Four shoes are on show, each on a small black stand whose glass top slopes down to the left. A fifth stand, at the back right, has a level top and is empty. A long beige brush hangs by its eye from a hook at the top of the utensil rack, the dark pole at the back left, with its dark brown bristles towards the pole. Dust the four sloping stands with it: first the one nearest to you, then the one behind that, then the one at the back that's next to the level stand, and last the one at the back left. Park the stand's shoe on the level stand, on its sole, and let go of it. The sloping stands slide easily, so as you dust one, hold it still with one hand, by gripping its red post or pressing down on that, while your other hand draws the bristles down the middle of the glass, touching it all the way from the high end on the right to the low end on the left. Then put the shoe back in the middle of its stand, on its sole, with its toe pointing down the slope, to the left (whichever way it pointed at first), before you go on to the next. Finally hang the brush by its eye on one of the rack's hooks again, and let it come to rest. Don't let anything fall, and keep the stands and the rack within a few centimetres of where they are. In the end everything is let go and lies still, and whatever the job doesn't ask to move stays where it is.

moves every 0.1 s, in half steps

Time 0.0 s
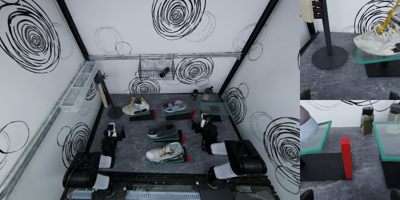C549 R584700374497529596600505501092 L435694361500516599600499500091

R478530462473480489500 L501498504500506500500
R456560426446460479500 L504494507502514500500
R441528404445446473500 L495488515504518499500
R434498400451440470500 L486482521504520501500
R432474402456436468500 L476472532508520500492
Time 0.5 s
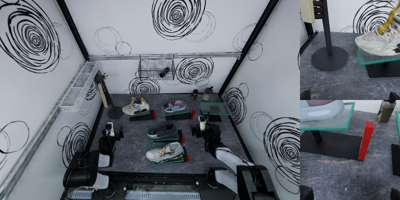C549 R579699364485545588598495519092 L432694362504516599600498496091

R432464404458436468500 L473466534510522500492
R429472399456434466500 L465468538508524500490
R430478392454434467500 L459466539511524502494
R432476392454436467500 L456464542511524502492
R434470393456436466500 L458466542511526502495
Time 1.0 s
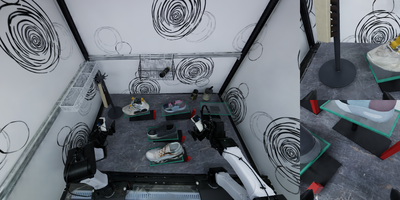C549 R565685350465565568580482558092 L419688371512510599599497489075

R437468395460436466500 L458464542511526502492
R439470398460438466500 L456464542510526500495
R442478400462440465500 L456466544508524500492
R445480405464442465500 L459468546508522500495
R446490409467442462500 L465474546508522498493
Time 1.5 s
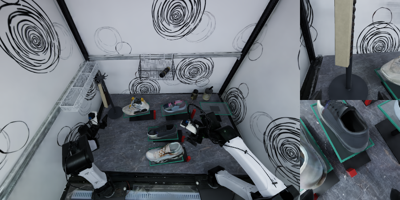C549 R550675335458582538546483587092 L408681380522502598598500478064

R447496413469442462500 L469480546506520499495
R446512421471442461500 L481488543503520497500
R448520429474442463500 L491490543503518497500
R448536446476446466500 L502494538502518498500
R446546458479450470500 L507498533500518498500
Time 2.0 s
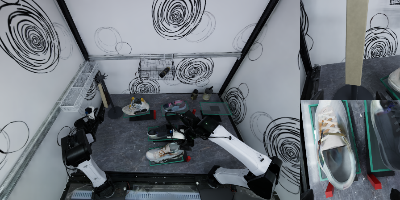C549 R535679324467594509506493600092 L404678389531499595595500469061

R469552468482466475500 L510498529500516498500
R487552470486478481500 L512498526500514498500
R504528479494488489500 L508500517500510498500
R506516482494492493500 L508502510498506498500
R505508487495494495500 L508502507
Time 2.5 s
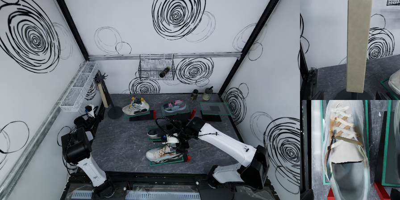C549 R532686321475597500495498600092 L404678392535498594594500465061

R505506487495496495500 L508502507
R505506487495496495500 L505500505
R505506487495496495500 L505498505
R506506489495496495500 L503498505
R506506491497498495500 L503498503
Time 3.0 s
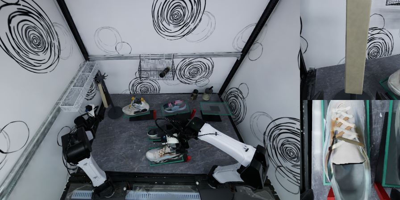C549 R532686321475597500493499600092 L404678393536498593593500464061

R507504492
R505502493
R505502497
hold
hold
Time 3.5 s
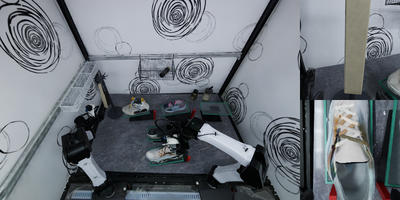C549 R532686320477597499493500600092 L405678393536499593593500464061

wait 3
R485514507503502503500 L507502515502504502500
R472532514506502507500 L514504528503506503500
R470552513505502505500 L521502542503506503500
R470562511503502505500 L528498545
R475558507503502503500 L526494544502502502500
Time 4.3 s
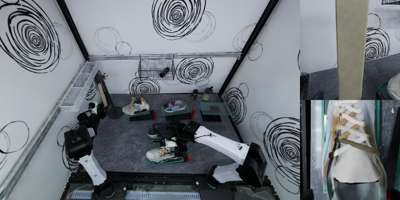C549 R531694319478598497492501600092 L408679399541498591591500459061

R480550504500502502500 L519494539503500503500
R481528508 L505498523
R484512510503502505500 L496502511
R486502509503502505500 L493504504
R488498509 L493502504
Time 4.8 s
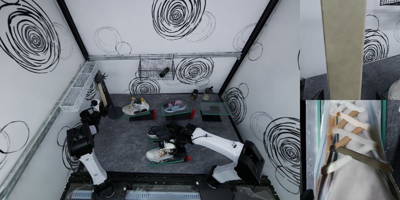C549 R530701319479598497492502600092 L411678403542498591591501458061

R489498506503502503460 L493502504500496502460
R491498506503502503460 L495502503500496502460
R491498504501502504460 L496500501500498500460
R493498504501500504460 L498500500500498500472
R493498504500500502460 L498500500500500500472
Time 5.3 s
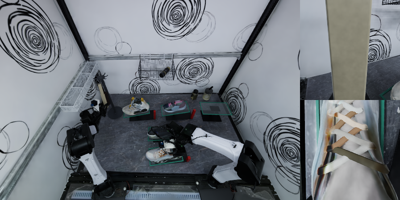C549 R530701319479598497492501600071 L411678403541498591591502459028

R493498504502500502460 L498500500500500500472
R495478497499500504490 L498494500
R499456488497500505490 L500490500498500498490
R504414491497506505490 L500478500
R507372494500512508490 L500468500500500500490
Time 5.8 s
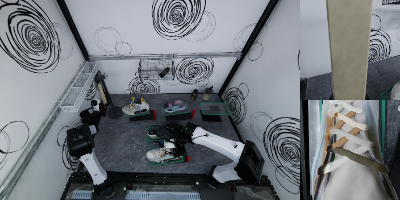C549 R530697318480598496494503600071 L411678404541498591591502459028

R521334504508520517490 L500470498
R542318507513526522490 L499470496
R572320513514530528490 L499472496
R588330520514530530490 L499472496
R605364543514532528490 L501470496
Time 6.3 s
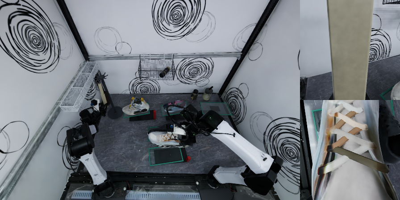C549 R539665326466593514516491598071 L410678404541499591591501459028

R613390562516532527490 L501472496
R623428576513534522490 L501472496
R622450584512532518490 L499474496
R617464590510530516490 L500474498507500503490
R615472598509528514490 L500478498507500503490
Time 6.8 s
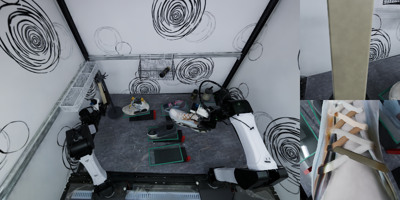C549 R569656346468590530551490585071 L411676403541500591591500459028

R613474601509528514490 L501478494507500503490
R613472601511530514490 L497478488
R614476603509532514490 L497478484
R617478606509536512490 L498484480
R618488614508538510490 L495492475
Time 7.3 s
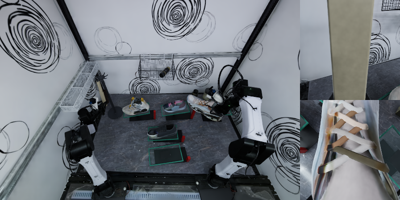C549 R594657365474589536571493570071 L411672403540498591591502460028

R619496618508542509490 L492496471
R617504628515544503490 L491496469
R620508640522544497490 L491498469
R595532609520538496490 L491498469
R568550578516530497490 L491502469
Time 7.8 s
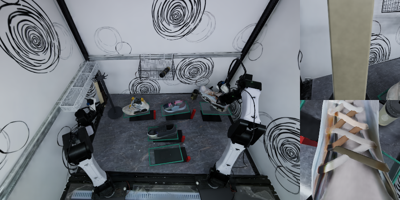C549 R619667391484589543589493546071 L408669399539498592592502461028

R535560529506520501490 L497508474
R515560505500512502490 L502514481
R507540496500506502490 L505516487
R505516495502502500490 L506514489
R504498501506500499490 L504514489
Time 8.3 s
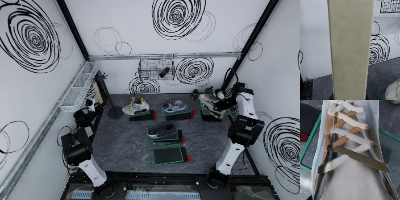C549 R620685390483592534592502540071 L407669397540498592592503460028

R503498503504500499490 L502512491
R502494502504500499521 L501506496
R502494500504500499521 L500504498
R500494500504500499519 L500504500
R499494496 L500506500
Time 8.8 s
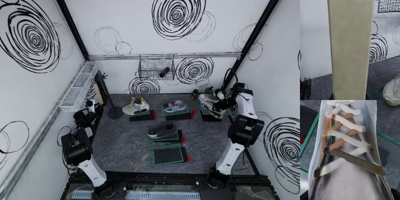C549 R621686391484592536592500540091 L408670396541497591591503459028

R498490492 L498506500
R498490492 L498506500
R498490492 L498504502
R498490492 L498504502
R498490492 L498504502
R498490492 L498504502
R499492494 L500504502
R499496496 L498504502
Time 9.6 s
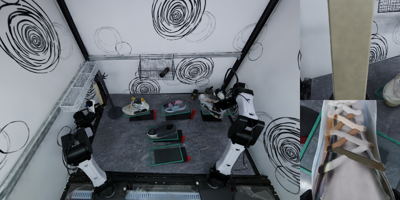C549 R620685390484592537592500540091 L408670396541498591591503459028

L498504502
L500504502
L498504502
L498504502
L500504500
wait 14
R496482480495500503500 L503522475492492500490
R494462460487498507500 L505542448484482499490
R495430458493490504500 L518550402470488502490
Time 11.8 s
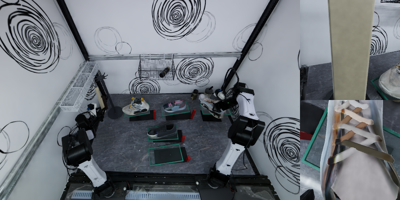C549 R620682387482593534591503540091 L409680390538506592592494462028

R501406465502482500500 L528524373467498507490
R492404455512464491494 L553490366470510513490
R479410439516450486494 L582486366468520513490
R447438407513436485489 L618496381461528508490
R422454384511428485492 L634508392454530506490
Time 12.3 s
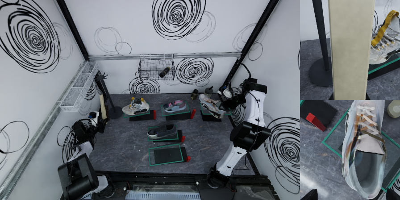C549 R619667380481591538582494557082 L418678368538524589592493463028

R398494368505424487488 L652514406452530504490
R391522372502422489492 L651518413450528505490
R385552381498422490489 L647512424452526504490
R387566393498422492492 L643500433456524505490
R391572401499426494489 L645486442460522504490
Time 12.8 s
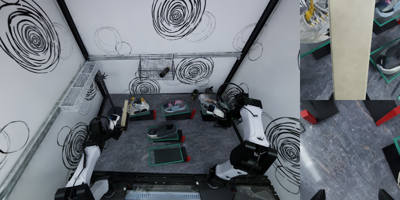C549 R597672352470592524548493587064 L451680352556549567581482445028

R396572404501430494493 L646480446464522502490
R396574408501434496490 L646476448465522499490
R396576408501436496493 L645478453465520499490
R399578409499438496489 L650486454463522498490
R398580407497440497493 L652488455463524498490
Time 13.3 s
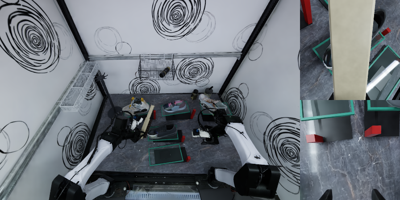C549 R571690327464593503500496600046 L488681340568565534566466433028

R410574413497444497493 L652488455465526497490
R421566419497450497500 L654486457466528495490
R444550438497462497500 L654492455468530495490
R457540452497472497500 L656496453468534493490
R479522476497486497500 L654510453469536490490
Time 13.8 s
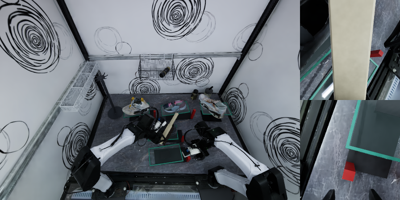C549 R557702311465593488466499594042 L519686331570571503553450431028

R492512491 L650518454471538490490
L627526465479534490490
L611528474485528489490
R502502498 L578522481492520490490
R503502497 L558516486496514489490
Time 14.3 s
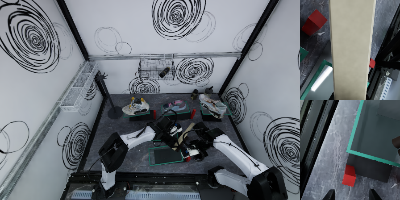C549 R556703311465593488465499594042 L539700326567572481543441432028

R503502495 L539492490499510488490
R503502497 L530474496501508485490
R503502497 L526464498503506485490
R503502497 L524464499503506485490
L522464497501506487490
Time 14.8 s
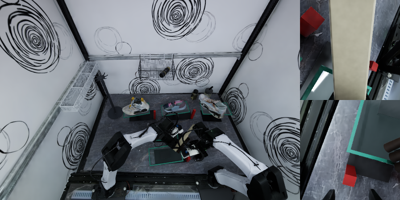C549 R556703311466593488465500594042 L541702325567571480543441432028

L522466497501506487490
L518470496502506489490
L511482496500504492490
L505492495
L502496498
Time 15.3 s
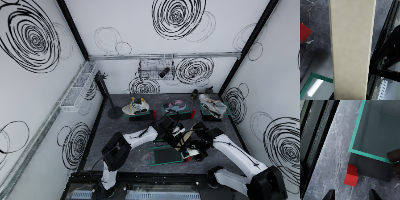C549 R556703310467593487465501594042 L543698325571567478537439431028

hold
hold
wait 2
R490516510504500507500
R479534519509498514500
R481556514506500517500 L498502498500502502490
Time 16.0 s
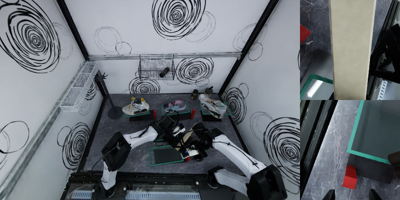C549 R556706310466593487465500594042 L544698325571567478537438430028

R484566510503500516500 L497506497499502504490
R489558504501500512500 L497508497
R490550502500500510500 L497510497499504504490
R489530504502500510500 L498512498499504506490
R489514506504500509500 L498514498497504507490
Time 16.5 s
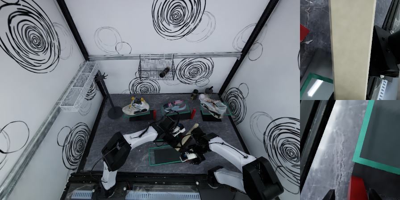C549 R556717309465592484465503594042 L544698325570568478537439430028

R490504510504500509490 L498516500497504507490
R491502508504500509490 L498520500497504507490
R491500504502500510478 L498524498495504507490
R493500504502500508483 L498522500495504507490
R494500501501500506491 L500518500497504507490
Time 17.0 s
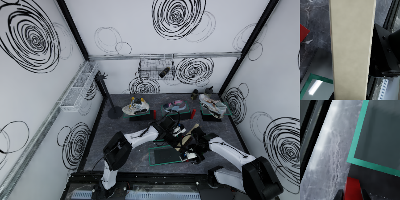C549 R555717310463592485466501594021 L544699325569568477537439430028

R494500501501500506494 L500516500497504505490
R494500501501498506494 L498514498497502505490
R496500501501498504494 L498514498497502505490
R496500501500498502504 L498514498497502505490
L498516498497502505490
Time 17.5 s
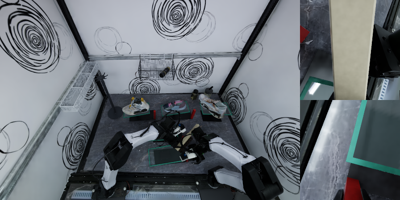C549 R555717310461591486466500594021 L544699325569569476536439430028

L498514498
L498508498
hold
hold
hold
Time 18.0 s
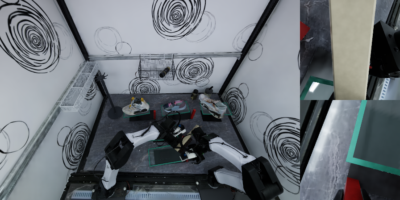C549 R555717310461591485466500594021 L544701325567570475537439430028

hold
hold
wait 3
L494522501501496506490
L488544501502494510490
L475560499501494516490
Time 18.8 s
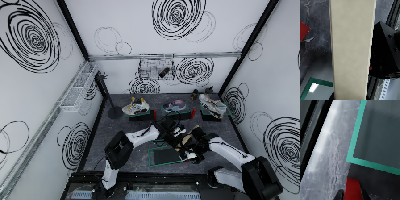C549 R555717310461591485466500594021 L543702324567570475537439430028

L464572493501494524490
L457564491502496526490
L445568489503496532490
L434572486506498536490
L422576482506500540490
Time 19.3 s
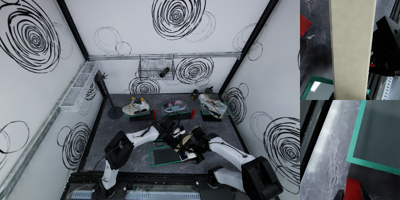C549 R555717310461591485466500594021 L542703324566571475537441429028

L412576482509500543490
L406576481512500545490
L400574482512500545490
L398574481512500547490
L398572481512502545490
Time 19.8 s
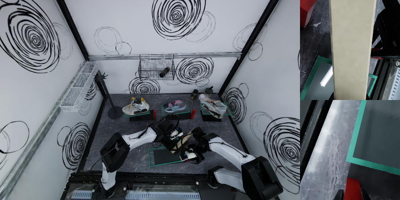C549 R555717310461591485466500594021 L537704322562575479537448423028

L398570481514502544490
L398570481513502542490
L398568481513502542490
L398566481513502542490
L398564483511502543490
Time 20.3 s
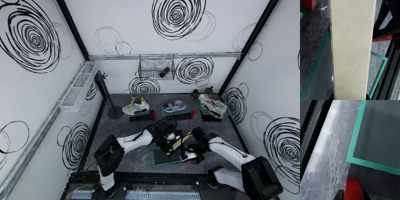C549 R555717310461591485466500594021 L528705320556582484537459416028

L396564483511502541490
L396562483510502539490
L394562482510502539490
L396560483510502539490
L398560483510504537490
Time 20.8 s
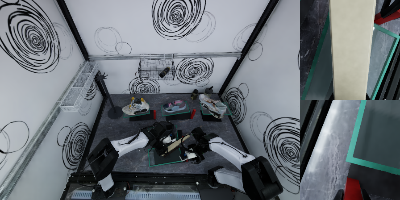C549 R555717310461591485466500594021 L520707319550586490535469411028

L398558483510504537490
L396558481509502535490
L398556481509502535490
L398556481507502533490
L402554480507504533490
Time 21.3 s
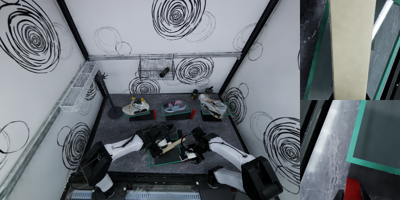C549 R555717310461591485466500594021 L511709318546589495532478408028

L402552480507504531490
L403552478507504531490
L403550476504504530490
L406550473504506528490
L407548469502506526490
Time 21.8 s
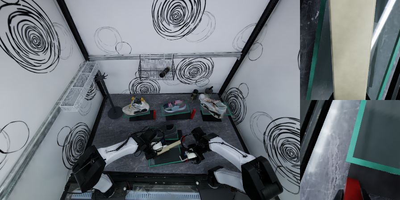C549 R555717310461591485466500594021 L502710316543590499527486405028

L409548466499504523490
L409548466495502524490
L409550466493500524490
L416550471492498522490
L418550472492494520490
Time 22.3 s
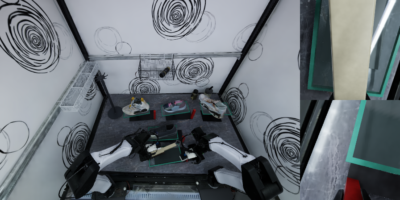C549 R555717310461591485466500594021 L494712315542591500525489404028

L435538475492494518490
L449530474492496518490
L465504481493496516490
L473480487496496511490
R511476483494502493519 L481462496502496508490
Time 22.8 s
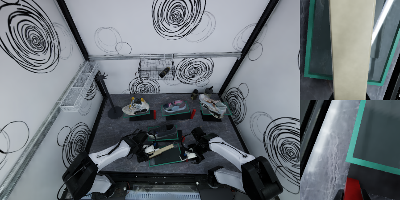C549 R555717310461591486466500594024 L490713313539592498526487404028

R522452469487504488519 L493444508506496501490
R510418481496500489513 L497448513510496498490
R498400492502494491500 L496460509508496500490
R497430486499496494500 L490480502505496503490
R503466475491500496500 L487490499503496505490
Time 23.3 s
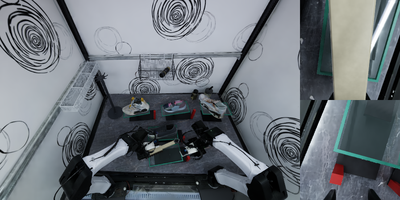C549 R554701315465594495463491592040 L491705315541591501526489404028

R510500461483502496500 L486494501503496503490
R509506463483502496500 L488492503503496503490
R506504470485502499500 L490492502505496503490
R502504471485502499500 L490492502505496503490
R501504475488502501500 L493492504504496501490
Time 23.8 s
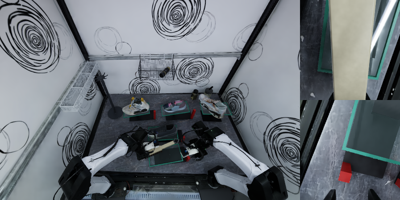C549 R556701312468594491463496593040 L490705315540592502526490404028

R500502482492500502500 L495496503
R499502488494500501500 L496500501
R496502491 L496502501
R495500495 L498502498
R496500499
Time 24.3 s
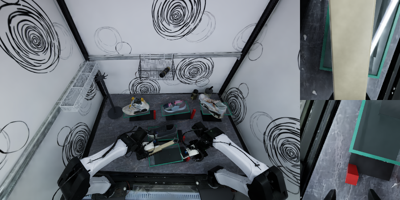C549 R556702310468594488464500593040 L490704316540592503527491404028

hold
hold
hold
hold
R520486508500506500500 L490496502502498500490
R538474516498514500500 L481490506503494497490
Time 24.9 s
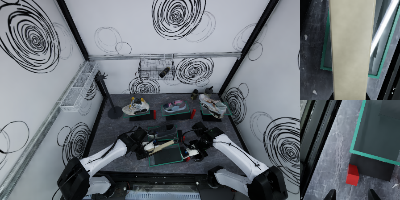C549 R556702310467594487464500593040 L490704316540592503527492404028

R567448547500534500509 L466478513507490492490
R580426577504546501509 L454474516506486491490
R592414595507554503511 L443468520508482488490
R597418598505558503507 L439464523509482486490
R598420596503560503510 L436460528511478483490
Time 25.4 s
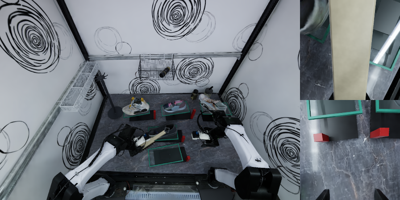C549 R575687329465593506506496600056 L479695323545587520543498410028

R599422598503562503507 L437460532511478483490
R599422600501564504510 L438462536511476483490
R599424602499568504507 L439462538509476484490
R602428603499572506511 L441460541511478483490
R604432605500576508508 L444454543513478485490
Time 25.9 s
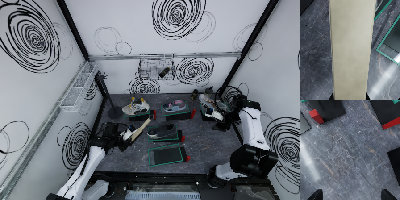C549 R596671351470592524548492588072 L463688332545581537564500423028

R605442607498578509511 L452450543515482485490
R603448609496580509507 L458446544517484486490
R600468616498580509511 L468450540516488486490
R603484619497580507508 L473456536514490489490
R586514615495570505508 L482462530514492491490
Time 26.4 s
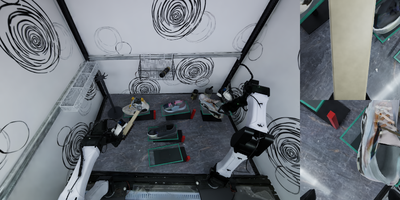C549 R615663374479590537582496557088 L452681338543576549575500434028

R574534615497560503500 L485468528513494493490
R544556574492540502500 L495474524511500494490
R523560548492526500500 L500474520511502494490
R512538526495514497500 L506476519511504494490
R513522522499508494500 L508478517509504496490
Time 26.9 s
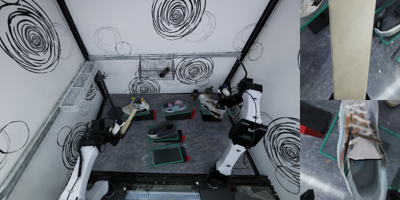C549 R619671384481592535592504539091 L450680339542575551577500437028

R519512521502506491500 L508480517509504496490
R520510518502504491500 L506480517509504496490
R518512517502504491500 L506482517507504496490
R518512517502502491500 L504488511506502499490
R515512513501502494500 L502496508
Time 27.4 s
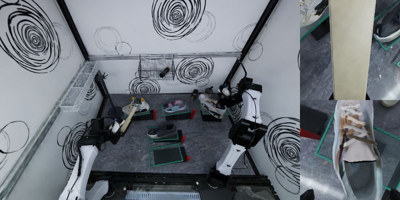C549 R620671385483592536593502538091 L451677341544572554577501436028

R510508510
R506506507
L502504498
R500494502 L502504498
R498492500 L502504498
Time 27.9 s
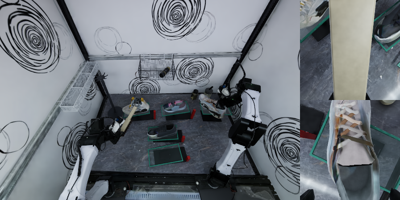C549 R621673386485592535593501537091 L451677341544572554577501436028

R498492500 L500504498
R500492500 L498504498
R500492500 L498504498
R500494500 L500504498
R498496498 L500504498
L500504498
L498504498
L498504498
L498504498
L500504498
L500504498
L500504498
L500504498
R501512516506500499500 L500504498
R503526532509500496500
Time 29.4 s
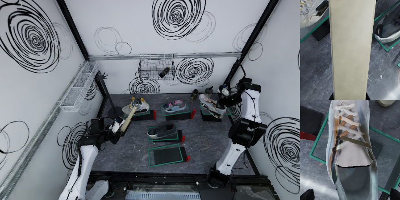C549 R621673387486592536593500537091 L451677341544572554577502436028

R498546537507500496500
R491552535506498499500
R491552526502498500500
R492550518500500500500
R499534513
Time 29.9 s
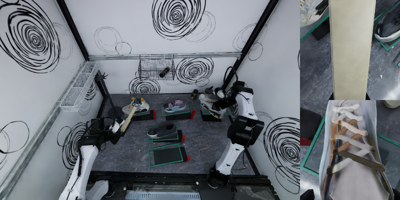C549 R619683391485592536592500538091 L451678341544572554577501436028

R500524508
R504510507
R503510505
R502510502498500498460
R502510502498500498460
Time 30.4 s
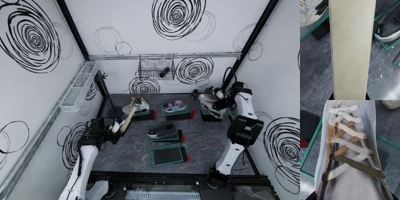C549 R619684392485592538592499538072 L451678341544572554577501436028

R502510500496500501460
R500510500498500500460
R500510500498500500460
R500510500498500500460
R492492493499498504490
R483472487499498506490
R477432489503490505490
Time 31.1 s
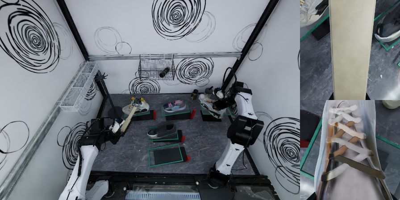C549 R619684392485592537592499538071 L451678341544572554577501436028

R473390489509482506490
R459354482521468502490
R445336473532456497490
R414362430527450500490
R390378395525448501490
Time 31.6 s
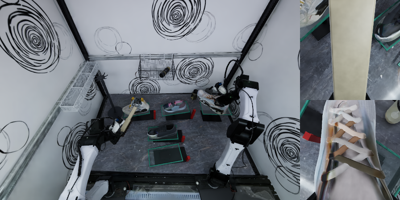C549 R613667387480590538585496553071 L451678341544572554577502436028

R370390370523450501490
R365400365522452499490
R365422377522456499490
R369448385516460499490
R370468389512464497490
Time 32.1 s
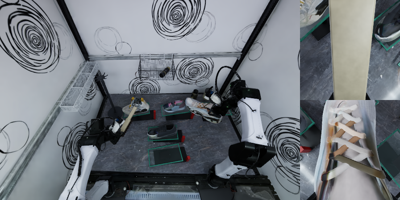C549 R590656363473590536569492572071 L451678341544572554577502436028

R371476393509468496490
R374478396511468494490
R377478402511472494490
R373482413512468497490
R369486422513466501490
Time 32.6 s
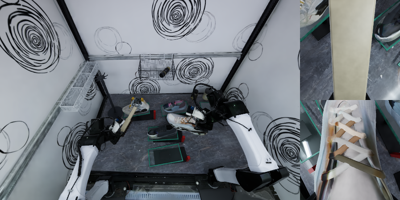C549 R558656339468591525540489591071 L451678341544572554577502436028

R365506435511462502490
R362522448511460504490
R369550460509458502490
R373570472507456503490
R393594488504460501490
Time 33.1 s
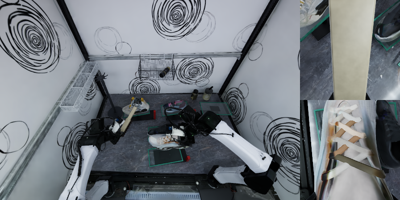C549 R533670323468594508504493600071 L451678341544572554577502436028

R407608495502462502490
R436598506503474505490
R453584510506480509490
R473564510506490509490
R487554505503494505490
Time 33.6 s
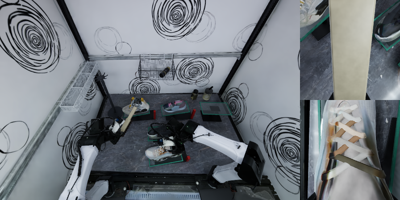C549 R527693320475597499491499600071 L451678341544572554577502436028

R494538501501498504490
R500528500500498500490
R495508505503498503522
R495500505503498503522
R497500503500500502519
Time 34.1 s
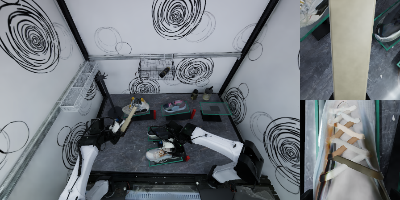C549 R527699320476597498491500600090 L451678341544572554577502436028

hold
hold
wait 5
R516478488495498497500
R528458480492498491500
R534430476492496493500
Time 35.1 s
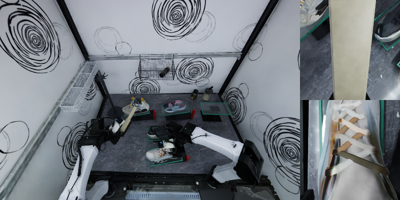C549 R529698318479598496490502599091 L451678341544572554577502436028

R530408477495492497500
R521390504499492504500
R513380530500492508500
R501400584500496510500
R493434622497496507500
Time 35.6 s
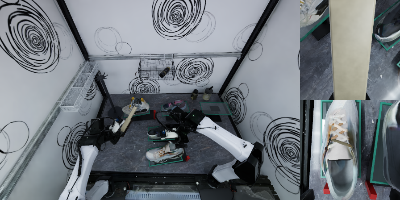C549 R530677328473596499490498599091 L451678341544572554577502436028

R492484645497498503500
R489512650499498504500
R485530624501498506500
R481538604502498508500
R481544555499496504500
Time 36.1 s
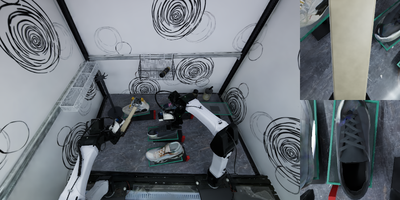C549 R528683356473596498494501600091 L451678341544572554577502436028

R482544520497496503500
R486526501
R491512496
R489504496
R491502496
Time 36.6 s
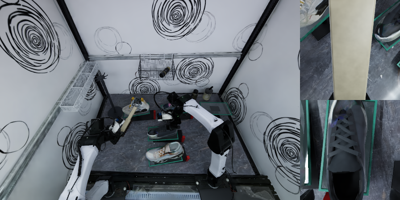C549 R527687358473596497493501600091 L451678341544572554577502436028

R491502496
R492502493
R495502495
R497502497
hold
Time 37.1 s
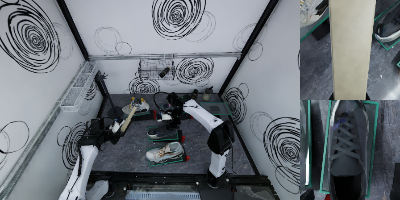C549 R526687357472596496492502600091 L451678341544572554577502436028

hold
hold
R489516506505500503500
R478534513509498504500
R473552510507498505500
R473554508505500503500
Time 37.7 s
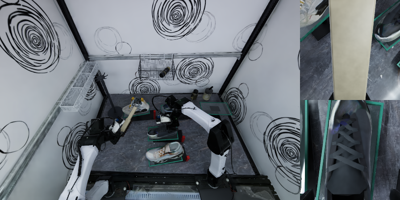C549 R525692357472596496490501600091 L451678341544572554577502436028

R480552504502502502500
R485550499500502500500
R490534502
R493518506
R494504509
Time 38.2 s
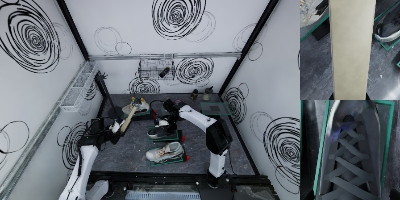C549 R522701355472596495488501599091 L451678341544572554577502436028

R497502507
R499502504500504498460
R500502502500504498460
R500502502500504498460
R501502504500504498460
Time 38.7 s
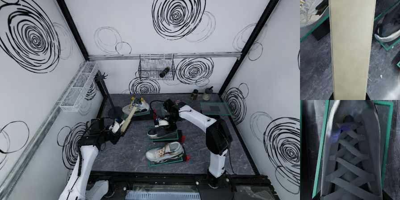C549 R522701356471596496489501599062 L451678341544572554577502436028

R501502504500504498460
R501502504500502500460
R501480496498502500490
R501458485495502503490
R503418487497506505490
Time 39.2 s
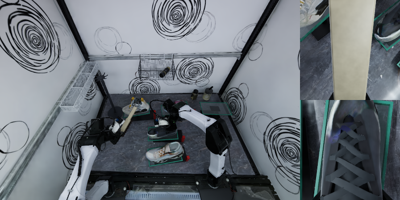C549 R522700355472596494491504600061 L451678341544572554577502436028

R503380493502508508490
R527346502509520514490
R557332506516530517490
R602342497514536519490
R634348494514540519490
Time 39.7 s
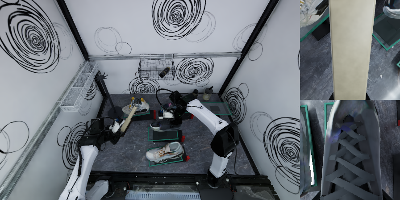C549 R528683357470595500505501600061 L451678341544572554577502436028

R644364496517538521490
R642382496517536523490
R639400501517532521490
R635408508521530520490
R635420520520530518490
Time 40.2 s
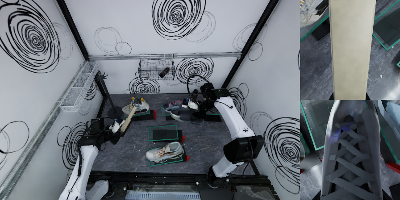C549 R565666362467593517542498591061 L451678341544572554577502436028

R633424531522532518490
R632432545522534516490
R629446558520536516490
R626468573517538515490
R624478582515540515490
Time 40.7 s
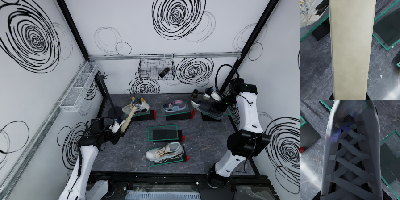C549 R598662373471590532569497572061 L451678341544572554577502436028

R624476602522542510490
R626472620530546506490
R615486619535544503490
R608498612537540500490
R573522574529530500490
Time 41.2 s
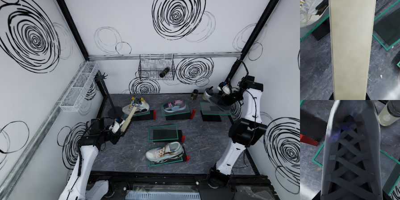C549 R622669392480587545588495548061 L451678341544572554577502436028

R546538545520522500490
R520546518512512499490
R509530504509506496490
R509496506512502491490
R510480508514500491490
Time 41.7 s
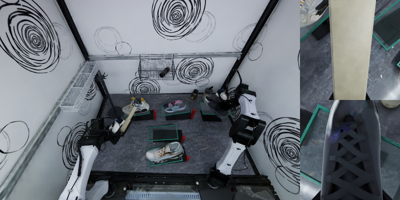C549 R624687391479590539592503540061 L451678341544572554577502436028

R508486507509498492490
R507500503505498493490
R507498503505498493531
R507498503505498493531
R507496503505498495526
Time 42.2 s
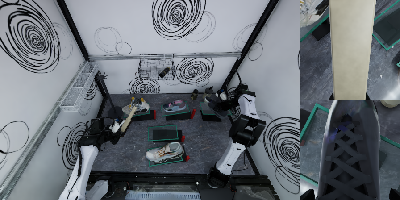C549 R624688392480590540592503540090 L451678341544572554577502436028

R504492501505498495500
R504490499503498495500
R504492499503498495500
R503490497
R502490498
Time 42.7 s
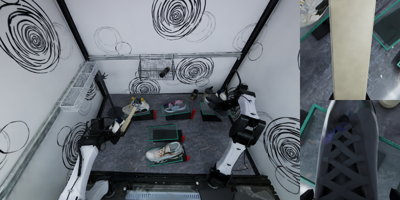C549 R625688392481590540592502540091 L451678341544572554577502436028

R502490498
R502488498
R502486500
R500486500
R500488500
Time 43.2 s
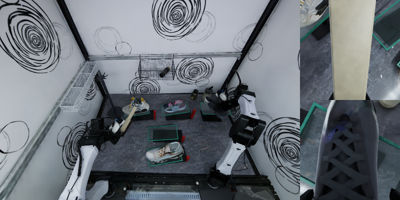C549 R625688392482590540591501541091 L451678341544572554577502436028

R500490500
R500494500
hold
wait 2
R498482480495500503500 L514500509498496500490
R494462460489498506500 L528500518495492503490
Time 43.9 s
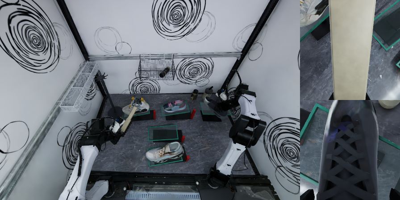C549 R624687392482590541591500541091 L451678341544572554577501436028

R488430455496490509500 L569498526493500504490
R483406459504482511500 L598496536491504506490
R474392454520468516493 L622488544493508506490
R461384451533456520493 L628484546495510507490
R425418434536446527487 L631484548495508507490
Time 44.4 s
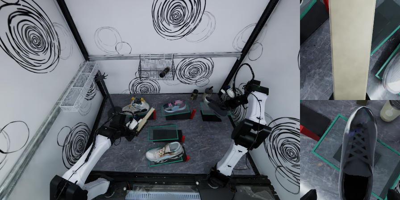C549 R623668384473585546585498553083 L476680343547579539567497426028

R392448423538438533491 L631486548493508508490
R359502415533434538487 L632490545494510509490
R346536420531432540491 L631496540492510510490
R346564431531434540487 L629504532488512513490
R349570442533436540491 L629512528486512513490
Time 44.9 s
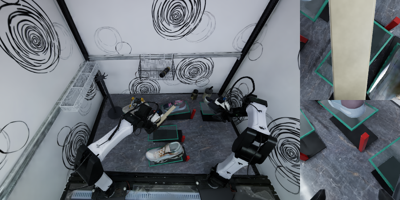C549 R598673365440569540559504581062 L506678350548583528556496417028

R352572450537440539488 L629520528486514513490
R355572453539444541492 L628528526487516515490
R359574450535448542488 L626540526488514513490
R361574450532450542492 L624550527492514510490
R373568451525456540492 L596564518494510509490
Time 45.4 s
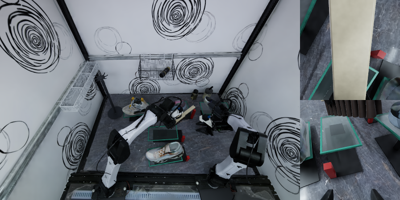C549 R570691351415549521524500597044 L536683357548586518545493411028

R384566453516462537495 L574570513493508508490
R412558460505472532500 L543566501494504509490
R431546464498480527500 L528558498495502507490
R459524480496490521500 L516538497497500505490
R478510490496498517500 L510522500
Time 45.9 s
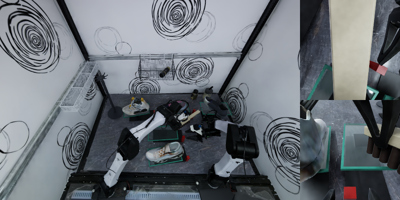C549 R555701344408538507505496600041 L543692357546588513542492410028

R489502496493502514500 L507518505
R491502494490502512500 L507518505
R492504490488502513500 L507520505
R492504490486502513500 L507518505
R492504490486502511500 L507518505
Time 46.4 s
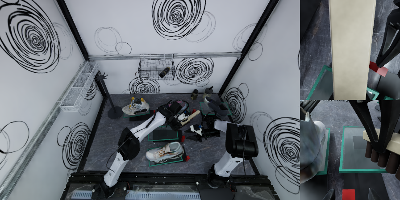C549 R554701344406535507506495600041 L543694357545588513542491410028

R494502493489500506500 L505512505
R497498495493500504500 L503500505
R499498494 L503492505
L503488505
L500492502
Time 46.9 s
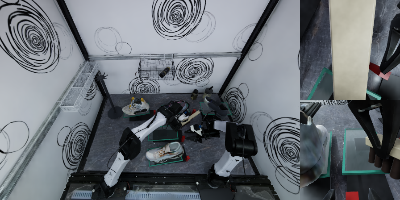C549 R554701343406532506506499600041 L544695357545589513543492410028

hold
hold
hold
hold
R494516511507500505500
R488532519512500510500
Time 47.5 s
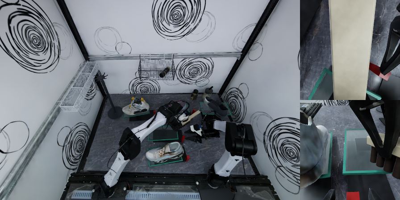C549 R553702343405531506506500600041 L544695358545588514543492410028

R483550516511500512500 L499502496500506502490
R483560508508500510500 L501502494502514502490
R489554504504502507500 L503504493504518501490
R495546503501502506500 L504506491504522499490
R497526507 L504508491502522500490
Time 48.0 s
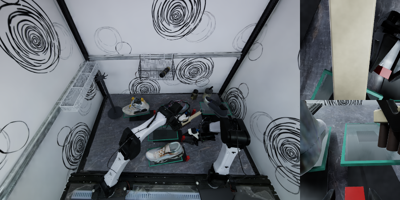C549 R551712343404526505505501600041 L544695357545588513537495407028

R499512506 L506510489502524500490
R499502506506502501487 L504512491500522500490
R499500504504502501487 L504512491500522500490
R500500502502502502477 L505514493500518500490
R500500502502502502483 L503514493498516500490
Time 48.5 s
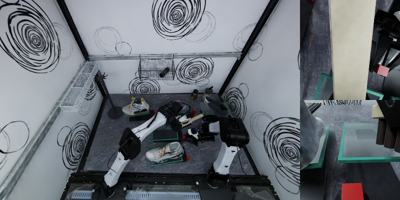C549 R551714344404526506506500600020 L545695357546588511528498404028

R500498500502500500491 L501514496496512501490
R500498502502500500494 L501512496496508499490
R500500500502500500494 L501512494496506499490
R500498500502500500494 L500512492494506499490
R500498500502500500504 L499512494494504501490
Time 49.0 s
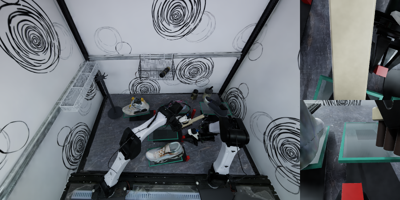C549 R551714344403525506506500600018 L546695356547588510525498403028

L499512494496504501490
L499510494
L499506496
L497506497
L498506498
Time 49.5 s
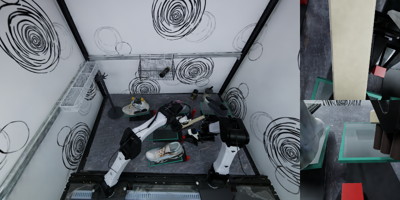C549 R551713344403525506506500600018 L546696356548588508523496403028

L498506498
L498506498
L498506498
L498504498
L498504498
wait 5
L498518500498502502490
L498538500497502505490
L489552494496504509490
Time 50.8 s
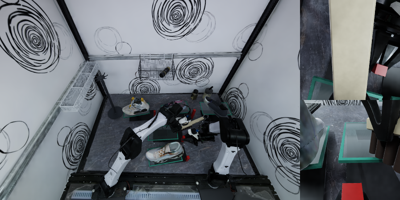C549 R551713344404526506506499600018 L545698355546588507523496403028

L482560494494504511490
L472550496496506511490
L460552494495506513490
L448556495495506515490
L438558497494504520490
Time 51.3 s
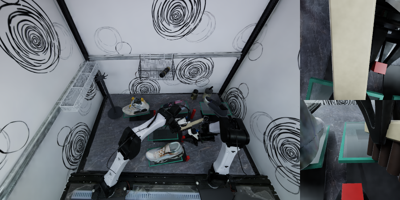C549 R551714344404526506506500600018 L545699354549587505517496402028

L426560497494502522490
L420560497495502524490
L413562494495502526490
L413560494495504526490
L414560492495504526490
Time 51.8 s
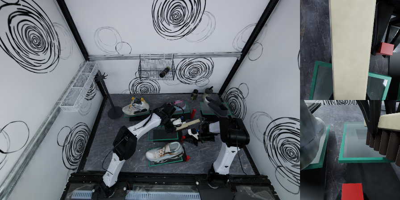C549 R551714344404526506506500600018 L537701355549587505514498401028

L414560490495504526490
L414558490495504526490
L414558488495504526490
L414558488495504524490
L414556488495504524490
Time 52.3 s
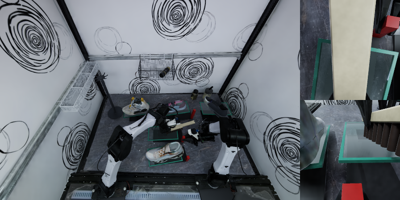C549 R551714344404526506506500600018 L528702356549587506511500401028

L414556488495504524490
L413556486495504524490
L415554485493504524490
L415554483493504524490
L415554483493504524490
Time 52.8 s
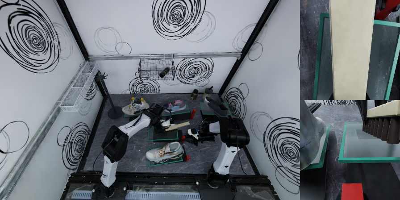C549 R551714343404526506506500600018 L520704356548587506508502400028

L412554482493504524490
L412554482493504524490
L414552481493504524490
L416552479492504522490
L416550479490504522490
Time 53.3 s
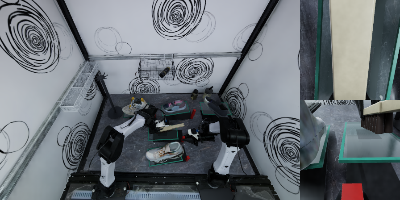C549 R551714343404526506506500600018 L510705357547588506504505400028

L416550479490504522490
L418550479490504522490
L417550477490504522490
L417548475490504522490
L417550477490504521490
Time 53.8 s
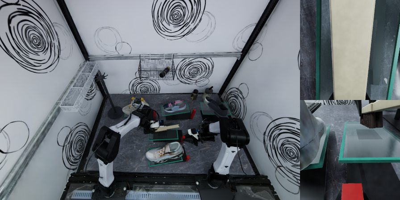C549 R551713344404526506506500600018 L501707357547588507501507400028

L417550477490502521490
L417550477490502521490
L419552476490500521490
L423552475488498521490
L429552476488496519490
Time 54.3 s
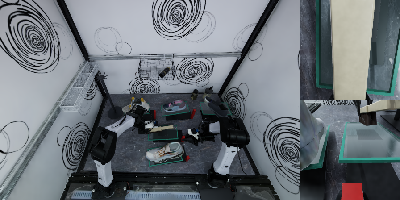C549 R551713344404526506506500600018 L492709358546589508501508400028

L449536474487498515490
L466526473488500513490
L480496476490500510490
L484472481494500509490
R500478490491500498522 L487456486495500507490
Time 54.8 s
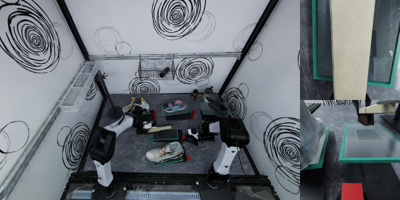C549 R551713344404526506506499600018 L489710358544590507501507400028

R499454478481498496522 L493438495501500504490
R513424485488502490515 L502430508508500498490
R525410493493504485500 L504430511512500497490
R522442489491504486500 L504442507510500498490
R516482480481502486500 L501450506508500498490
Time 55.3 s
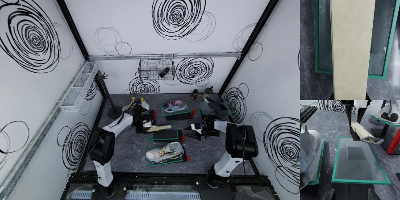C549 R553696347404526511508487599040 L488706357542591504501504400028

R506518470473500487500 L501456506507500496490
R504528471471500490500 L499458506507500496490
R505528474475500489500 L501460504507500496490
R505526474475500489500 L503458503509500496490
R503524477478500490500 L503462505509500496490
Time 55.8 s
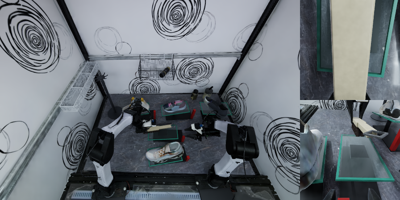C549 R553697346405529510508491599040 L488705357542591505501505400028

R502520481482500494500 L501470506507500496490
R502512489489500496500 L501488504
R501506496
L499508496
L500508498
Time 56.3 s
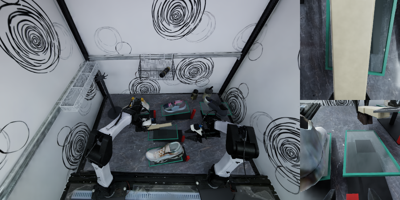C549 R554699343406533507508499600040 L489700358543590509501509400028

L500508498
L500508498
L500508498
L500508498
L500508498
L500508498
L500508498
L502508498
L502506498
L500506498
L500506498
L500506498
L502504498
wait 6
R523490501486508493500 L492490500501490494490
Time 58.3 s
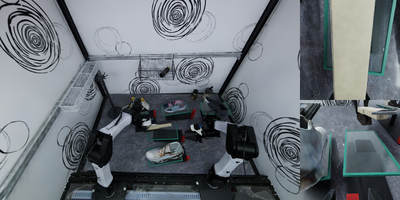C549 R554699343406533507508500600040 L488701358543590508501508400028

R545480499472516485500 L484480499501480487490
R582454519466528476510 L465464489504470481490
R608432536469536468510 L448436487510460478490
R626414545471542461513 L439414484515456472490
R632412541467546460508 L439408484516454470490
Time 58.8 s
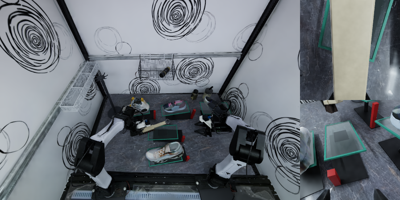C549 R573688353415546525532508595055 L478698352548587515522505403028

R632418535463548461512 L439418482514454470490
R632422535459550462508 L436430479512454471490
R633428537459552462512 L438432478510454471490
R635436541459554462508 L436432477513454473490
R633456541458556464511 L439430480513456473490
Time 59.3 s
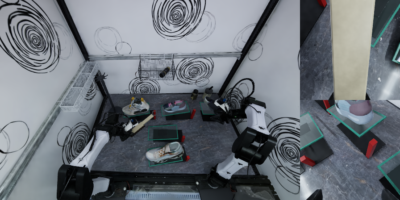C549 R600670366439567542562508578073 L464689345552578534551503414028

R633466541458558466508 L438432478515456474490
R636480555463562463512 L443438483513462477490
R643486568469566460508 L449444482512466481490
R614514574473558461509 L461452488511474485490
R586534576478552466506 L467462489510478488490
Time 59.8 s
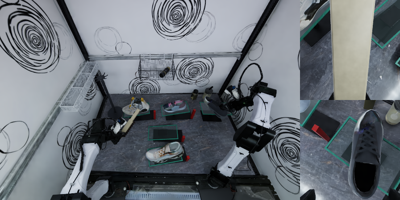C549 R623665379467582546585504553088 L453680342550570551570502428028

R540554553480534476500 L482474492507486492490
R516556537486522483500 L491480496505492495490
R515532521493514485500 L498484498505498497490
R519516512497510486500 L498484500505498497490
R521498512503508487500 L498484500508498498490
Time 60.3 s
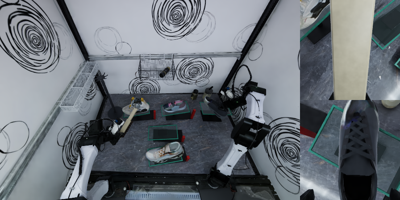C549 R625675385477589539591505542091 L451679341550569553573500432028

R517496513503506487500 L498484500508498498490
R515496511502504489500 L498484502508498498490
R514494509502504489500 L499486504506498499490
R510494508502502491500 L499492504
R508494509505502493500 L499494504
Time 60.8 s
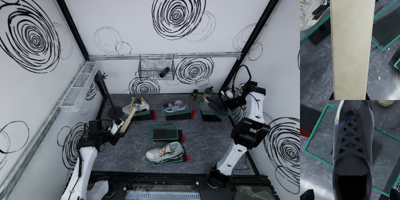C549 R626676385480590539592502540091 L451678341550567555574500433028

R506492507503500495500 L499494504
R503494503 L499494504
R500494500 L499496504
R498496500
hold
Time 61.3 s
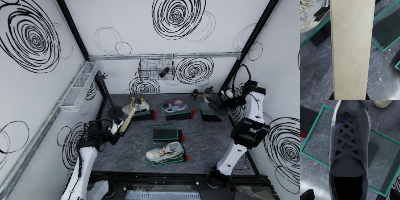C549 R627675386482590540592500540091 L451677341550567556574501433028

R498496500
hold
hold
R497504497
R497504497
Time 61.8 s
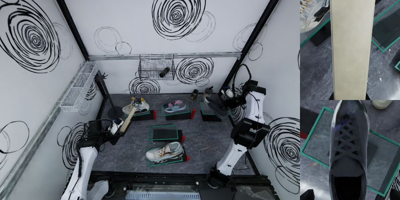C549 R627674386483590541592500540091 L451677341550567556574501433028

R498504498
R498504498
hold
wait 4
R501516514504502499500
R502530530507504496500
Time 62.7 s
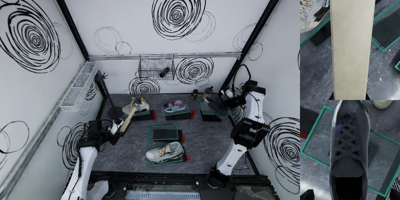C549 R627676387482590540592500540091 L451677341550567556574501433028

R497550535505504497500
R494554538505504497500
R495550532503504497500
R497548525502504498500
R504532518
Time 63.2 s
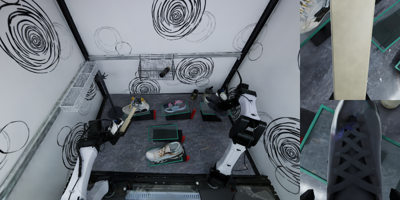C549 R623686391481590540591502540091 L451677341550567556574501433028

R509520512
R512510510
R512506508
R511508504502502498460
R509508504500502498460
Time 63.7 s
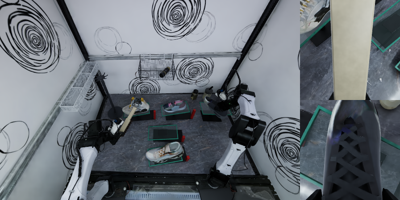C549 R623687392482589541592501540067 L451677341550567556574501433028

R509508502500502498460
R506508501500502498460
R506508501500502498460
R506508501500502498460
R497488497500500502490
R490470490501498506490
R483430485503492505490
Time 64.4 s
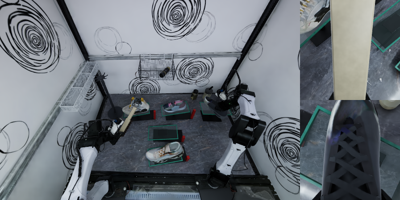C549 R623686391481590540592501540061 L451677341550567556574501433028

R475390481505486503490
R458348476514472499490
R443324471525460493490
R404350443521452493490
R368384416514448499490
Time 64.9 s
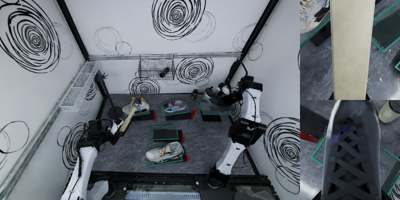C549 R618668388480590540585496553060 L451677341550567556574501433028

R342410393508450500490
R335412386512452499490
R336418400518456496490
R338428414521460493490
R334452433519460494490
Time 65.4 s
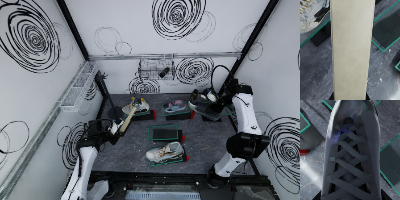C549 R586662368472591529565496576060 L451677341550567556574501433028

R334468450517462494490
R338484469516464499490
R342494478515466501490
R344502486515466501490
R343506491515464503490
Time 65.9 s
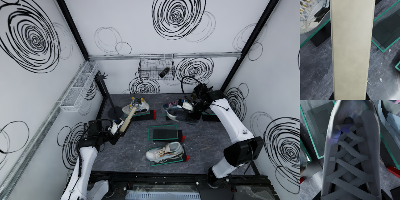C549 R552667360469593519539494592060 L451677341550567556574501433028

R342520499515460505490
R344540505513456505490
R361562509511456504490
R378570512511458506490
R419570511509470506490
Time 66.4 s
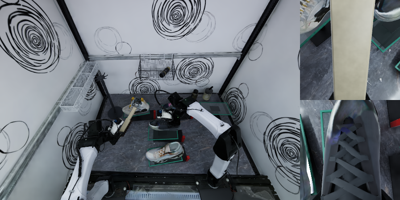C549 R524685357468595507511497599060 L451677341550567556574501433028

R453564510508480507490
R480550504505490505490
R492540500503494503490
R495526497501496504490
R495516495498498502490
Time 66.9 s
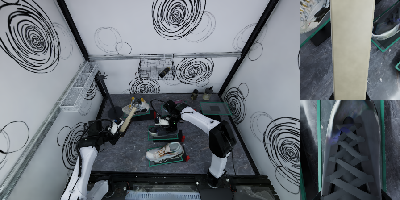C549 R524700355472596501507501600060 L451677341550567556574501433028

R491500498501496504532
R491498498501496504532
R491498498501496504527
R495496495
R496494493
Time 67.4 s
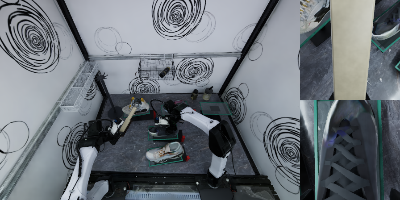C549 R523700356471596503507499600091 L451677341550567556574501433028

R498494490
R498494490
R498494490
R498494492
R498494492
R499496494
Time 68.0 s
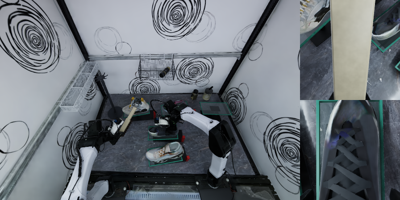C549 R522700356471596502506500600091 L451677341550567556574501433028

R499496496
R502496498
R502496500
R502496500
R500496500
R500496502
R500496502
R500496502
R500496502
R500496502
R500496502
R500496502
R500496500
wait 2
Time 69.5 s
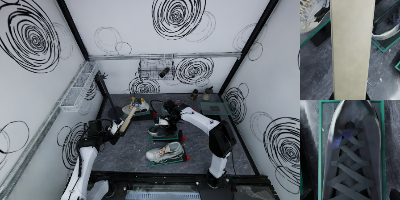C549 R522700355470595502506500600091 L451677341550567556574501433028

hold
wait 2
R512480491495500497500
R525460482491500494500
R522430487494494501500
R512404497502488508500
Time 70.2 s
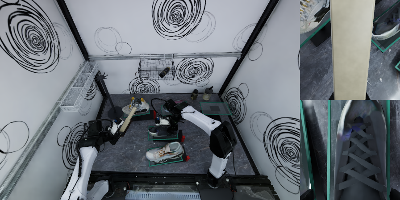C549 R524695353472596498504503600091 L451677341550567556574501433028

R521388520509484525500
R534382536513480534500
R568402561517482541500
R590420579518484545500
R601444589518484547500
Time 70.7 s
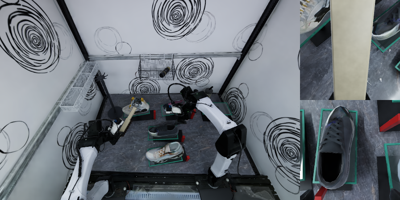C549 R535677363454589506501494600091 L451677341550567556574501433028

R598456594516482548500
R588478604514480548500
R585500609512480548500
R569520604510482549500
R558526598510482549500
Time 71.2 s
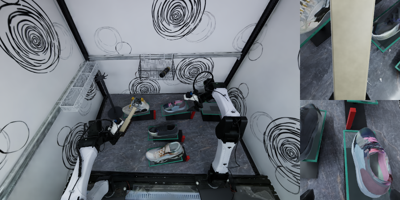C549 R559671387432572515502481598091 L451677341550567556574501433028

R530544594509484543500
R512562594508486539500
R478566552496488529500
R459558519489490523500
R464534495487494515500
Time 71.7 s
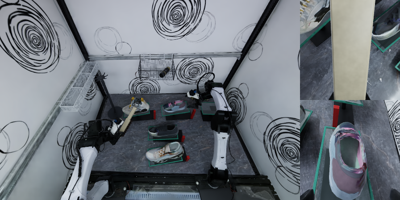C549 R564681403420558514500477597091 L451677341550567556574501433028

R471516496492494512500
R486512501496498509500
R495512503495500507500
R497514503495500507500
R497514503495500505500
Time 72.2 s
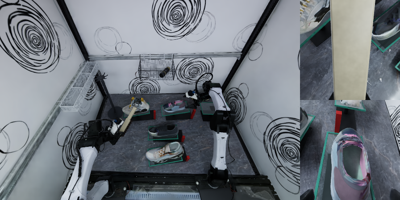C549 R560681402417555511498478598091 L451677341550567556574501433028

R498514502495500505500
R498516502
R500516502
R500510502
hold
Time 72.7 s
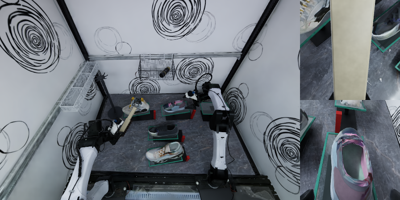C549 R560684402416554510499480598091 L451677341550567556574501433028

hold
R502496500
R502496500
R502496500
R502496500
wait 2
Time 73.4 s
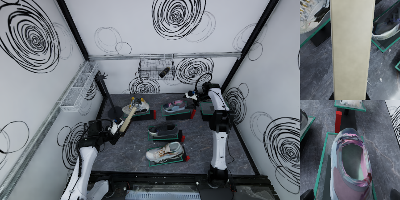C549 R560683402416554510499480598091 L451677341550567556574501433028

hold
R483508508498504500500
R467516517494508501500
R452528516494508501500
R437524513
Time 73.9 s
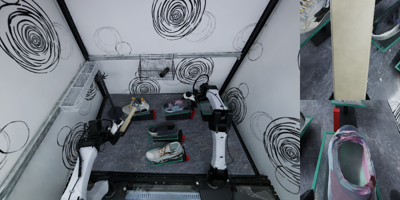C549 R558688403416554509501485599091 L451677341550567556574501433028

R435516504500502500500
R443498500506500499500
R464476504510500500500
R483466506512502499500
R495464507512502499475
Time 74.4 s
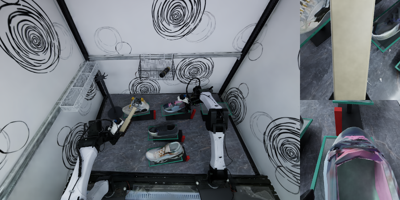C549 R548696402416553505500491600085 L451677341550567556574501433028

R497464505512502499475
R497464503510502498486
R498466498508502498500
R498468498508502498500
R498472498508500498500
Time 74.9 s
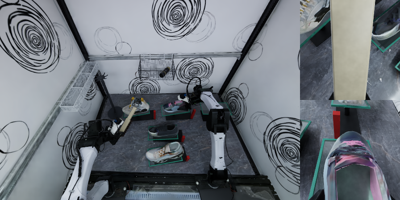C549 R548691403416553508501487599066 L451677341550567556574501433028

R498486500506500499460
R498508502500500498460
R497518503498500498460
R497518503498500500460
R498518502498500500460
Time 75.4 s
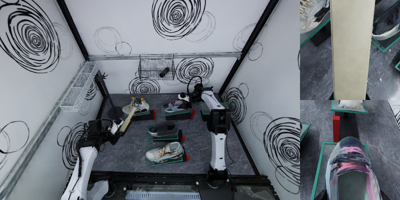C549 R548689403416553509501485599058 L451677341550567556574501433028

R490490492496498509490
R484464483494496518490
R483422506504500520490
R482378530517504523490
R512338528525518523490
R543308519536532527490
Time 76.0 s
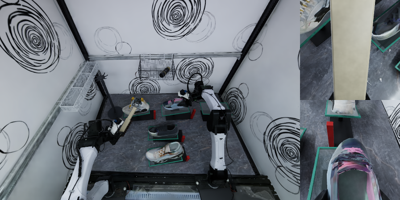C549 R548684405416553514507485599056 L451677341550567556574501433028

R594318492534544527490
R635314479536554525490
R661326490545558521490
R667348497549558518490
R662376500548554514490
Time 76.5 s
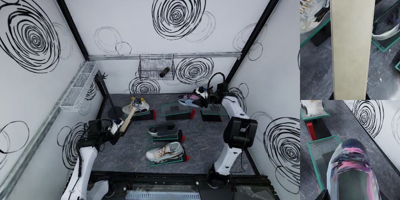C549 R574670399425548546544485588056 L451677341550567556574501433028

R660392501545552509490
R660392505550552504490
R667382505555554499490
R664382504560558493490
R664382502563558489490
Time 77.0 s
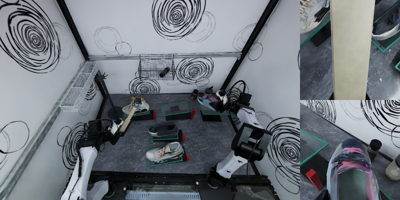C549 R611673394453542577582488556055 L451677341550567556574501433028

R623416502559548487490
R587444504552536485490
R544464513546518484490
R523468522539506483490
R520454528537500482490
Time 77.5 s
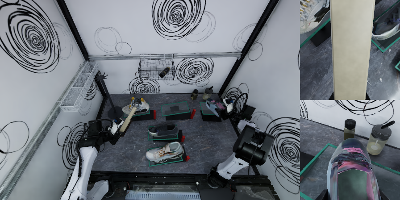C549 R622685390470540587593491536055 L451677341550567556574501433028

R518468527529498484490
R515480521520498488490
R512494516512500491490
R509504514507500494490
R506514511503500497490
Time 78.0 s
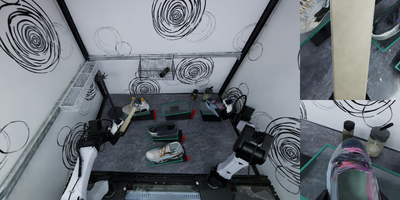C549 R622685390471537588593489536055 L451677341550567556574501433028

R507512513503500497537
R509512512503500497537
R509512512503502497530
R510508508
R510506508
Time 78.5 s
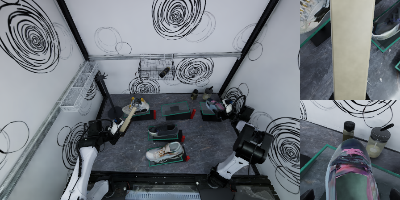C549 R622686391470536588593488536091 L451677341550567556574501433028

R509508506
R509508506
R507508505
R507504503
R506500501
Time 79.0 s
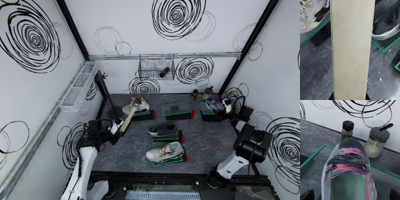C549 R623687392471536589593488536091 L451677341550567556574501433028

R504500499
hold
hold
hold
hold
R497492478497496503500 L520484528509498496490
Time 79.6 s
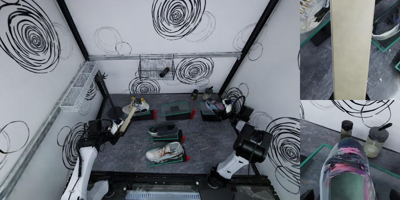C549 R623687392472536589593487535091 L451677341549567556574501433028

R495482458493494506500 L539466559521494491490
R502466440491498506500 L583456584526500486490
R508442431495502505500 L617450596529508482490
R510418432498518502493 L636448602530512479490
R506408433498532500493 L642438609534510478490
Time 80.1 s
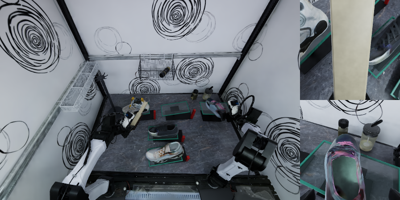C549 R627679382477539589595489529087 L471675353559559555568501427028

R453418453500538502482 L645430612536510476490
R406430473502542502485 L647428612538510476490
R364472506502536510480 L646430610538510476490
R363498531505534513487 L649432605537510474490
R388536552501532516483 L650434601535512474490
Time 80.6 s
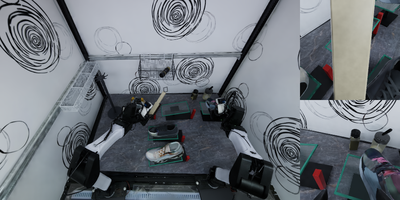C549 R603671380488538592598489517059 L498671370570546554560503420028

R405558561498532519489 L652436598535512474490
R428562566497530515487 L651440597535514474490
R442562563497526513492 L653446594535514474490
R464540551500522510500 L654458590535514472490
R475520544504516507500 L657468583535516472490
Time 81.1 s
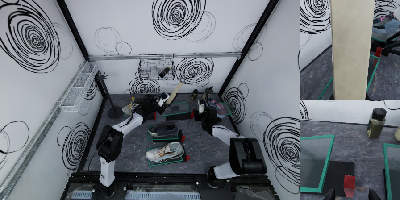C549 R582692390493550587600499509041 L531667391581527552551510415028

R489488533509512504500 L657490573533518473490
R496468528513508503500 L655510563533518473490
R501458524515506503500 L630536544528516478490
R501456522515504501500 L608558528523512481490
R500460520513502501500 L576556510514508487490
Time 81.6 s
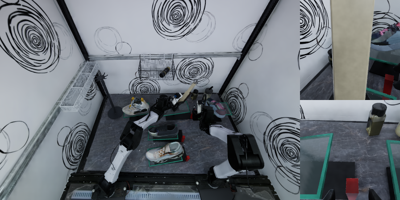C549 R581694391495550587600501505041 L558678403588512546544517412028

R500464518513502501500 L555538500512506489490
R497468515511502502500 L532506495510504490490
R498482509506502501500 L520478496512502489490
R498490502 L514466497512500489490
R500496500 L514470497510500490490
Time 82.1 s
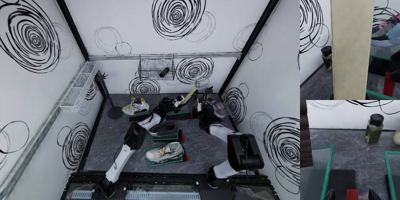C549 R581690394496545589600501504041 L562684404589510544542517411028

L511478496508500490490
L511482496509500492490
L511486496507500492490
L508496498
L504502501
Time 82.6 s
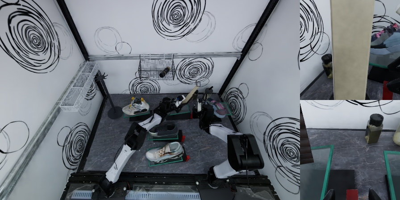C549 R581690394496545589600501504041 L564680403590505544542519411028

L498508502
L497508505
L497504503
L497504503
L498504502
L498504502
L498504500
L498504500
L498504500
L498504500
L500504500
L500504500
L500504500
L500504500
L500504500
L500504500
R501502512512500499500 L500504500
R499502525525500501500 L500504500
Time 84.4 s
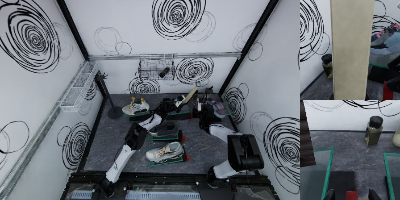C549 R581689394496544590600501504041 L564681403590504544543519412028

R499532523522500499500 L499512504497494507490
R499574515510500500500 L498518509497486513490
R500590502498500500500 L497518507496480517490
R500580498494500499500 L502512502498480519490
R500548498 L507502494500480518490
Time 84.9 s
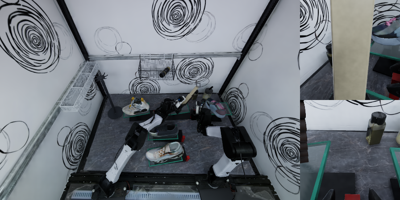C549 R581698397496538592600501504041 L563686405584513552549519415028

R500530498 L508490490501482516490
R499526494500500500486 L506482491501482516490
R501528494498500498486 L506484489497484517490
R500534492494500499477 L507480486497488515490
R500536492494500499483 L509478484499492513490
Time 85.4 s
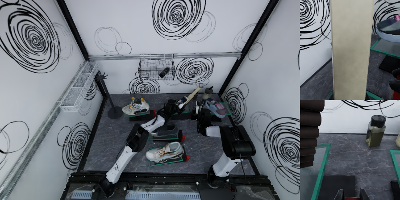C549 R581697397496536593600501504020 L564686405578517560556523421028

R500532492494500499491 L506480482498496511490
R498530492492500500495 L504480483498500509490
R498530492490500500495 L504480483497502507490
R498530492490500500495 L504480483497502507490
R498530490490500500505 L504480483497502507490
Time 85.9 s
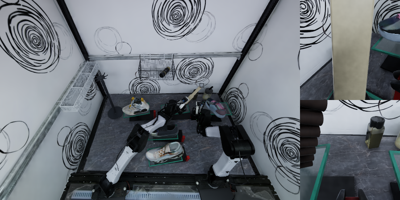C549 R581698397497534594600500504016 L565686405576519563558525422028

R498530490490500500500 L504480483497504507490
R498530490488500501500 L505480485499504504490
R498530490488500501500 L504482489
R498530490488500501500 L503482495
R498528490488500501500 L502482498
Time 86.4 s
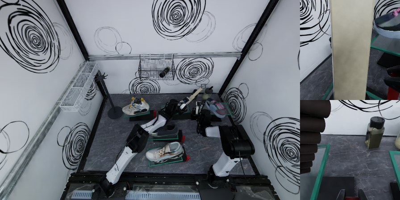C549 R581698397497534594600500504016 L565686403575524561556525421028

R498528490488500501500 L500482500
R498528492488500501500 L500482500
R500528492488500501500 L500482502
R498528492488500501500 L498482502
R498528492488500501500 L498484502
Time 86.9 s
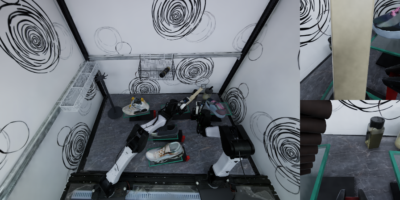C549 R581698397497534594600500504016 L566686402576524560555525421028

R498528492488500501500 L498484502
R498528492488500501500 L499484504
R498528492488500501500 L499488504
R498528492488500501500 L499492504
R498528492488500501500 L499494504
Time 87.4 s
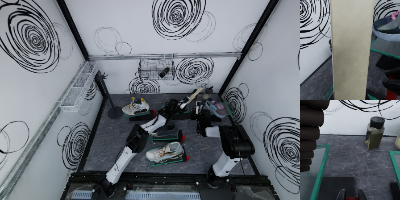C549 R581698397497534594600500504016 L566685402576522561555526421028

R498528492488500501500 L498496502
R498528492488500501500 L497498503
R498528492488500501500
R498528492488500501500 L498502502
R498528492488500501500 L498504502
R498528492488500501500 L498504500
R498528492488500501500 L500530498495500505490
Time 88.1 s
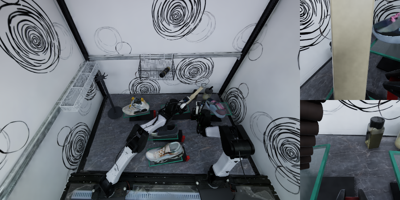C549 R581698397497534594600500504016 L566684402577521561556526421028

R500528492488500501500 L501558496490500508490
R498528492488500501500 L498588490483500516490
R498528492488500501500 L495618485478502521490
R498528492488500501500 L490634482475502528490
R498528492488500501500 L484648481473504534490
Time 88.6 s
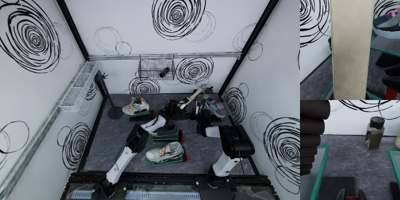C549 R581698397497534594600500504016 L565686402576522560555526421028

R498528492488500501500 L470654482468504542490
R498528492488500501500 L455660483466502550490
R498528492488500501500 L447662481463502555490
R498528492488500501500 L437664481463502559490
R498528492488500501500 L427662483463500559490
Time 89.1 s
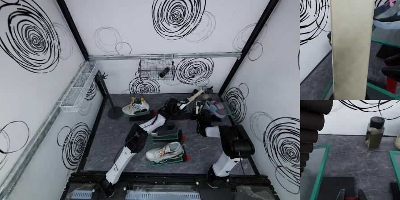C549 R581698397497534594600500504016 L563687401575531559550532420028

R498528492488500501500 L421660482464498561490
R498528492488500501500 L419656483464498561490
R498528492488500501500 L420654478464498561490
R498528492488500501500 L419650476464498561490
R498528492488500501500 L417646475464498561490
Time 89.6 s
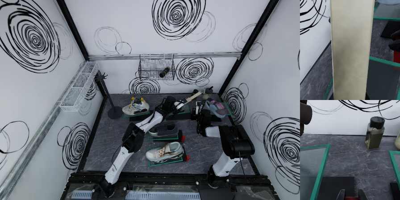C549 R581698398497534594600500504016 L554689401568545558544539419028

R498528492488500501500 L415644475463496559490
R498528492488500501500 L413642474463496559490
R498528492488500501500 L413638474465494557490
R498528492488500501500 L412636472465494557490
R498528492488500501500 L412632472465492555490
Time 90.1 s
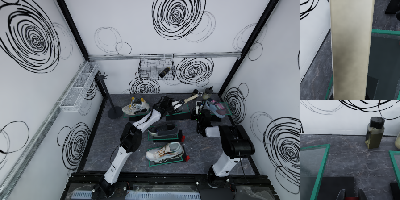C549 R581698398497534594600500504016 L546691401558557559538545419028

R500528492488500501500 L412630472464492553490
R500528492488500501500 L410626472464490551490
R498528492488500501500 L410624470464490551490
R498528492488500501500 L410622470463488549490
R498528492488500501500 L409618468465488548490
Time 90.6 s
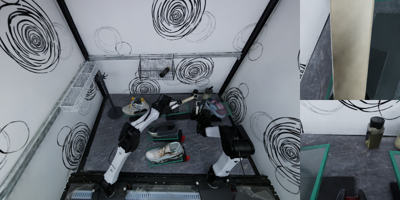C549 R581698398497534594600500504016 L537693401545566560535549420028

R498528492488500501500 L411616468465486546490
R498528490488500501500 L409614468464486544490
R498528490488500501500 L414608471466486542490
R498528492488500501500 L416602473467488538490
R498528492488500501500 L421598474470490533490
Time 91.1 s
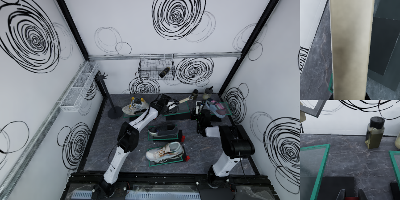C549 R581698398497534594600500504016 L528695402533572560534550421028

R498528492488500501500 L423594474472492531490
R498528492488500501500 L422594472471492527490
R500528492488500501500 L424594471472494524490
R498528492488500501500 L443574473477494519490
R498528490488500501500 L462552477483496514490
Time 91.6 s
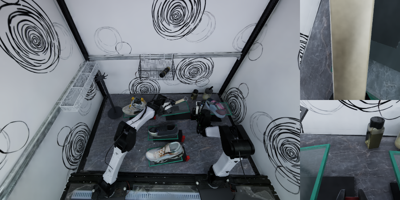C549 R581698398497534594600500504016 L520698402527576560534550421028

R498528492488500501500 L482518483486498509490
R498528492488500501500 L489486488491498506490
R499530478475500499515 L494464493495498503490
R500532463461500498515 L500446502500498500490
R500466469471500500511 L503450503500498500490
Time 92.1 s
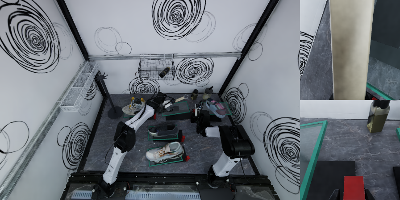C549 R581707393497549587600500504030 L520690402527574561535551422028

R502368489498500500500 L500468500498498500490
R501342514519500502500 L495498495495498503490
R500372520523500501500 L492524491489498506490
R500436510513500501500 L492530490489498506490
R501470504 L494526491491498506490
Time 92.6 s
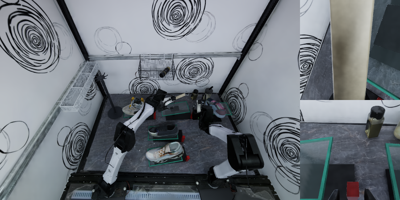C549 R581693392497550587600500504031 L520685403529573563536552423028

R502462508511500502500 L494524493491498506490
R501454512513500501500 L494524493491498506490
R501454512515500501500 L495522495493498504490
R501454512515500501500 L498522498495498503490
R501458512513500501500 L498524500
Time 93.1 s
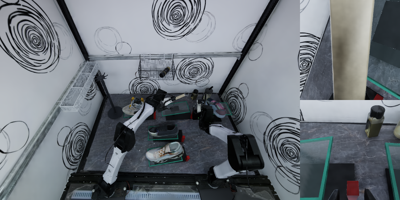C549 R581693392497550587600500504031 L519685402527574561535552422028

R502466510510500500500 L500522500
R502478508508500500500 L500520502
R503492503 L502518502
L502514502
L502506502
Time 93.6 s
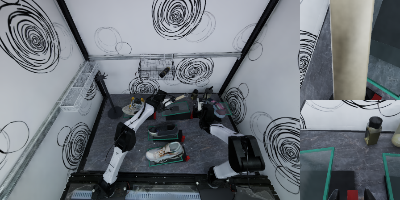C549 R581688393497545589600500504031 L519688402526576560535550421028

R500504498
R500506498 L500496502
R500506498 L500496500
R502506498
R500508498
R500506498
R499508496
R500506498
R500506498
R500506498
R500506498
R504506471493486495506 L495476487498498492490
R507506445490472492506 L490456473497496484490
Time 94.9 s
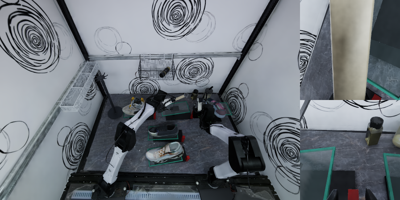C549 R581688393496545589600500505033 L519688402526576560536550421028

R536484410494466489516 L475432450497494478490
R554460390501462487514 L464396436500494471490
R576442386509460486521 L453380432505492466490
R585440390513456483515 L446384438507490464490
R612468419509460484524 L433416437503490465490
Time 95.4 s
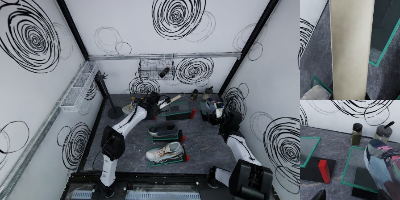C549 R604676373490538592598489516067 L509679388531576557546541421028

R630492446505466487517 L429448433497492468490
R619516501503468493520 L423470426493492469490
R599530542502468500512 L422474423493494469490
R531538561501466504507 L414474412493494467490
R490534557501472504500 L409474407492496465490
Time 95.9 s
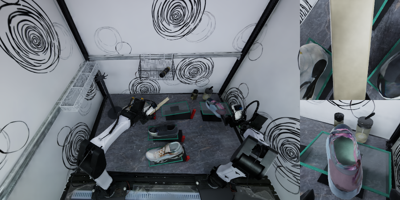C549 R629682374481540590596488525091 L489678371537575554557527423028

R471510535502478502500 L401480398492496465490
R474492524506484499500 L399486393491498465490
R490486512504490499500 L399494391491498465490
R494490509502494502500 L399498389489498468490
R493492508502494502500 L407504399490498471490
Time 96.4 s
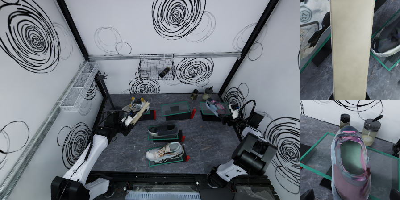C549 R627683377477539589594487530091 L463676352544570557571512430028

R493494508501494504500 L419508409491498475490
R493496506501494504500 L442508431492500481490
R493502504 L457508444493502485490
R492506500 L485506460496508489490
R496506499 L504506471496510491490
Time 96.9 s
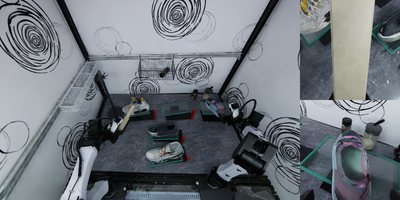C549 R626682378474538589594487533091 L449677344544567559577505437028

R498506498 L517506476496512493490
R500504498 L516504480497512495490
L515504483497510495490
L515504483497510495490
L511504485497508497490
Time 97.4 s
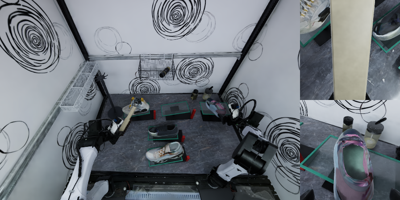C549 R626682378473538588594488533091 L450677342547567557575503434028

L508502490
L505500495
hold
hold
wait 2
R500502520502506498500
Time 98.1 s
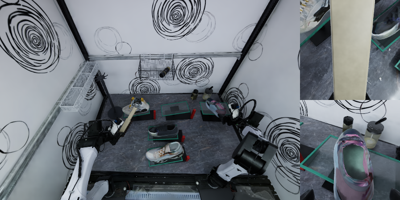C549 R626682378473538588594488533091 L451677341549567556574501433028

R501506541503510497500
R494516557503508497500
R493526563502508498500
R496524558500508498500
R499516553502506498500
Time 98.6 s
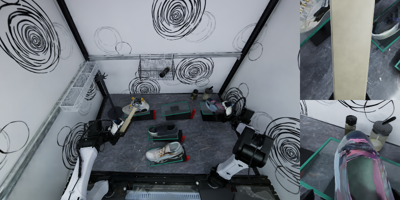C549 R621688386472539588593489535091 L451677341549567556574501433028

R506502536503508497500
R510498520503508497500
R512496510503508497475
R512496508503508497475
R511496506502506498487
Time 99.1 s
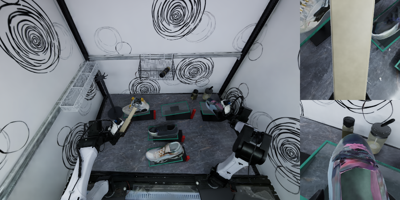C549 R621688390474539588593488533067 L451677341549567556574501433028

R507498505
R507500505
R505500505
R505500503502502500460
R502498502502502500460
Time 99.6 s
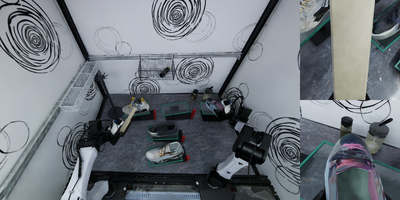C549 R622688390475539589594488532060 L451677341549567556574501433028

R500498502500500500460
R500498502500500500460
R500498502502500500460
R499474506509498496490
R496452509517494494490
R485420505519488492490
R476388501521480491490
R454358494523466491490
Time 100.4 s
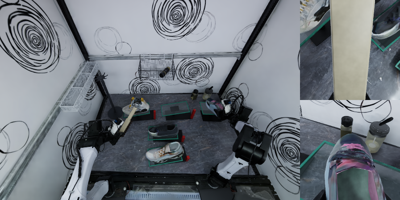C549 R622688391474541588594490532059 L451677341549567556574502433028

R434330486524452489490
R396316492530434487490
R365310500538422486490
R327328504540412487490
R301356497537406492490
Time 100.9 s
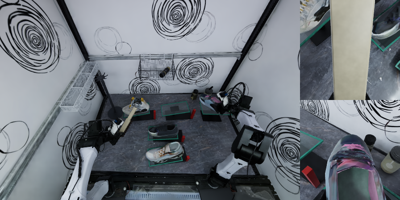C549 R606672394452544576580486558059 L451677341549567556574502433028

R290390492528406498490
R295418488521410504490
R304440482516412507490
R309450477515414511490
R318450482517414513490
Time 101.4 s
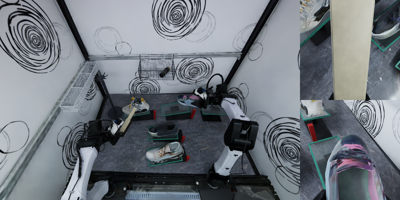C549 R569671397424549543542485590059 L451677341549567556574502433028

R321450485520412518490
R355464502525424521490
R390480513528438525490
R440498494518460525490
R472504482509476525490
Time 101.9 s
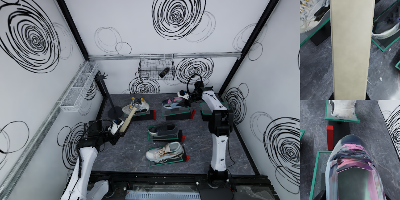C549 R546684403416552515506481598059 L451677341549567556574502433028

R492490473503486522490
R497482476502492518490
R499480486503494514490
R503488487498498511490
R504488489498498509490
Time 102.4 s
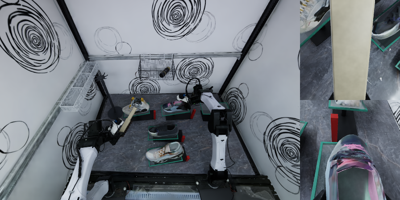C549 R547691402417555513504484599059 L451677341549567556574502433028

R504496489495498507490
R504496489495498507533
R503496487495498507533
R503494487495498507528
R503496485493498508500
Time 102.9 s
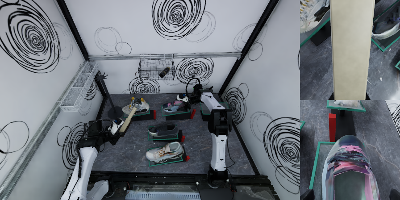C549 R547690403417554514504481598091 L451677341549567556574502433028

R504496481491498508500
R504496481491498508500
R502498481491498508500
R500498482491498506500
R497500484493498504500
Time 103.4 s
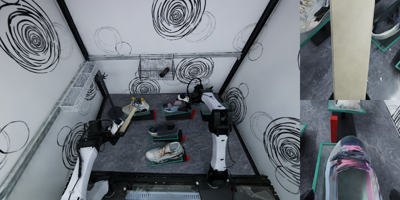C549 R547690402416552513505483598091 L451677341549567556574502433028

R497502488
R499502494
hold
hold
hold
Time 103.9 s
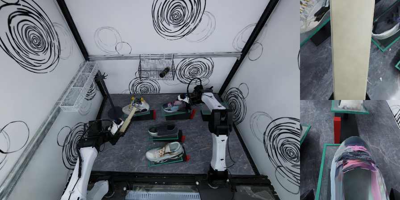C549 R547690401415552511504486599091 L451677341549567556574502433028

hold
R516482486496498499500
R531466471490496500500
R545440488494502501500
R555424511501506504500
R536412533509514506500
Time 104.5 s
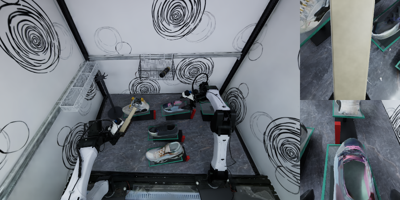C549 R553681400415552512505486599091 L451677341549567556574502433028

R510408545514520507500
R438436524506520511500
R372442505505518513500
R326446490507514513500
R310442502513514512500
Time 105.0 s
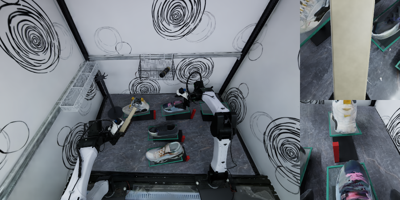C549 R537675398413547517513490599091 L451677341549567556574502433028

R325454521517518511500
R341472532513524512500
R346486535510526510500
R342486534511524512500
R352498536510520510500
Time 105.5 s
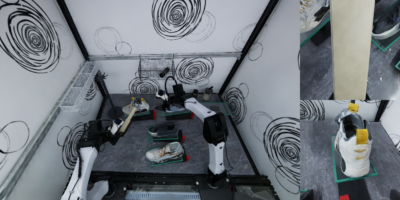C549 R502674395411542519516490598091 L451677341549567556574502433028

R365520539508518509500
R400524550508516507500
R425510553511516506500
R457484548514514507500
R476470542516512507500
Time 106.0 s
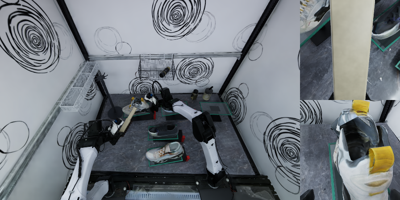C549 R485683397412543519518493598091 L451677341549567556574502433028

R487466534516510507500
R488472531515510505500
R490478529513510503500
R489478527513510503500
R489482523511508504500
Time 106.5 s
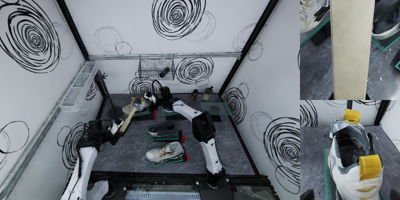C549 R485680400412541524521489597091 L451677341549567556574502433028

R491488514509504502500
R493496508
hold
hold
hold
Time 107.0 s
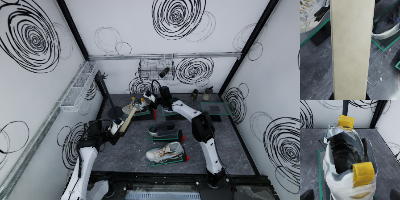C549 R484679401412539526523487596091 L451677341549567556574502433028

hold
R484508503498500500500
R467516509498502500500
R450526513
R441534513
R447530511
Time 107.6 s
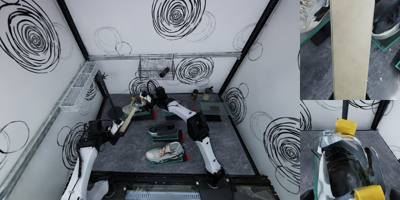C549 R476681403412539526523486596091 L451677341549567556574502433028

R455522512498500500500
R477512509
R493506506
R504506501
R506506501
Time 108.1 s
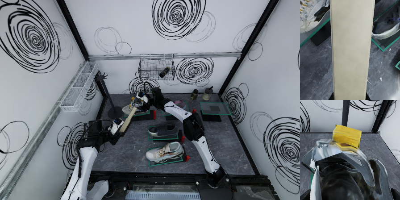C549 R470683405411537526522486596091 L451677341549567556574502433028

R506508501
R506506501
R506506501
R504506501497502497460
R504504501498500498460
R505502503500502498460
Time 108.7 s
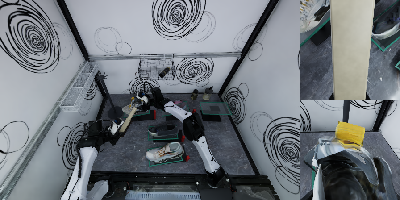C549 R470684404411539525522487597083 L451677341549567556574502433028

R505502505500502498460
R503502503500500498460
R502502502500500498460
R498472500507498505490
R495444497515496511490
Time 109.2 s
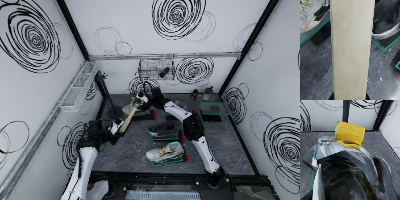C549 R470684404411539525522487597082 L451677341549567556574502433028

R494392501522498516490
R493342506529498522490
R515284503537506529490
R535232499544510536490
R587238475540516534490
R634244457536520533490
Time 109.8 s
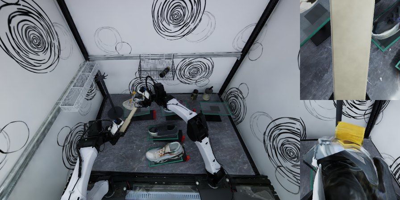C549 R474671405412535532528484595082 L451677341549567556574502433028

R668270444533520530490
R672288445535520529490
R669320441532514526490
R663350430529510520490
R660372427527506519490
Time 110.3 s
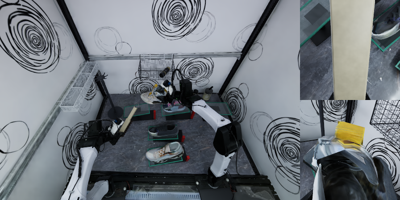C549 R515649397420530551549484586082 L451677341549567556574502433028

R659386423526504515490
R658398425527504513490
R659408429528504508490
R658422438528506506490
R658432444528506504490
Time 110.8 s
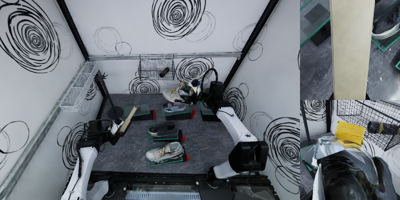C549 R554641390429526566564484575082 L451677341549567556574502433028

R656444456527508502490
R654452465527510500490
R652458476530512498490
R650462484532512497490
R653474496534516495490
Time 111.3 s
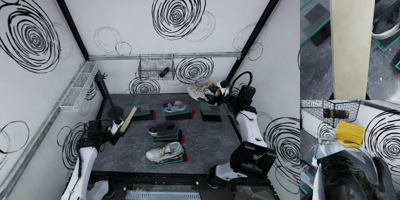C549 R591640389444522580579483559082 L451677341549567556574502433028

R657488509535522492490
R644524514531526491490
R630548513529528492490
R583568507523520493490
R546576506521514493490
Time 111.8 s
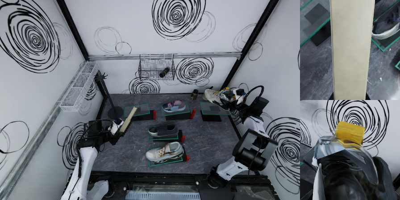C549 R625660392467519592592485536082 L451677341549567556574502433028

R513564503515506495490
R498552502513500495490
R494526501509498496490
R490514500508498498490
R488502501506496499490
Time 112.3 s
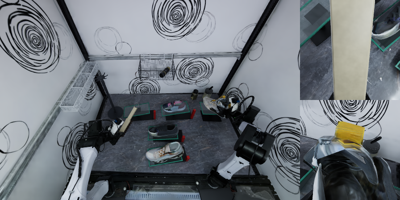C549 R627678391470524592594493533082 L451677341549567556574502433028

R485500499506496499490
R486496501506494499514
R486496501506494499510
R486494501506494499509
R484494499506494499500
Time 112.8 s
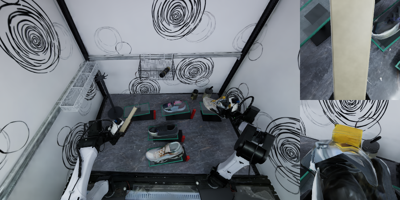C549 R627679392470524592594492532091 L451677341549567556574502433028

R484494499506494499500
R483496497504494499500
R487500497
R489500496
R489500496
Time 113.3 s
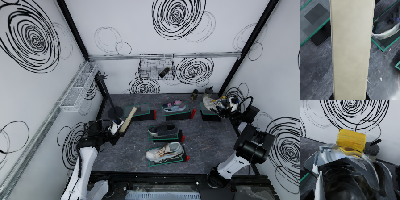C549 R626678392470522593594491533091 L451677341549567556574502433028

R489500496
R491500496
R491500496
R491500498
R491500498
R491500498
R493500497
R493500497
R493500497
R493500497
R493500497
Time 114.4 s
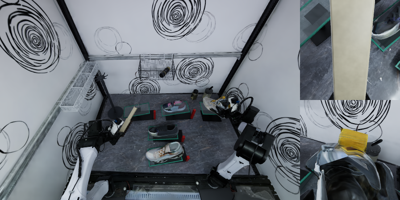C549 R626678392469522593594491534091 L451677341549567556574502433028

R496500499
hold
hold
hold
R510492498498502500500 L503494514503500497490
R522482495496506501500 L506488527507502496490
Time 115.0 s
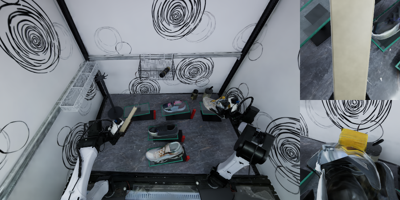C549 R625678391468523592594492534091 L451677341549567556574502433028

R528464486493508504500 L510486547509504494490
R534446478489510504500 L515482560510508492490
R537406472492518500500 L522474575512510489490
R540370469496526491500 L528470584514512489490
R499366467499532484489 L531468589516514488490
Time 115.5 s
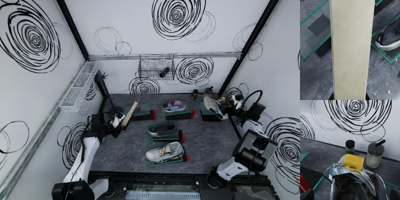C549 R624669387467527590594500535091 L452677352552564556573501431028

R463384469496536480489 L534470591516516488490
R424440477491538486488 L534470593514516489490
R409486485486540493494 L536472593514516487490
R415526494483546497492 L536472591514516487490
R425536504483550497494 L537476588512516487490
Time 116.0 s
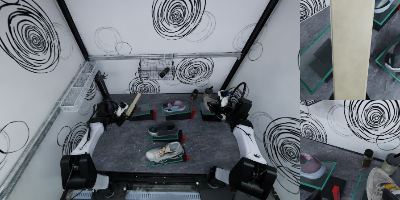C549 R596654380471531590594494533073 L457675370560558555567501426028

R429530511489550496492 L541478587512518489490
R430522515495550497495 L543480585510518490490
R428520519498548498492 L544486583510520492490
R425518524502548500494 L547490578509520492490
R421516533504546499492 L554498572507522494490
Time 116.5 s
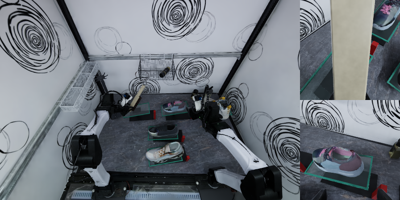C549 R560665377473544586595497531060 L464673390568552551559501420028

R419524542502546500495 L559502567505526495490
R417528550502544502493 L567510557503530497490
R410514558507542503495 L572518548500530500490
R404500568513540505492 L575526535496530501490
R397498573514538509495 L575532527496528501490
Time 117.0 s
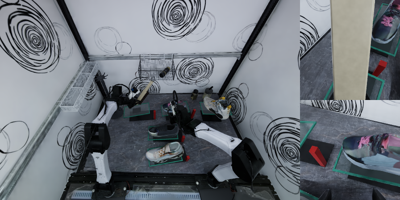C549 R533680377477556580596497529050 L476673403575550544548505412028

R401510582514536509493 L567534516496524501490
R402520588512532510495 L557538510496520501490
R419520591512530508495 L546542503494514501490
R431518590514528507500 L536542498494512499490
R456506583516528507500 L527544492494508499490
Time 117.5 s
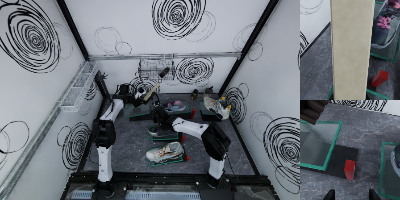C549 R506692385478560577596500527041 L486678407578551536539505408028

R473500575515526505500 L523542493494508499490
R499488562517526504500 L517534494496506499490
R513480552517524503500 L513532493494506499490
R524476546516524501500 L509532494494504499490
R525474548518524500500 L509530494494504499490
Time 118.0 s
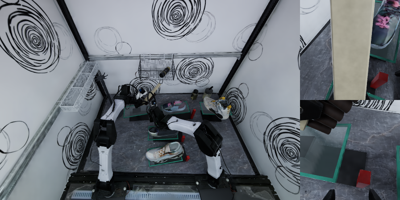C549 R500695389478561577597502526041 L488680407579551535538505408028

R525474548518524500500 L509530494494504499490
R524476546518524500500 L509530494494504499490
R525478542516522501500 L507528492494504499490
R526482533512518499500 L505520493
R519486523510514500500 L503506495
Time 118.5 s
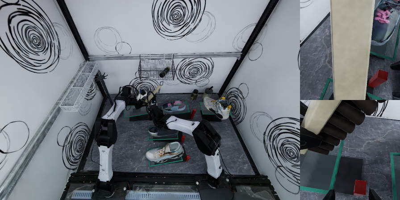C549 R500693392482557580598502520041 L489684406579552532537502407028

R515490515508508498500 L502496498
R510496508504504499500 L502494500
R504502501 L500494500
R502504498 L500496500
R499506496 L500496500
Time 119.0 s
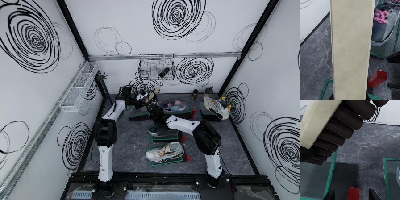C549 R502691394486553583599501516041 L489684406579552532536502407028

R499506496 L500496500
R499506496 L500496500
R501506496 L500496500
R499506496 L500496500
R500506498 L500496500
R502506498
R502506498 L500496500
R499506496 L498496500
R499506496 L498496500
R499506496
R502506498
R496510509507500503500
R490516522518500506500
R493536524518500506500 L498504498497500505490
R497552523515500503500 L497512497494498511490
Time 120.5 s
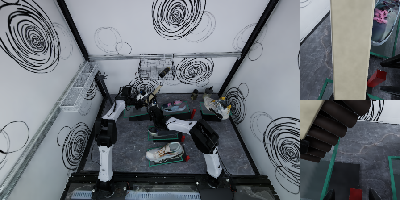C549 R502696395484551584598501517041 L489684406579552531536502407028

R501548516511502502500 L500514498495498515490
R499536513509502502500 L502520500494498518490
R496510511509502504500 L504526501492498520490
R496492511509502504500 L503534503492498520490
R498484511507502505487 L500538502490498519490
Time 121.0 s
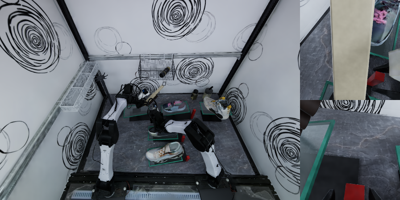C549 R502706396485551585598500518038 L491682405576558530535504406028

R498484509507502505487 L498540500490496519490
R499486506505504503478 L499534504491496516490
R499486506505502503484 L501528506495498513490
R499488506505502503491 L499524506496498511490
R499490506505502503495 L497526505496498509490
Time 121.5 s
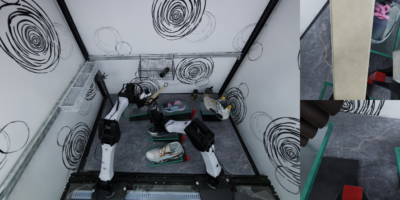C549 R502706396485550585598500517018 L492683406572563529534504406028

R497490505505502503495 L495526503495498507490
R497490505505502503495 L495524505495498507490
R499490504505502503505 L497524505497498507490
R499490504 L495522505497498505490
R501490504 L497520503
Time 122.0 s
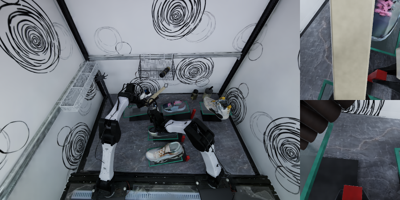C549 R502706397485550585598500517018 L492685406571564529534504406028

R501490504 L498516500
R501490504 L498510500
R500492502
R500492502
R500494500
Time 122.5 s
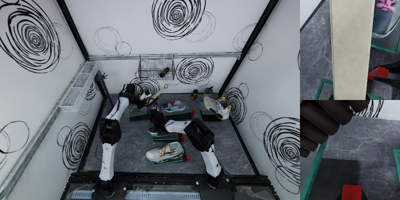C549 R502705397485549586599500516018 L491687406570565528535503406028

R500496500
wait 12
L497520497497496503490
L495542495493494506490
L489560488486494511490
R496494501 L480570484481492518490
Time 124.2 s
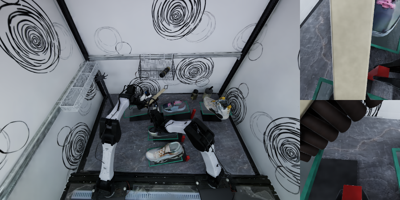C549 R503706397486549586599501516017 L492689406571565528534503406028

R496492501 L468574482480490523490
R496492501 L455580481480488529490
R496492501 L442584480478488533490
R496492501 L432588478477488538490
R496494501 L425588475476488542490
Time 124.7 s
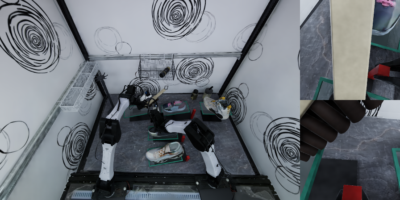C549 R503706397486549586599501516017 L491689406570566528534505406028

R497492503 L415590475477486544490
R496494501 L405590475475484546490
R496494501 L398590475475484546490
R496494501 L398588473475484546490
R497494503 L400586472477486544490
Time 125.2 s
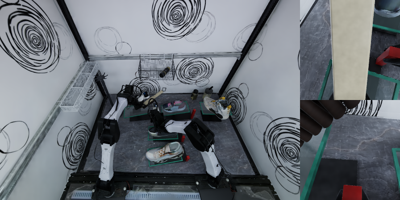C549 R503706397486549586599501516017 L485691407562572532535511407028

R496494501 L404582469479486543490
R496494501 L404580469478486541490
R496494501 L405578467478486540490
R496494501 L407576469479488537490
R497494503 L409576466479488535490
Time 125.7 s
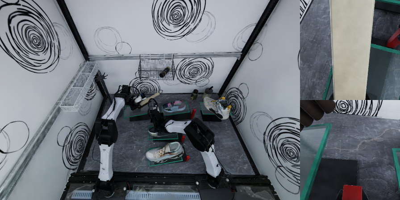C549 R503706397486549586599500516017 L474693407551578536536518409028

R497494503 L409574464478488533490
R498494500 L410574464478488533490
R498496500 L412572463478488531490
R498496500 L414572463480488529490
L416570463480488529490
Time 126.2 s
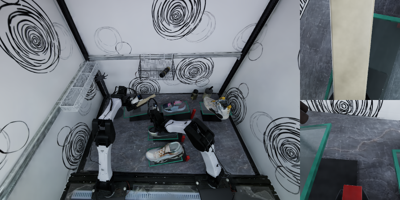C549 R503705397486549586599500516017 L466695407544581539537523410028

L416570463479488527490
L418568462479488527490
L418568460481488525490
L420568460480488523490
L420566460480488521490
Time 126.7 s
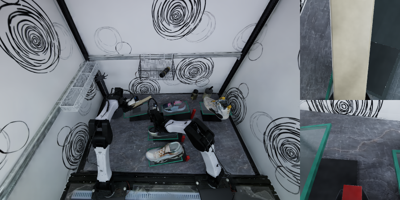C549 R503705397486549586599500516017 L457697406537583542538528412028

L424566459481490518490
L425566457479490517490
L427568454479490515490
L429570454478492513490
L432574449476492511490
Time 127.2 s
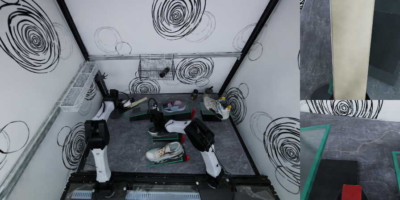C549 R503705398486548587599500516017 L447699405533583545538532413028

L434576449474492512490
L436578448473492510490
R502504498 L437576452473492508490
R502504498 L439576454473492508490
R502504498 L461556459475494505490
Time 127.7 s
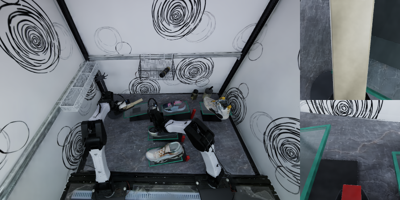C549 R503705398486548587599500516017 L439701404531583546539533414028

R502504498 L484538463478496503490
R502504498 L496508470484498501490
R502504498 L497480476486498501490
R508498488489498494523 L498460482490498502490
R515490476479498488523 L501442494496498501490
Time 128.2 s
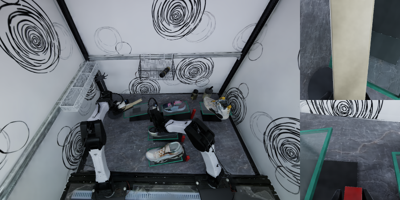C549 R502703397485548586599501516032 L438699402531585543540530413028

R510444479481496490514 L498444500502498502490
R505418485484496493500 L496452501504496501490
R507460484483496489500 L495468497
R513516483481498486500 L495472495
R518572480477498478500 L495472497
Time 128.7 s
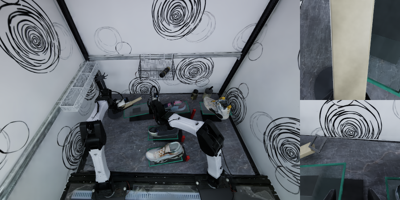C549 R501679398480543588598509518039 L437696403531584544540531413028

R519596482474498475500 L496472499
R517592484477498476500 L496470499
R516588486479498478500 L496472499
R514580489481500479500 L496474501
R512572491484500483500 L498480498
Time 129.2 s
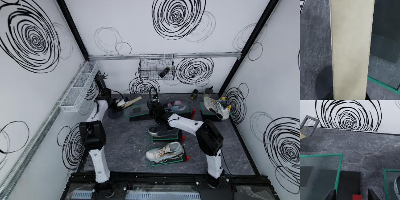C549 R502685396482550585598505518039 L437694403530584544541531414028

R510556492489500486500 L498486500
R507530496494500491500 L500494500
R502504502
R499490504
R499488504
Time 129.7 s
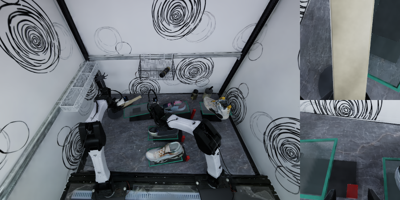C549 R503692395485556582598500518039 L437692403529584546541532415028

R499488504
R499488504
R499490504
R499490504
R499490504
R499490504
R499490504
R499490504
R499490504
R498492502
R498492502
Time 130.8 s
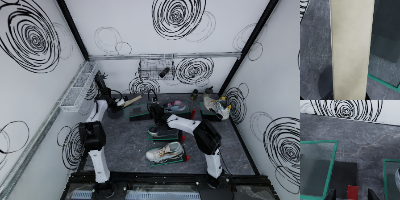C549 R503691395485555582598500518039 L437692403529584546541532415028

R500496502
hold
hold
hold
R520488488502498500500 L495484507517492494490
R540476475 L491466514536484486490
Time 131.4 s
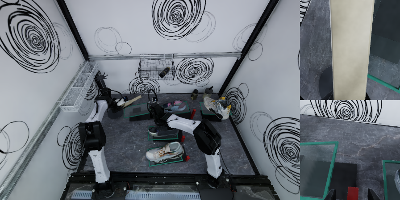C549 R503691395485554583598500518039 L437693402529583547543533416028

R579462448504496499507 L489456498545480480490
R607440428506496501507 L487434495552478477490
R627428424509492502509 L483422496558476475490
R630428427511490504506 L483420497560476473490
R631448431509486502508 L486428493559478471490
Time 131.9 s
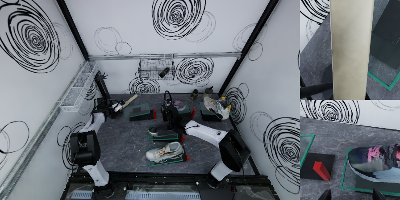C549 R528679382486550585598499517052 L435689395529566569559545432028

R630470429506482501505 L486430491558480467490
R628486430504478499507 L483430487558482465490
R622492431504474499505 L482426483560484463490
R616492432508472498508 L479424480559486461490
R613498433508468498506 L477422476559490459490
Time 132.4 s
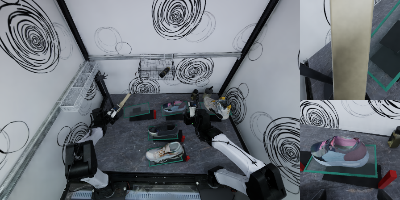C549 R561671372484542589598498519063 L431685387530540586576544453028

R611504435509466496508 L468420476554492458490
R609508438509466496506 L460418476554494456490
R609512444511466496508 L452420476547496453490
R608512448511466496506 L446428477541496452490
R614512459513470495509 L438450487528494449490
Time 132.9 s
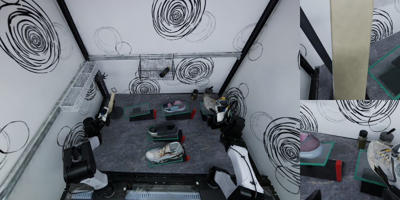C549 R594668364487533593598492516074 L422677383530513595589531468028

R618508469515472495506 L431478494513492446490
R629504493518480496510 L434486508504490450490
R638486516523486495508 L439478519499488457490
R597492551523482495508 L453460528502492471490
R557506574520480498505 L460450531506492482490
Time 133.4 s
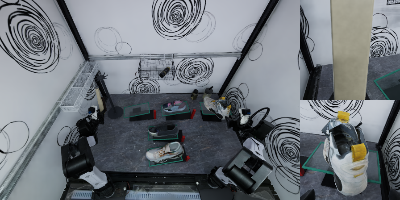C549 R630673363492529595599492511089 L410673384525502597597505475028

R497512574515476501500 L472472522504494489490
R471510565511478502500 L482500512498496492490
R466496540509482502500 L485512507497496495490
R476488520507488503500 L485512507497496497490
R487492505503494505500 L485510507
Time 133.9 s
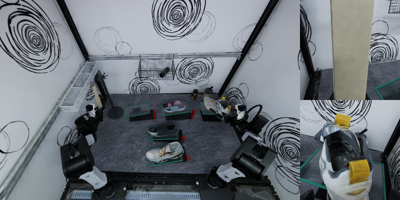C549 R631676375484524596597489519091 L409668386524499597597501476028

R486498501501494506500 L485510507
R486500501499494506500 L487506505
R485502499499494506500 L490498502
R485502499499494506500 L494492501
R485502499499494506500 L496492501
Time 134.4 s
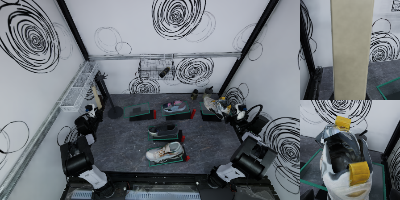C549 R631675375484524596598489519091 L407670387523501597597500477028

R488502501499494504500 L498494500
R492504500 L500496500
R496504499 L498496500
R500504498
R500504500
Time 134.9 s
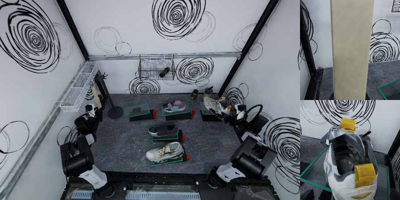C549 R629675375480523595597491522091 L407669387523500597597501477028

hold
hold
hold
hold
R504504520502504500500
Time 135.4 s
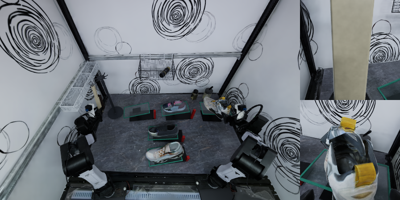C549 R629675375480524595597492522091 L407669387523499597597501477028

R504506540503504497500
R500510557
R500508566503506497500
R498502560503506497500
R499500551503504497500
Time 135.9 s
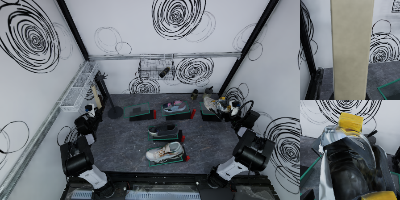C549 R626680385478525594597493525091 L407669387523499597597501477028

R503496532503504497500
R504496518503504497500
R504494507
R505494505
R505494503
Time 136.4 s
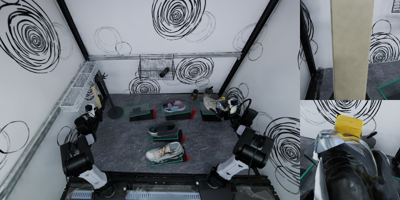C549 R626680388478525594597493524091 L407669387523499597597501477028

R505494503
R505494503
R504498501502504500460
R504500501502502500460
R502502500500502500460
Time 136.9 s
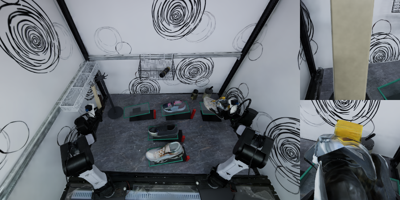C549 R626679389479524595597492523082 L407669387523499597597501477028

R502502500500502500460
R502502500500500500460
R498480500505498497490 L502502510
R494458499509494496490 L502504520
R478420492509486496490 L504506528
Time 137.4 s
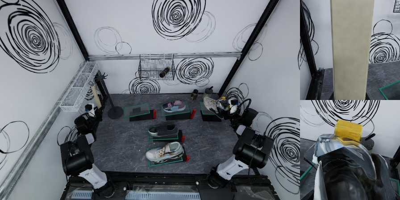C549 R626679389479524595597492523082 L406669388522499597597501478028

R464384485507480494490 L508508529
R435326481512466491490 L512508528
R410278478521454483490 L518506529
R367278479524448480490 L517504521
R333310476519448482490 L513502512
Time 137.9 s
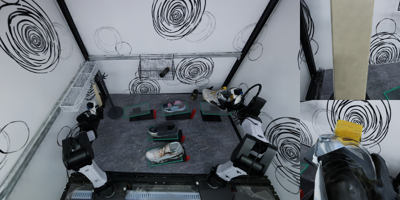C549 R616652389467521592592486537082 L406671393522500598598500478028

R302368475512450487490 L509498504
R293404477505454493490 L511496502
R295428480505458495490 L511496502
R306430484509464494490 L511496502
R314430489515466495490 L511498502
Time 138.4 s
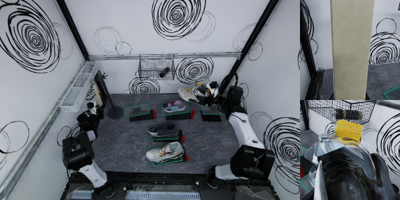C549 R573643389439524576575485565082 L407671394522500598598500478028

R319426494518468496490 L506498501
R318430498520468498490 L504498499
R320440508518468500490
R320460512514468499490
R321466514514466499490
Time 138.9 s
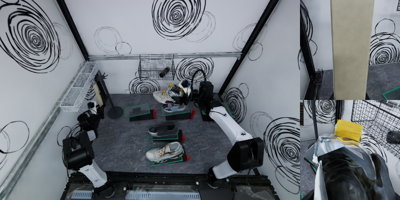C549 R536642389423526559557484581082 L407671394522500597597501478028

R321470514514464499490
R320472508514460499490
R323484503512454499490
R325498496512448499490
R335518502513446501490
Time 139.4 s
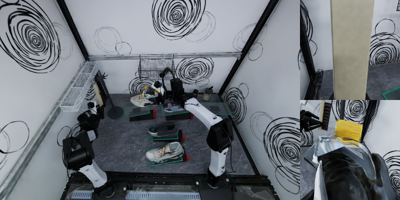C549 R496649393412530536533484593082 L407671394522500597597501478028

R342532507511442502490
R377540520516452507490
R410542529520460508490
R454546522514474507490
R477540517511482506490
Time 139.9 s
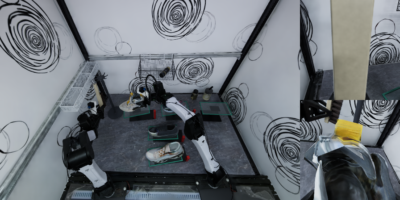C549 R470669402406532515510483598082 L407671394522500597597501478028

R495526503505490503490
R500508502503494503490
R505502503502496502490
R507512505498500498490
R508524507495502495490
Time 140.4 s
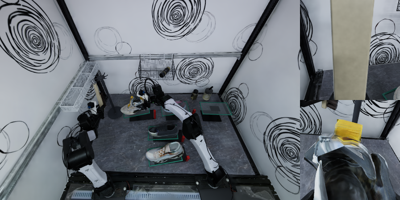C549 R470680404408536514510486599082 L407671394522500597597501478028

R509528506495502495490
R507514503497500497514
R506494501500498502511
R506494501500498500510
R506496499
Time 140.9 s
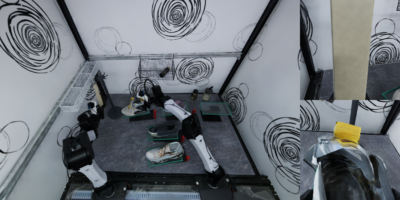C549 R470684405409538515511487599091 L407671394522500597597501478028

R508498498
R508498498
R508498498
R505498497
R503500495
R501502496
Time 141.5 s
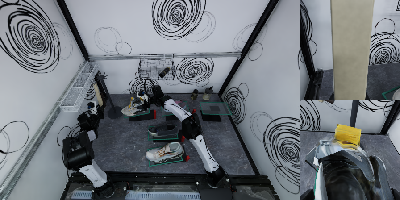C549 R470683404409539515511488599091 L407671394522500597597501478028

R501502496
hold
hold
hold
R508488498498498500500 L501500506
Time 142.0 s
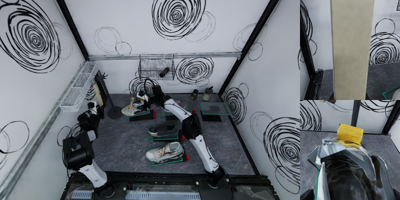C549 R470683404409539514510488599091 L407671394522500597597501478028

R516472497496498499500 L504500511
R523446495498500500500 L506500517
R527424494502500502500 L507502521
R541412481505500503500 L503502524502498500490
R553380470511500506500 L500504529
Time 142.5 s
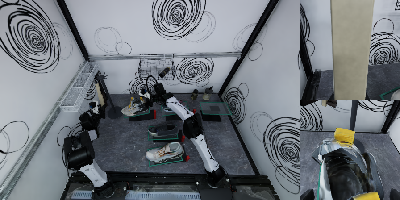C549 R475678404409540513510491599091 L410672395523500597597501477028

R571378458511500506500 L498504529
R582388452509498506500 L498502527
R572424456505498503500 L497504525
R558458465 L499506523504500501490
R531482475 L496510521
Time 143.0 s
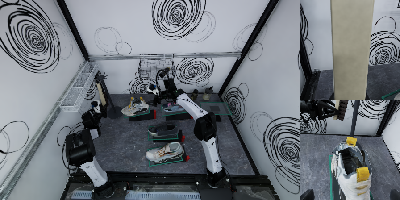C549 R490664399409539515511489599091 L411674398522500597597500478028

R512492481 L496512517
R501482484 L495512515
R499474484 L495512513502500500490
R499476486 L497508513
R499476486 L496504511
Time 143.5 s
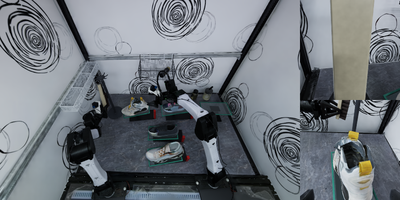C549 R491666398409539514511491599091 L410677399522500598598500478028

R499474488 L496502511
R498474490 L496502511
R496480493 L496502511
R495494497 L498502511
R496506499 L498502509
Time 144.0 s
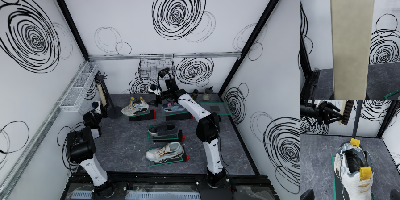C549 R491661396408537514510487599091 L410677399522500598598501478028

R498510502 L499500504
R500510502
R501510504
R501510504
R501508504
R500508502
R500508502
R500508502
R500508502
R500506502
R500506502
R500506502
R500506502
R500506502
R500504502
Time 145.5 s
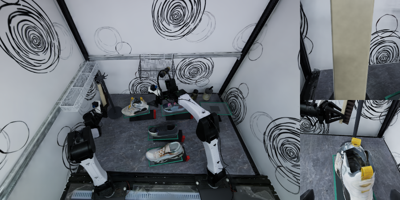C549 R491662396408538514510488599091 L410677400522499597597501478028

R500502502
R501504504
R501502504
L500500500500500500533
L500500500500500500533
L500502500500500500527
L500504500
L500506500
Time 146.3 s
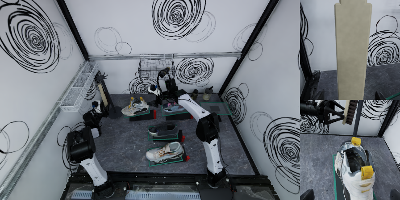C549 R491663396408538514510488599091 L410676400522499597597501478059

L500506500
L500504480498502500500
R500494500 L498502460500504502500
R500494500 L495504438
R500494500 L489496421500502502500
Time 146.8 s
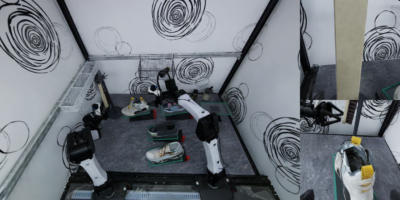C549 R491663396409538514510488599091 L410681395523502597597499477059

R500496500 L486480425
L490472435507500505500
L497476458505502503500
L502486473
L504488483
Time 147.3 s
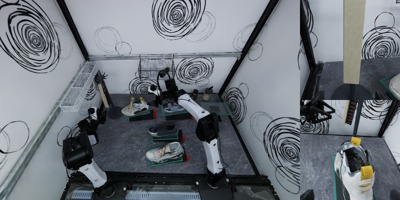C549 R491663396408538514510488599091 L407679387522500598598500478059

L505492485
L505492485
L503492485
L502490489
L501494494
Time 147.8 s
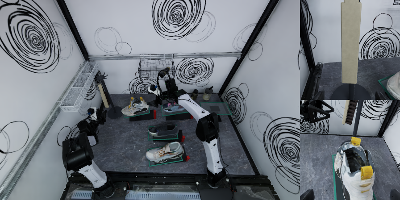C549 R491663396408538514510488599091 L407677386523500597597501477059

hold
L502506498
L500506500
hold
hold
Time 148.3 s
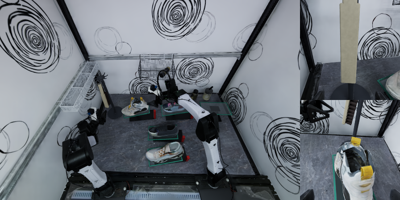C549 R491663396408538514510488599091 L408677385523500597597501477059

hold
hold
hold
hold
hold
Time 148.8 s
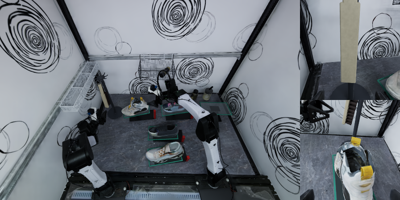C549 R491663396408538514510488599091 L408677385523500597597500477059

hold
hold
hold
hold
hold
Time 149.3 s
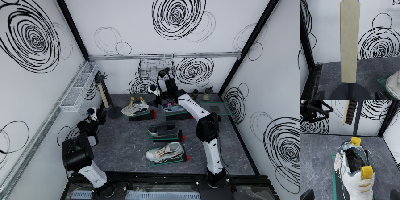C549 R491663396408538514510488599091 L408677385523500597597500477059

done
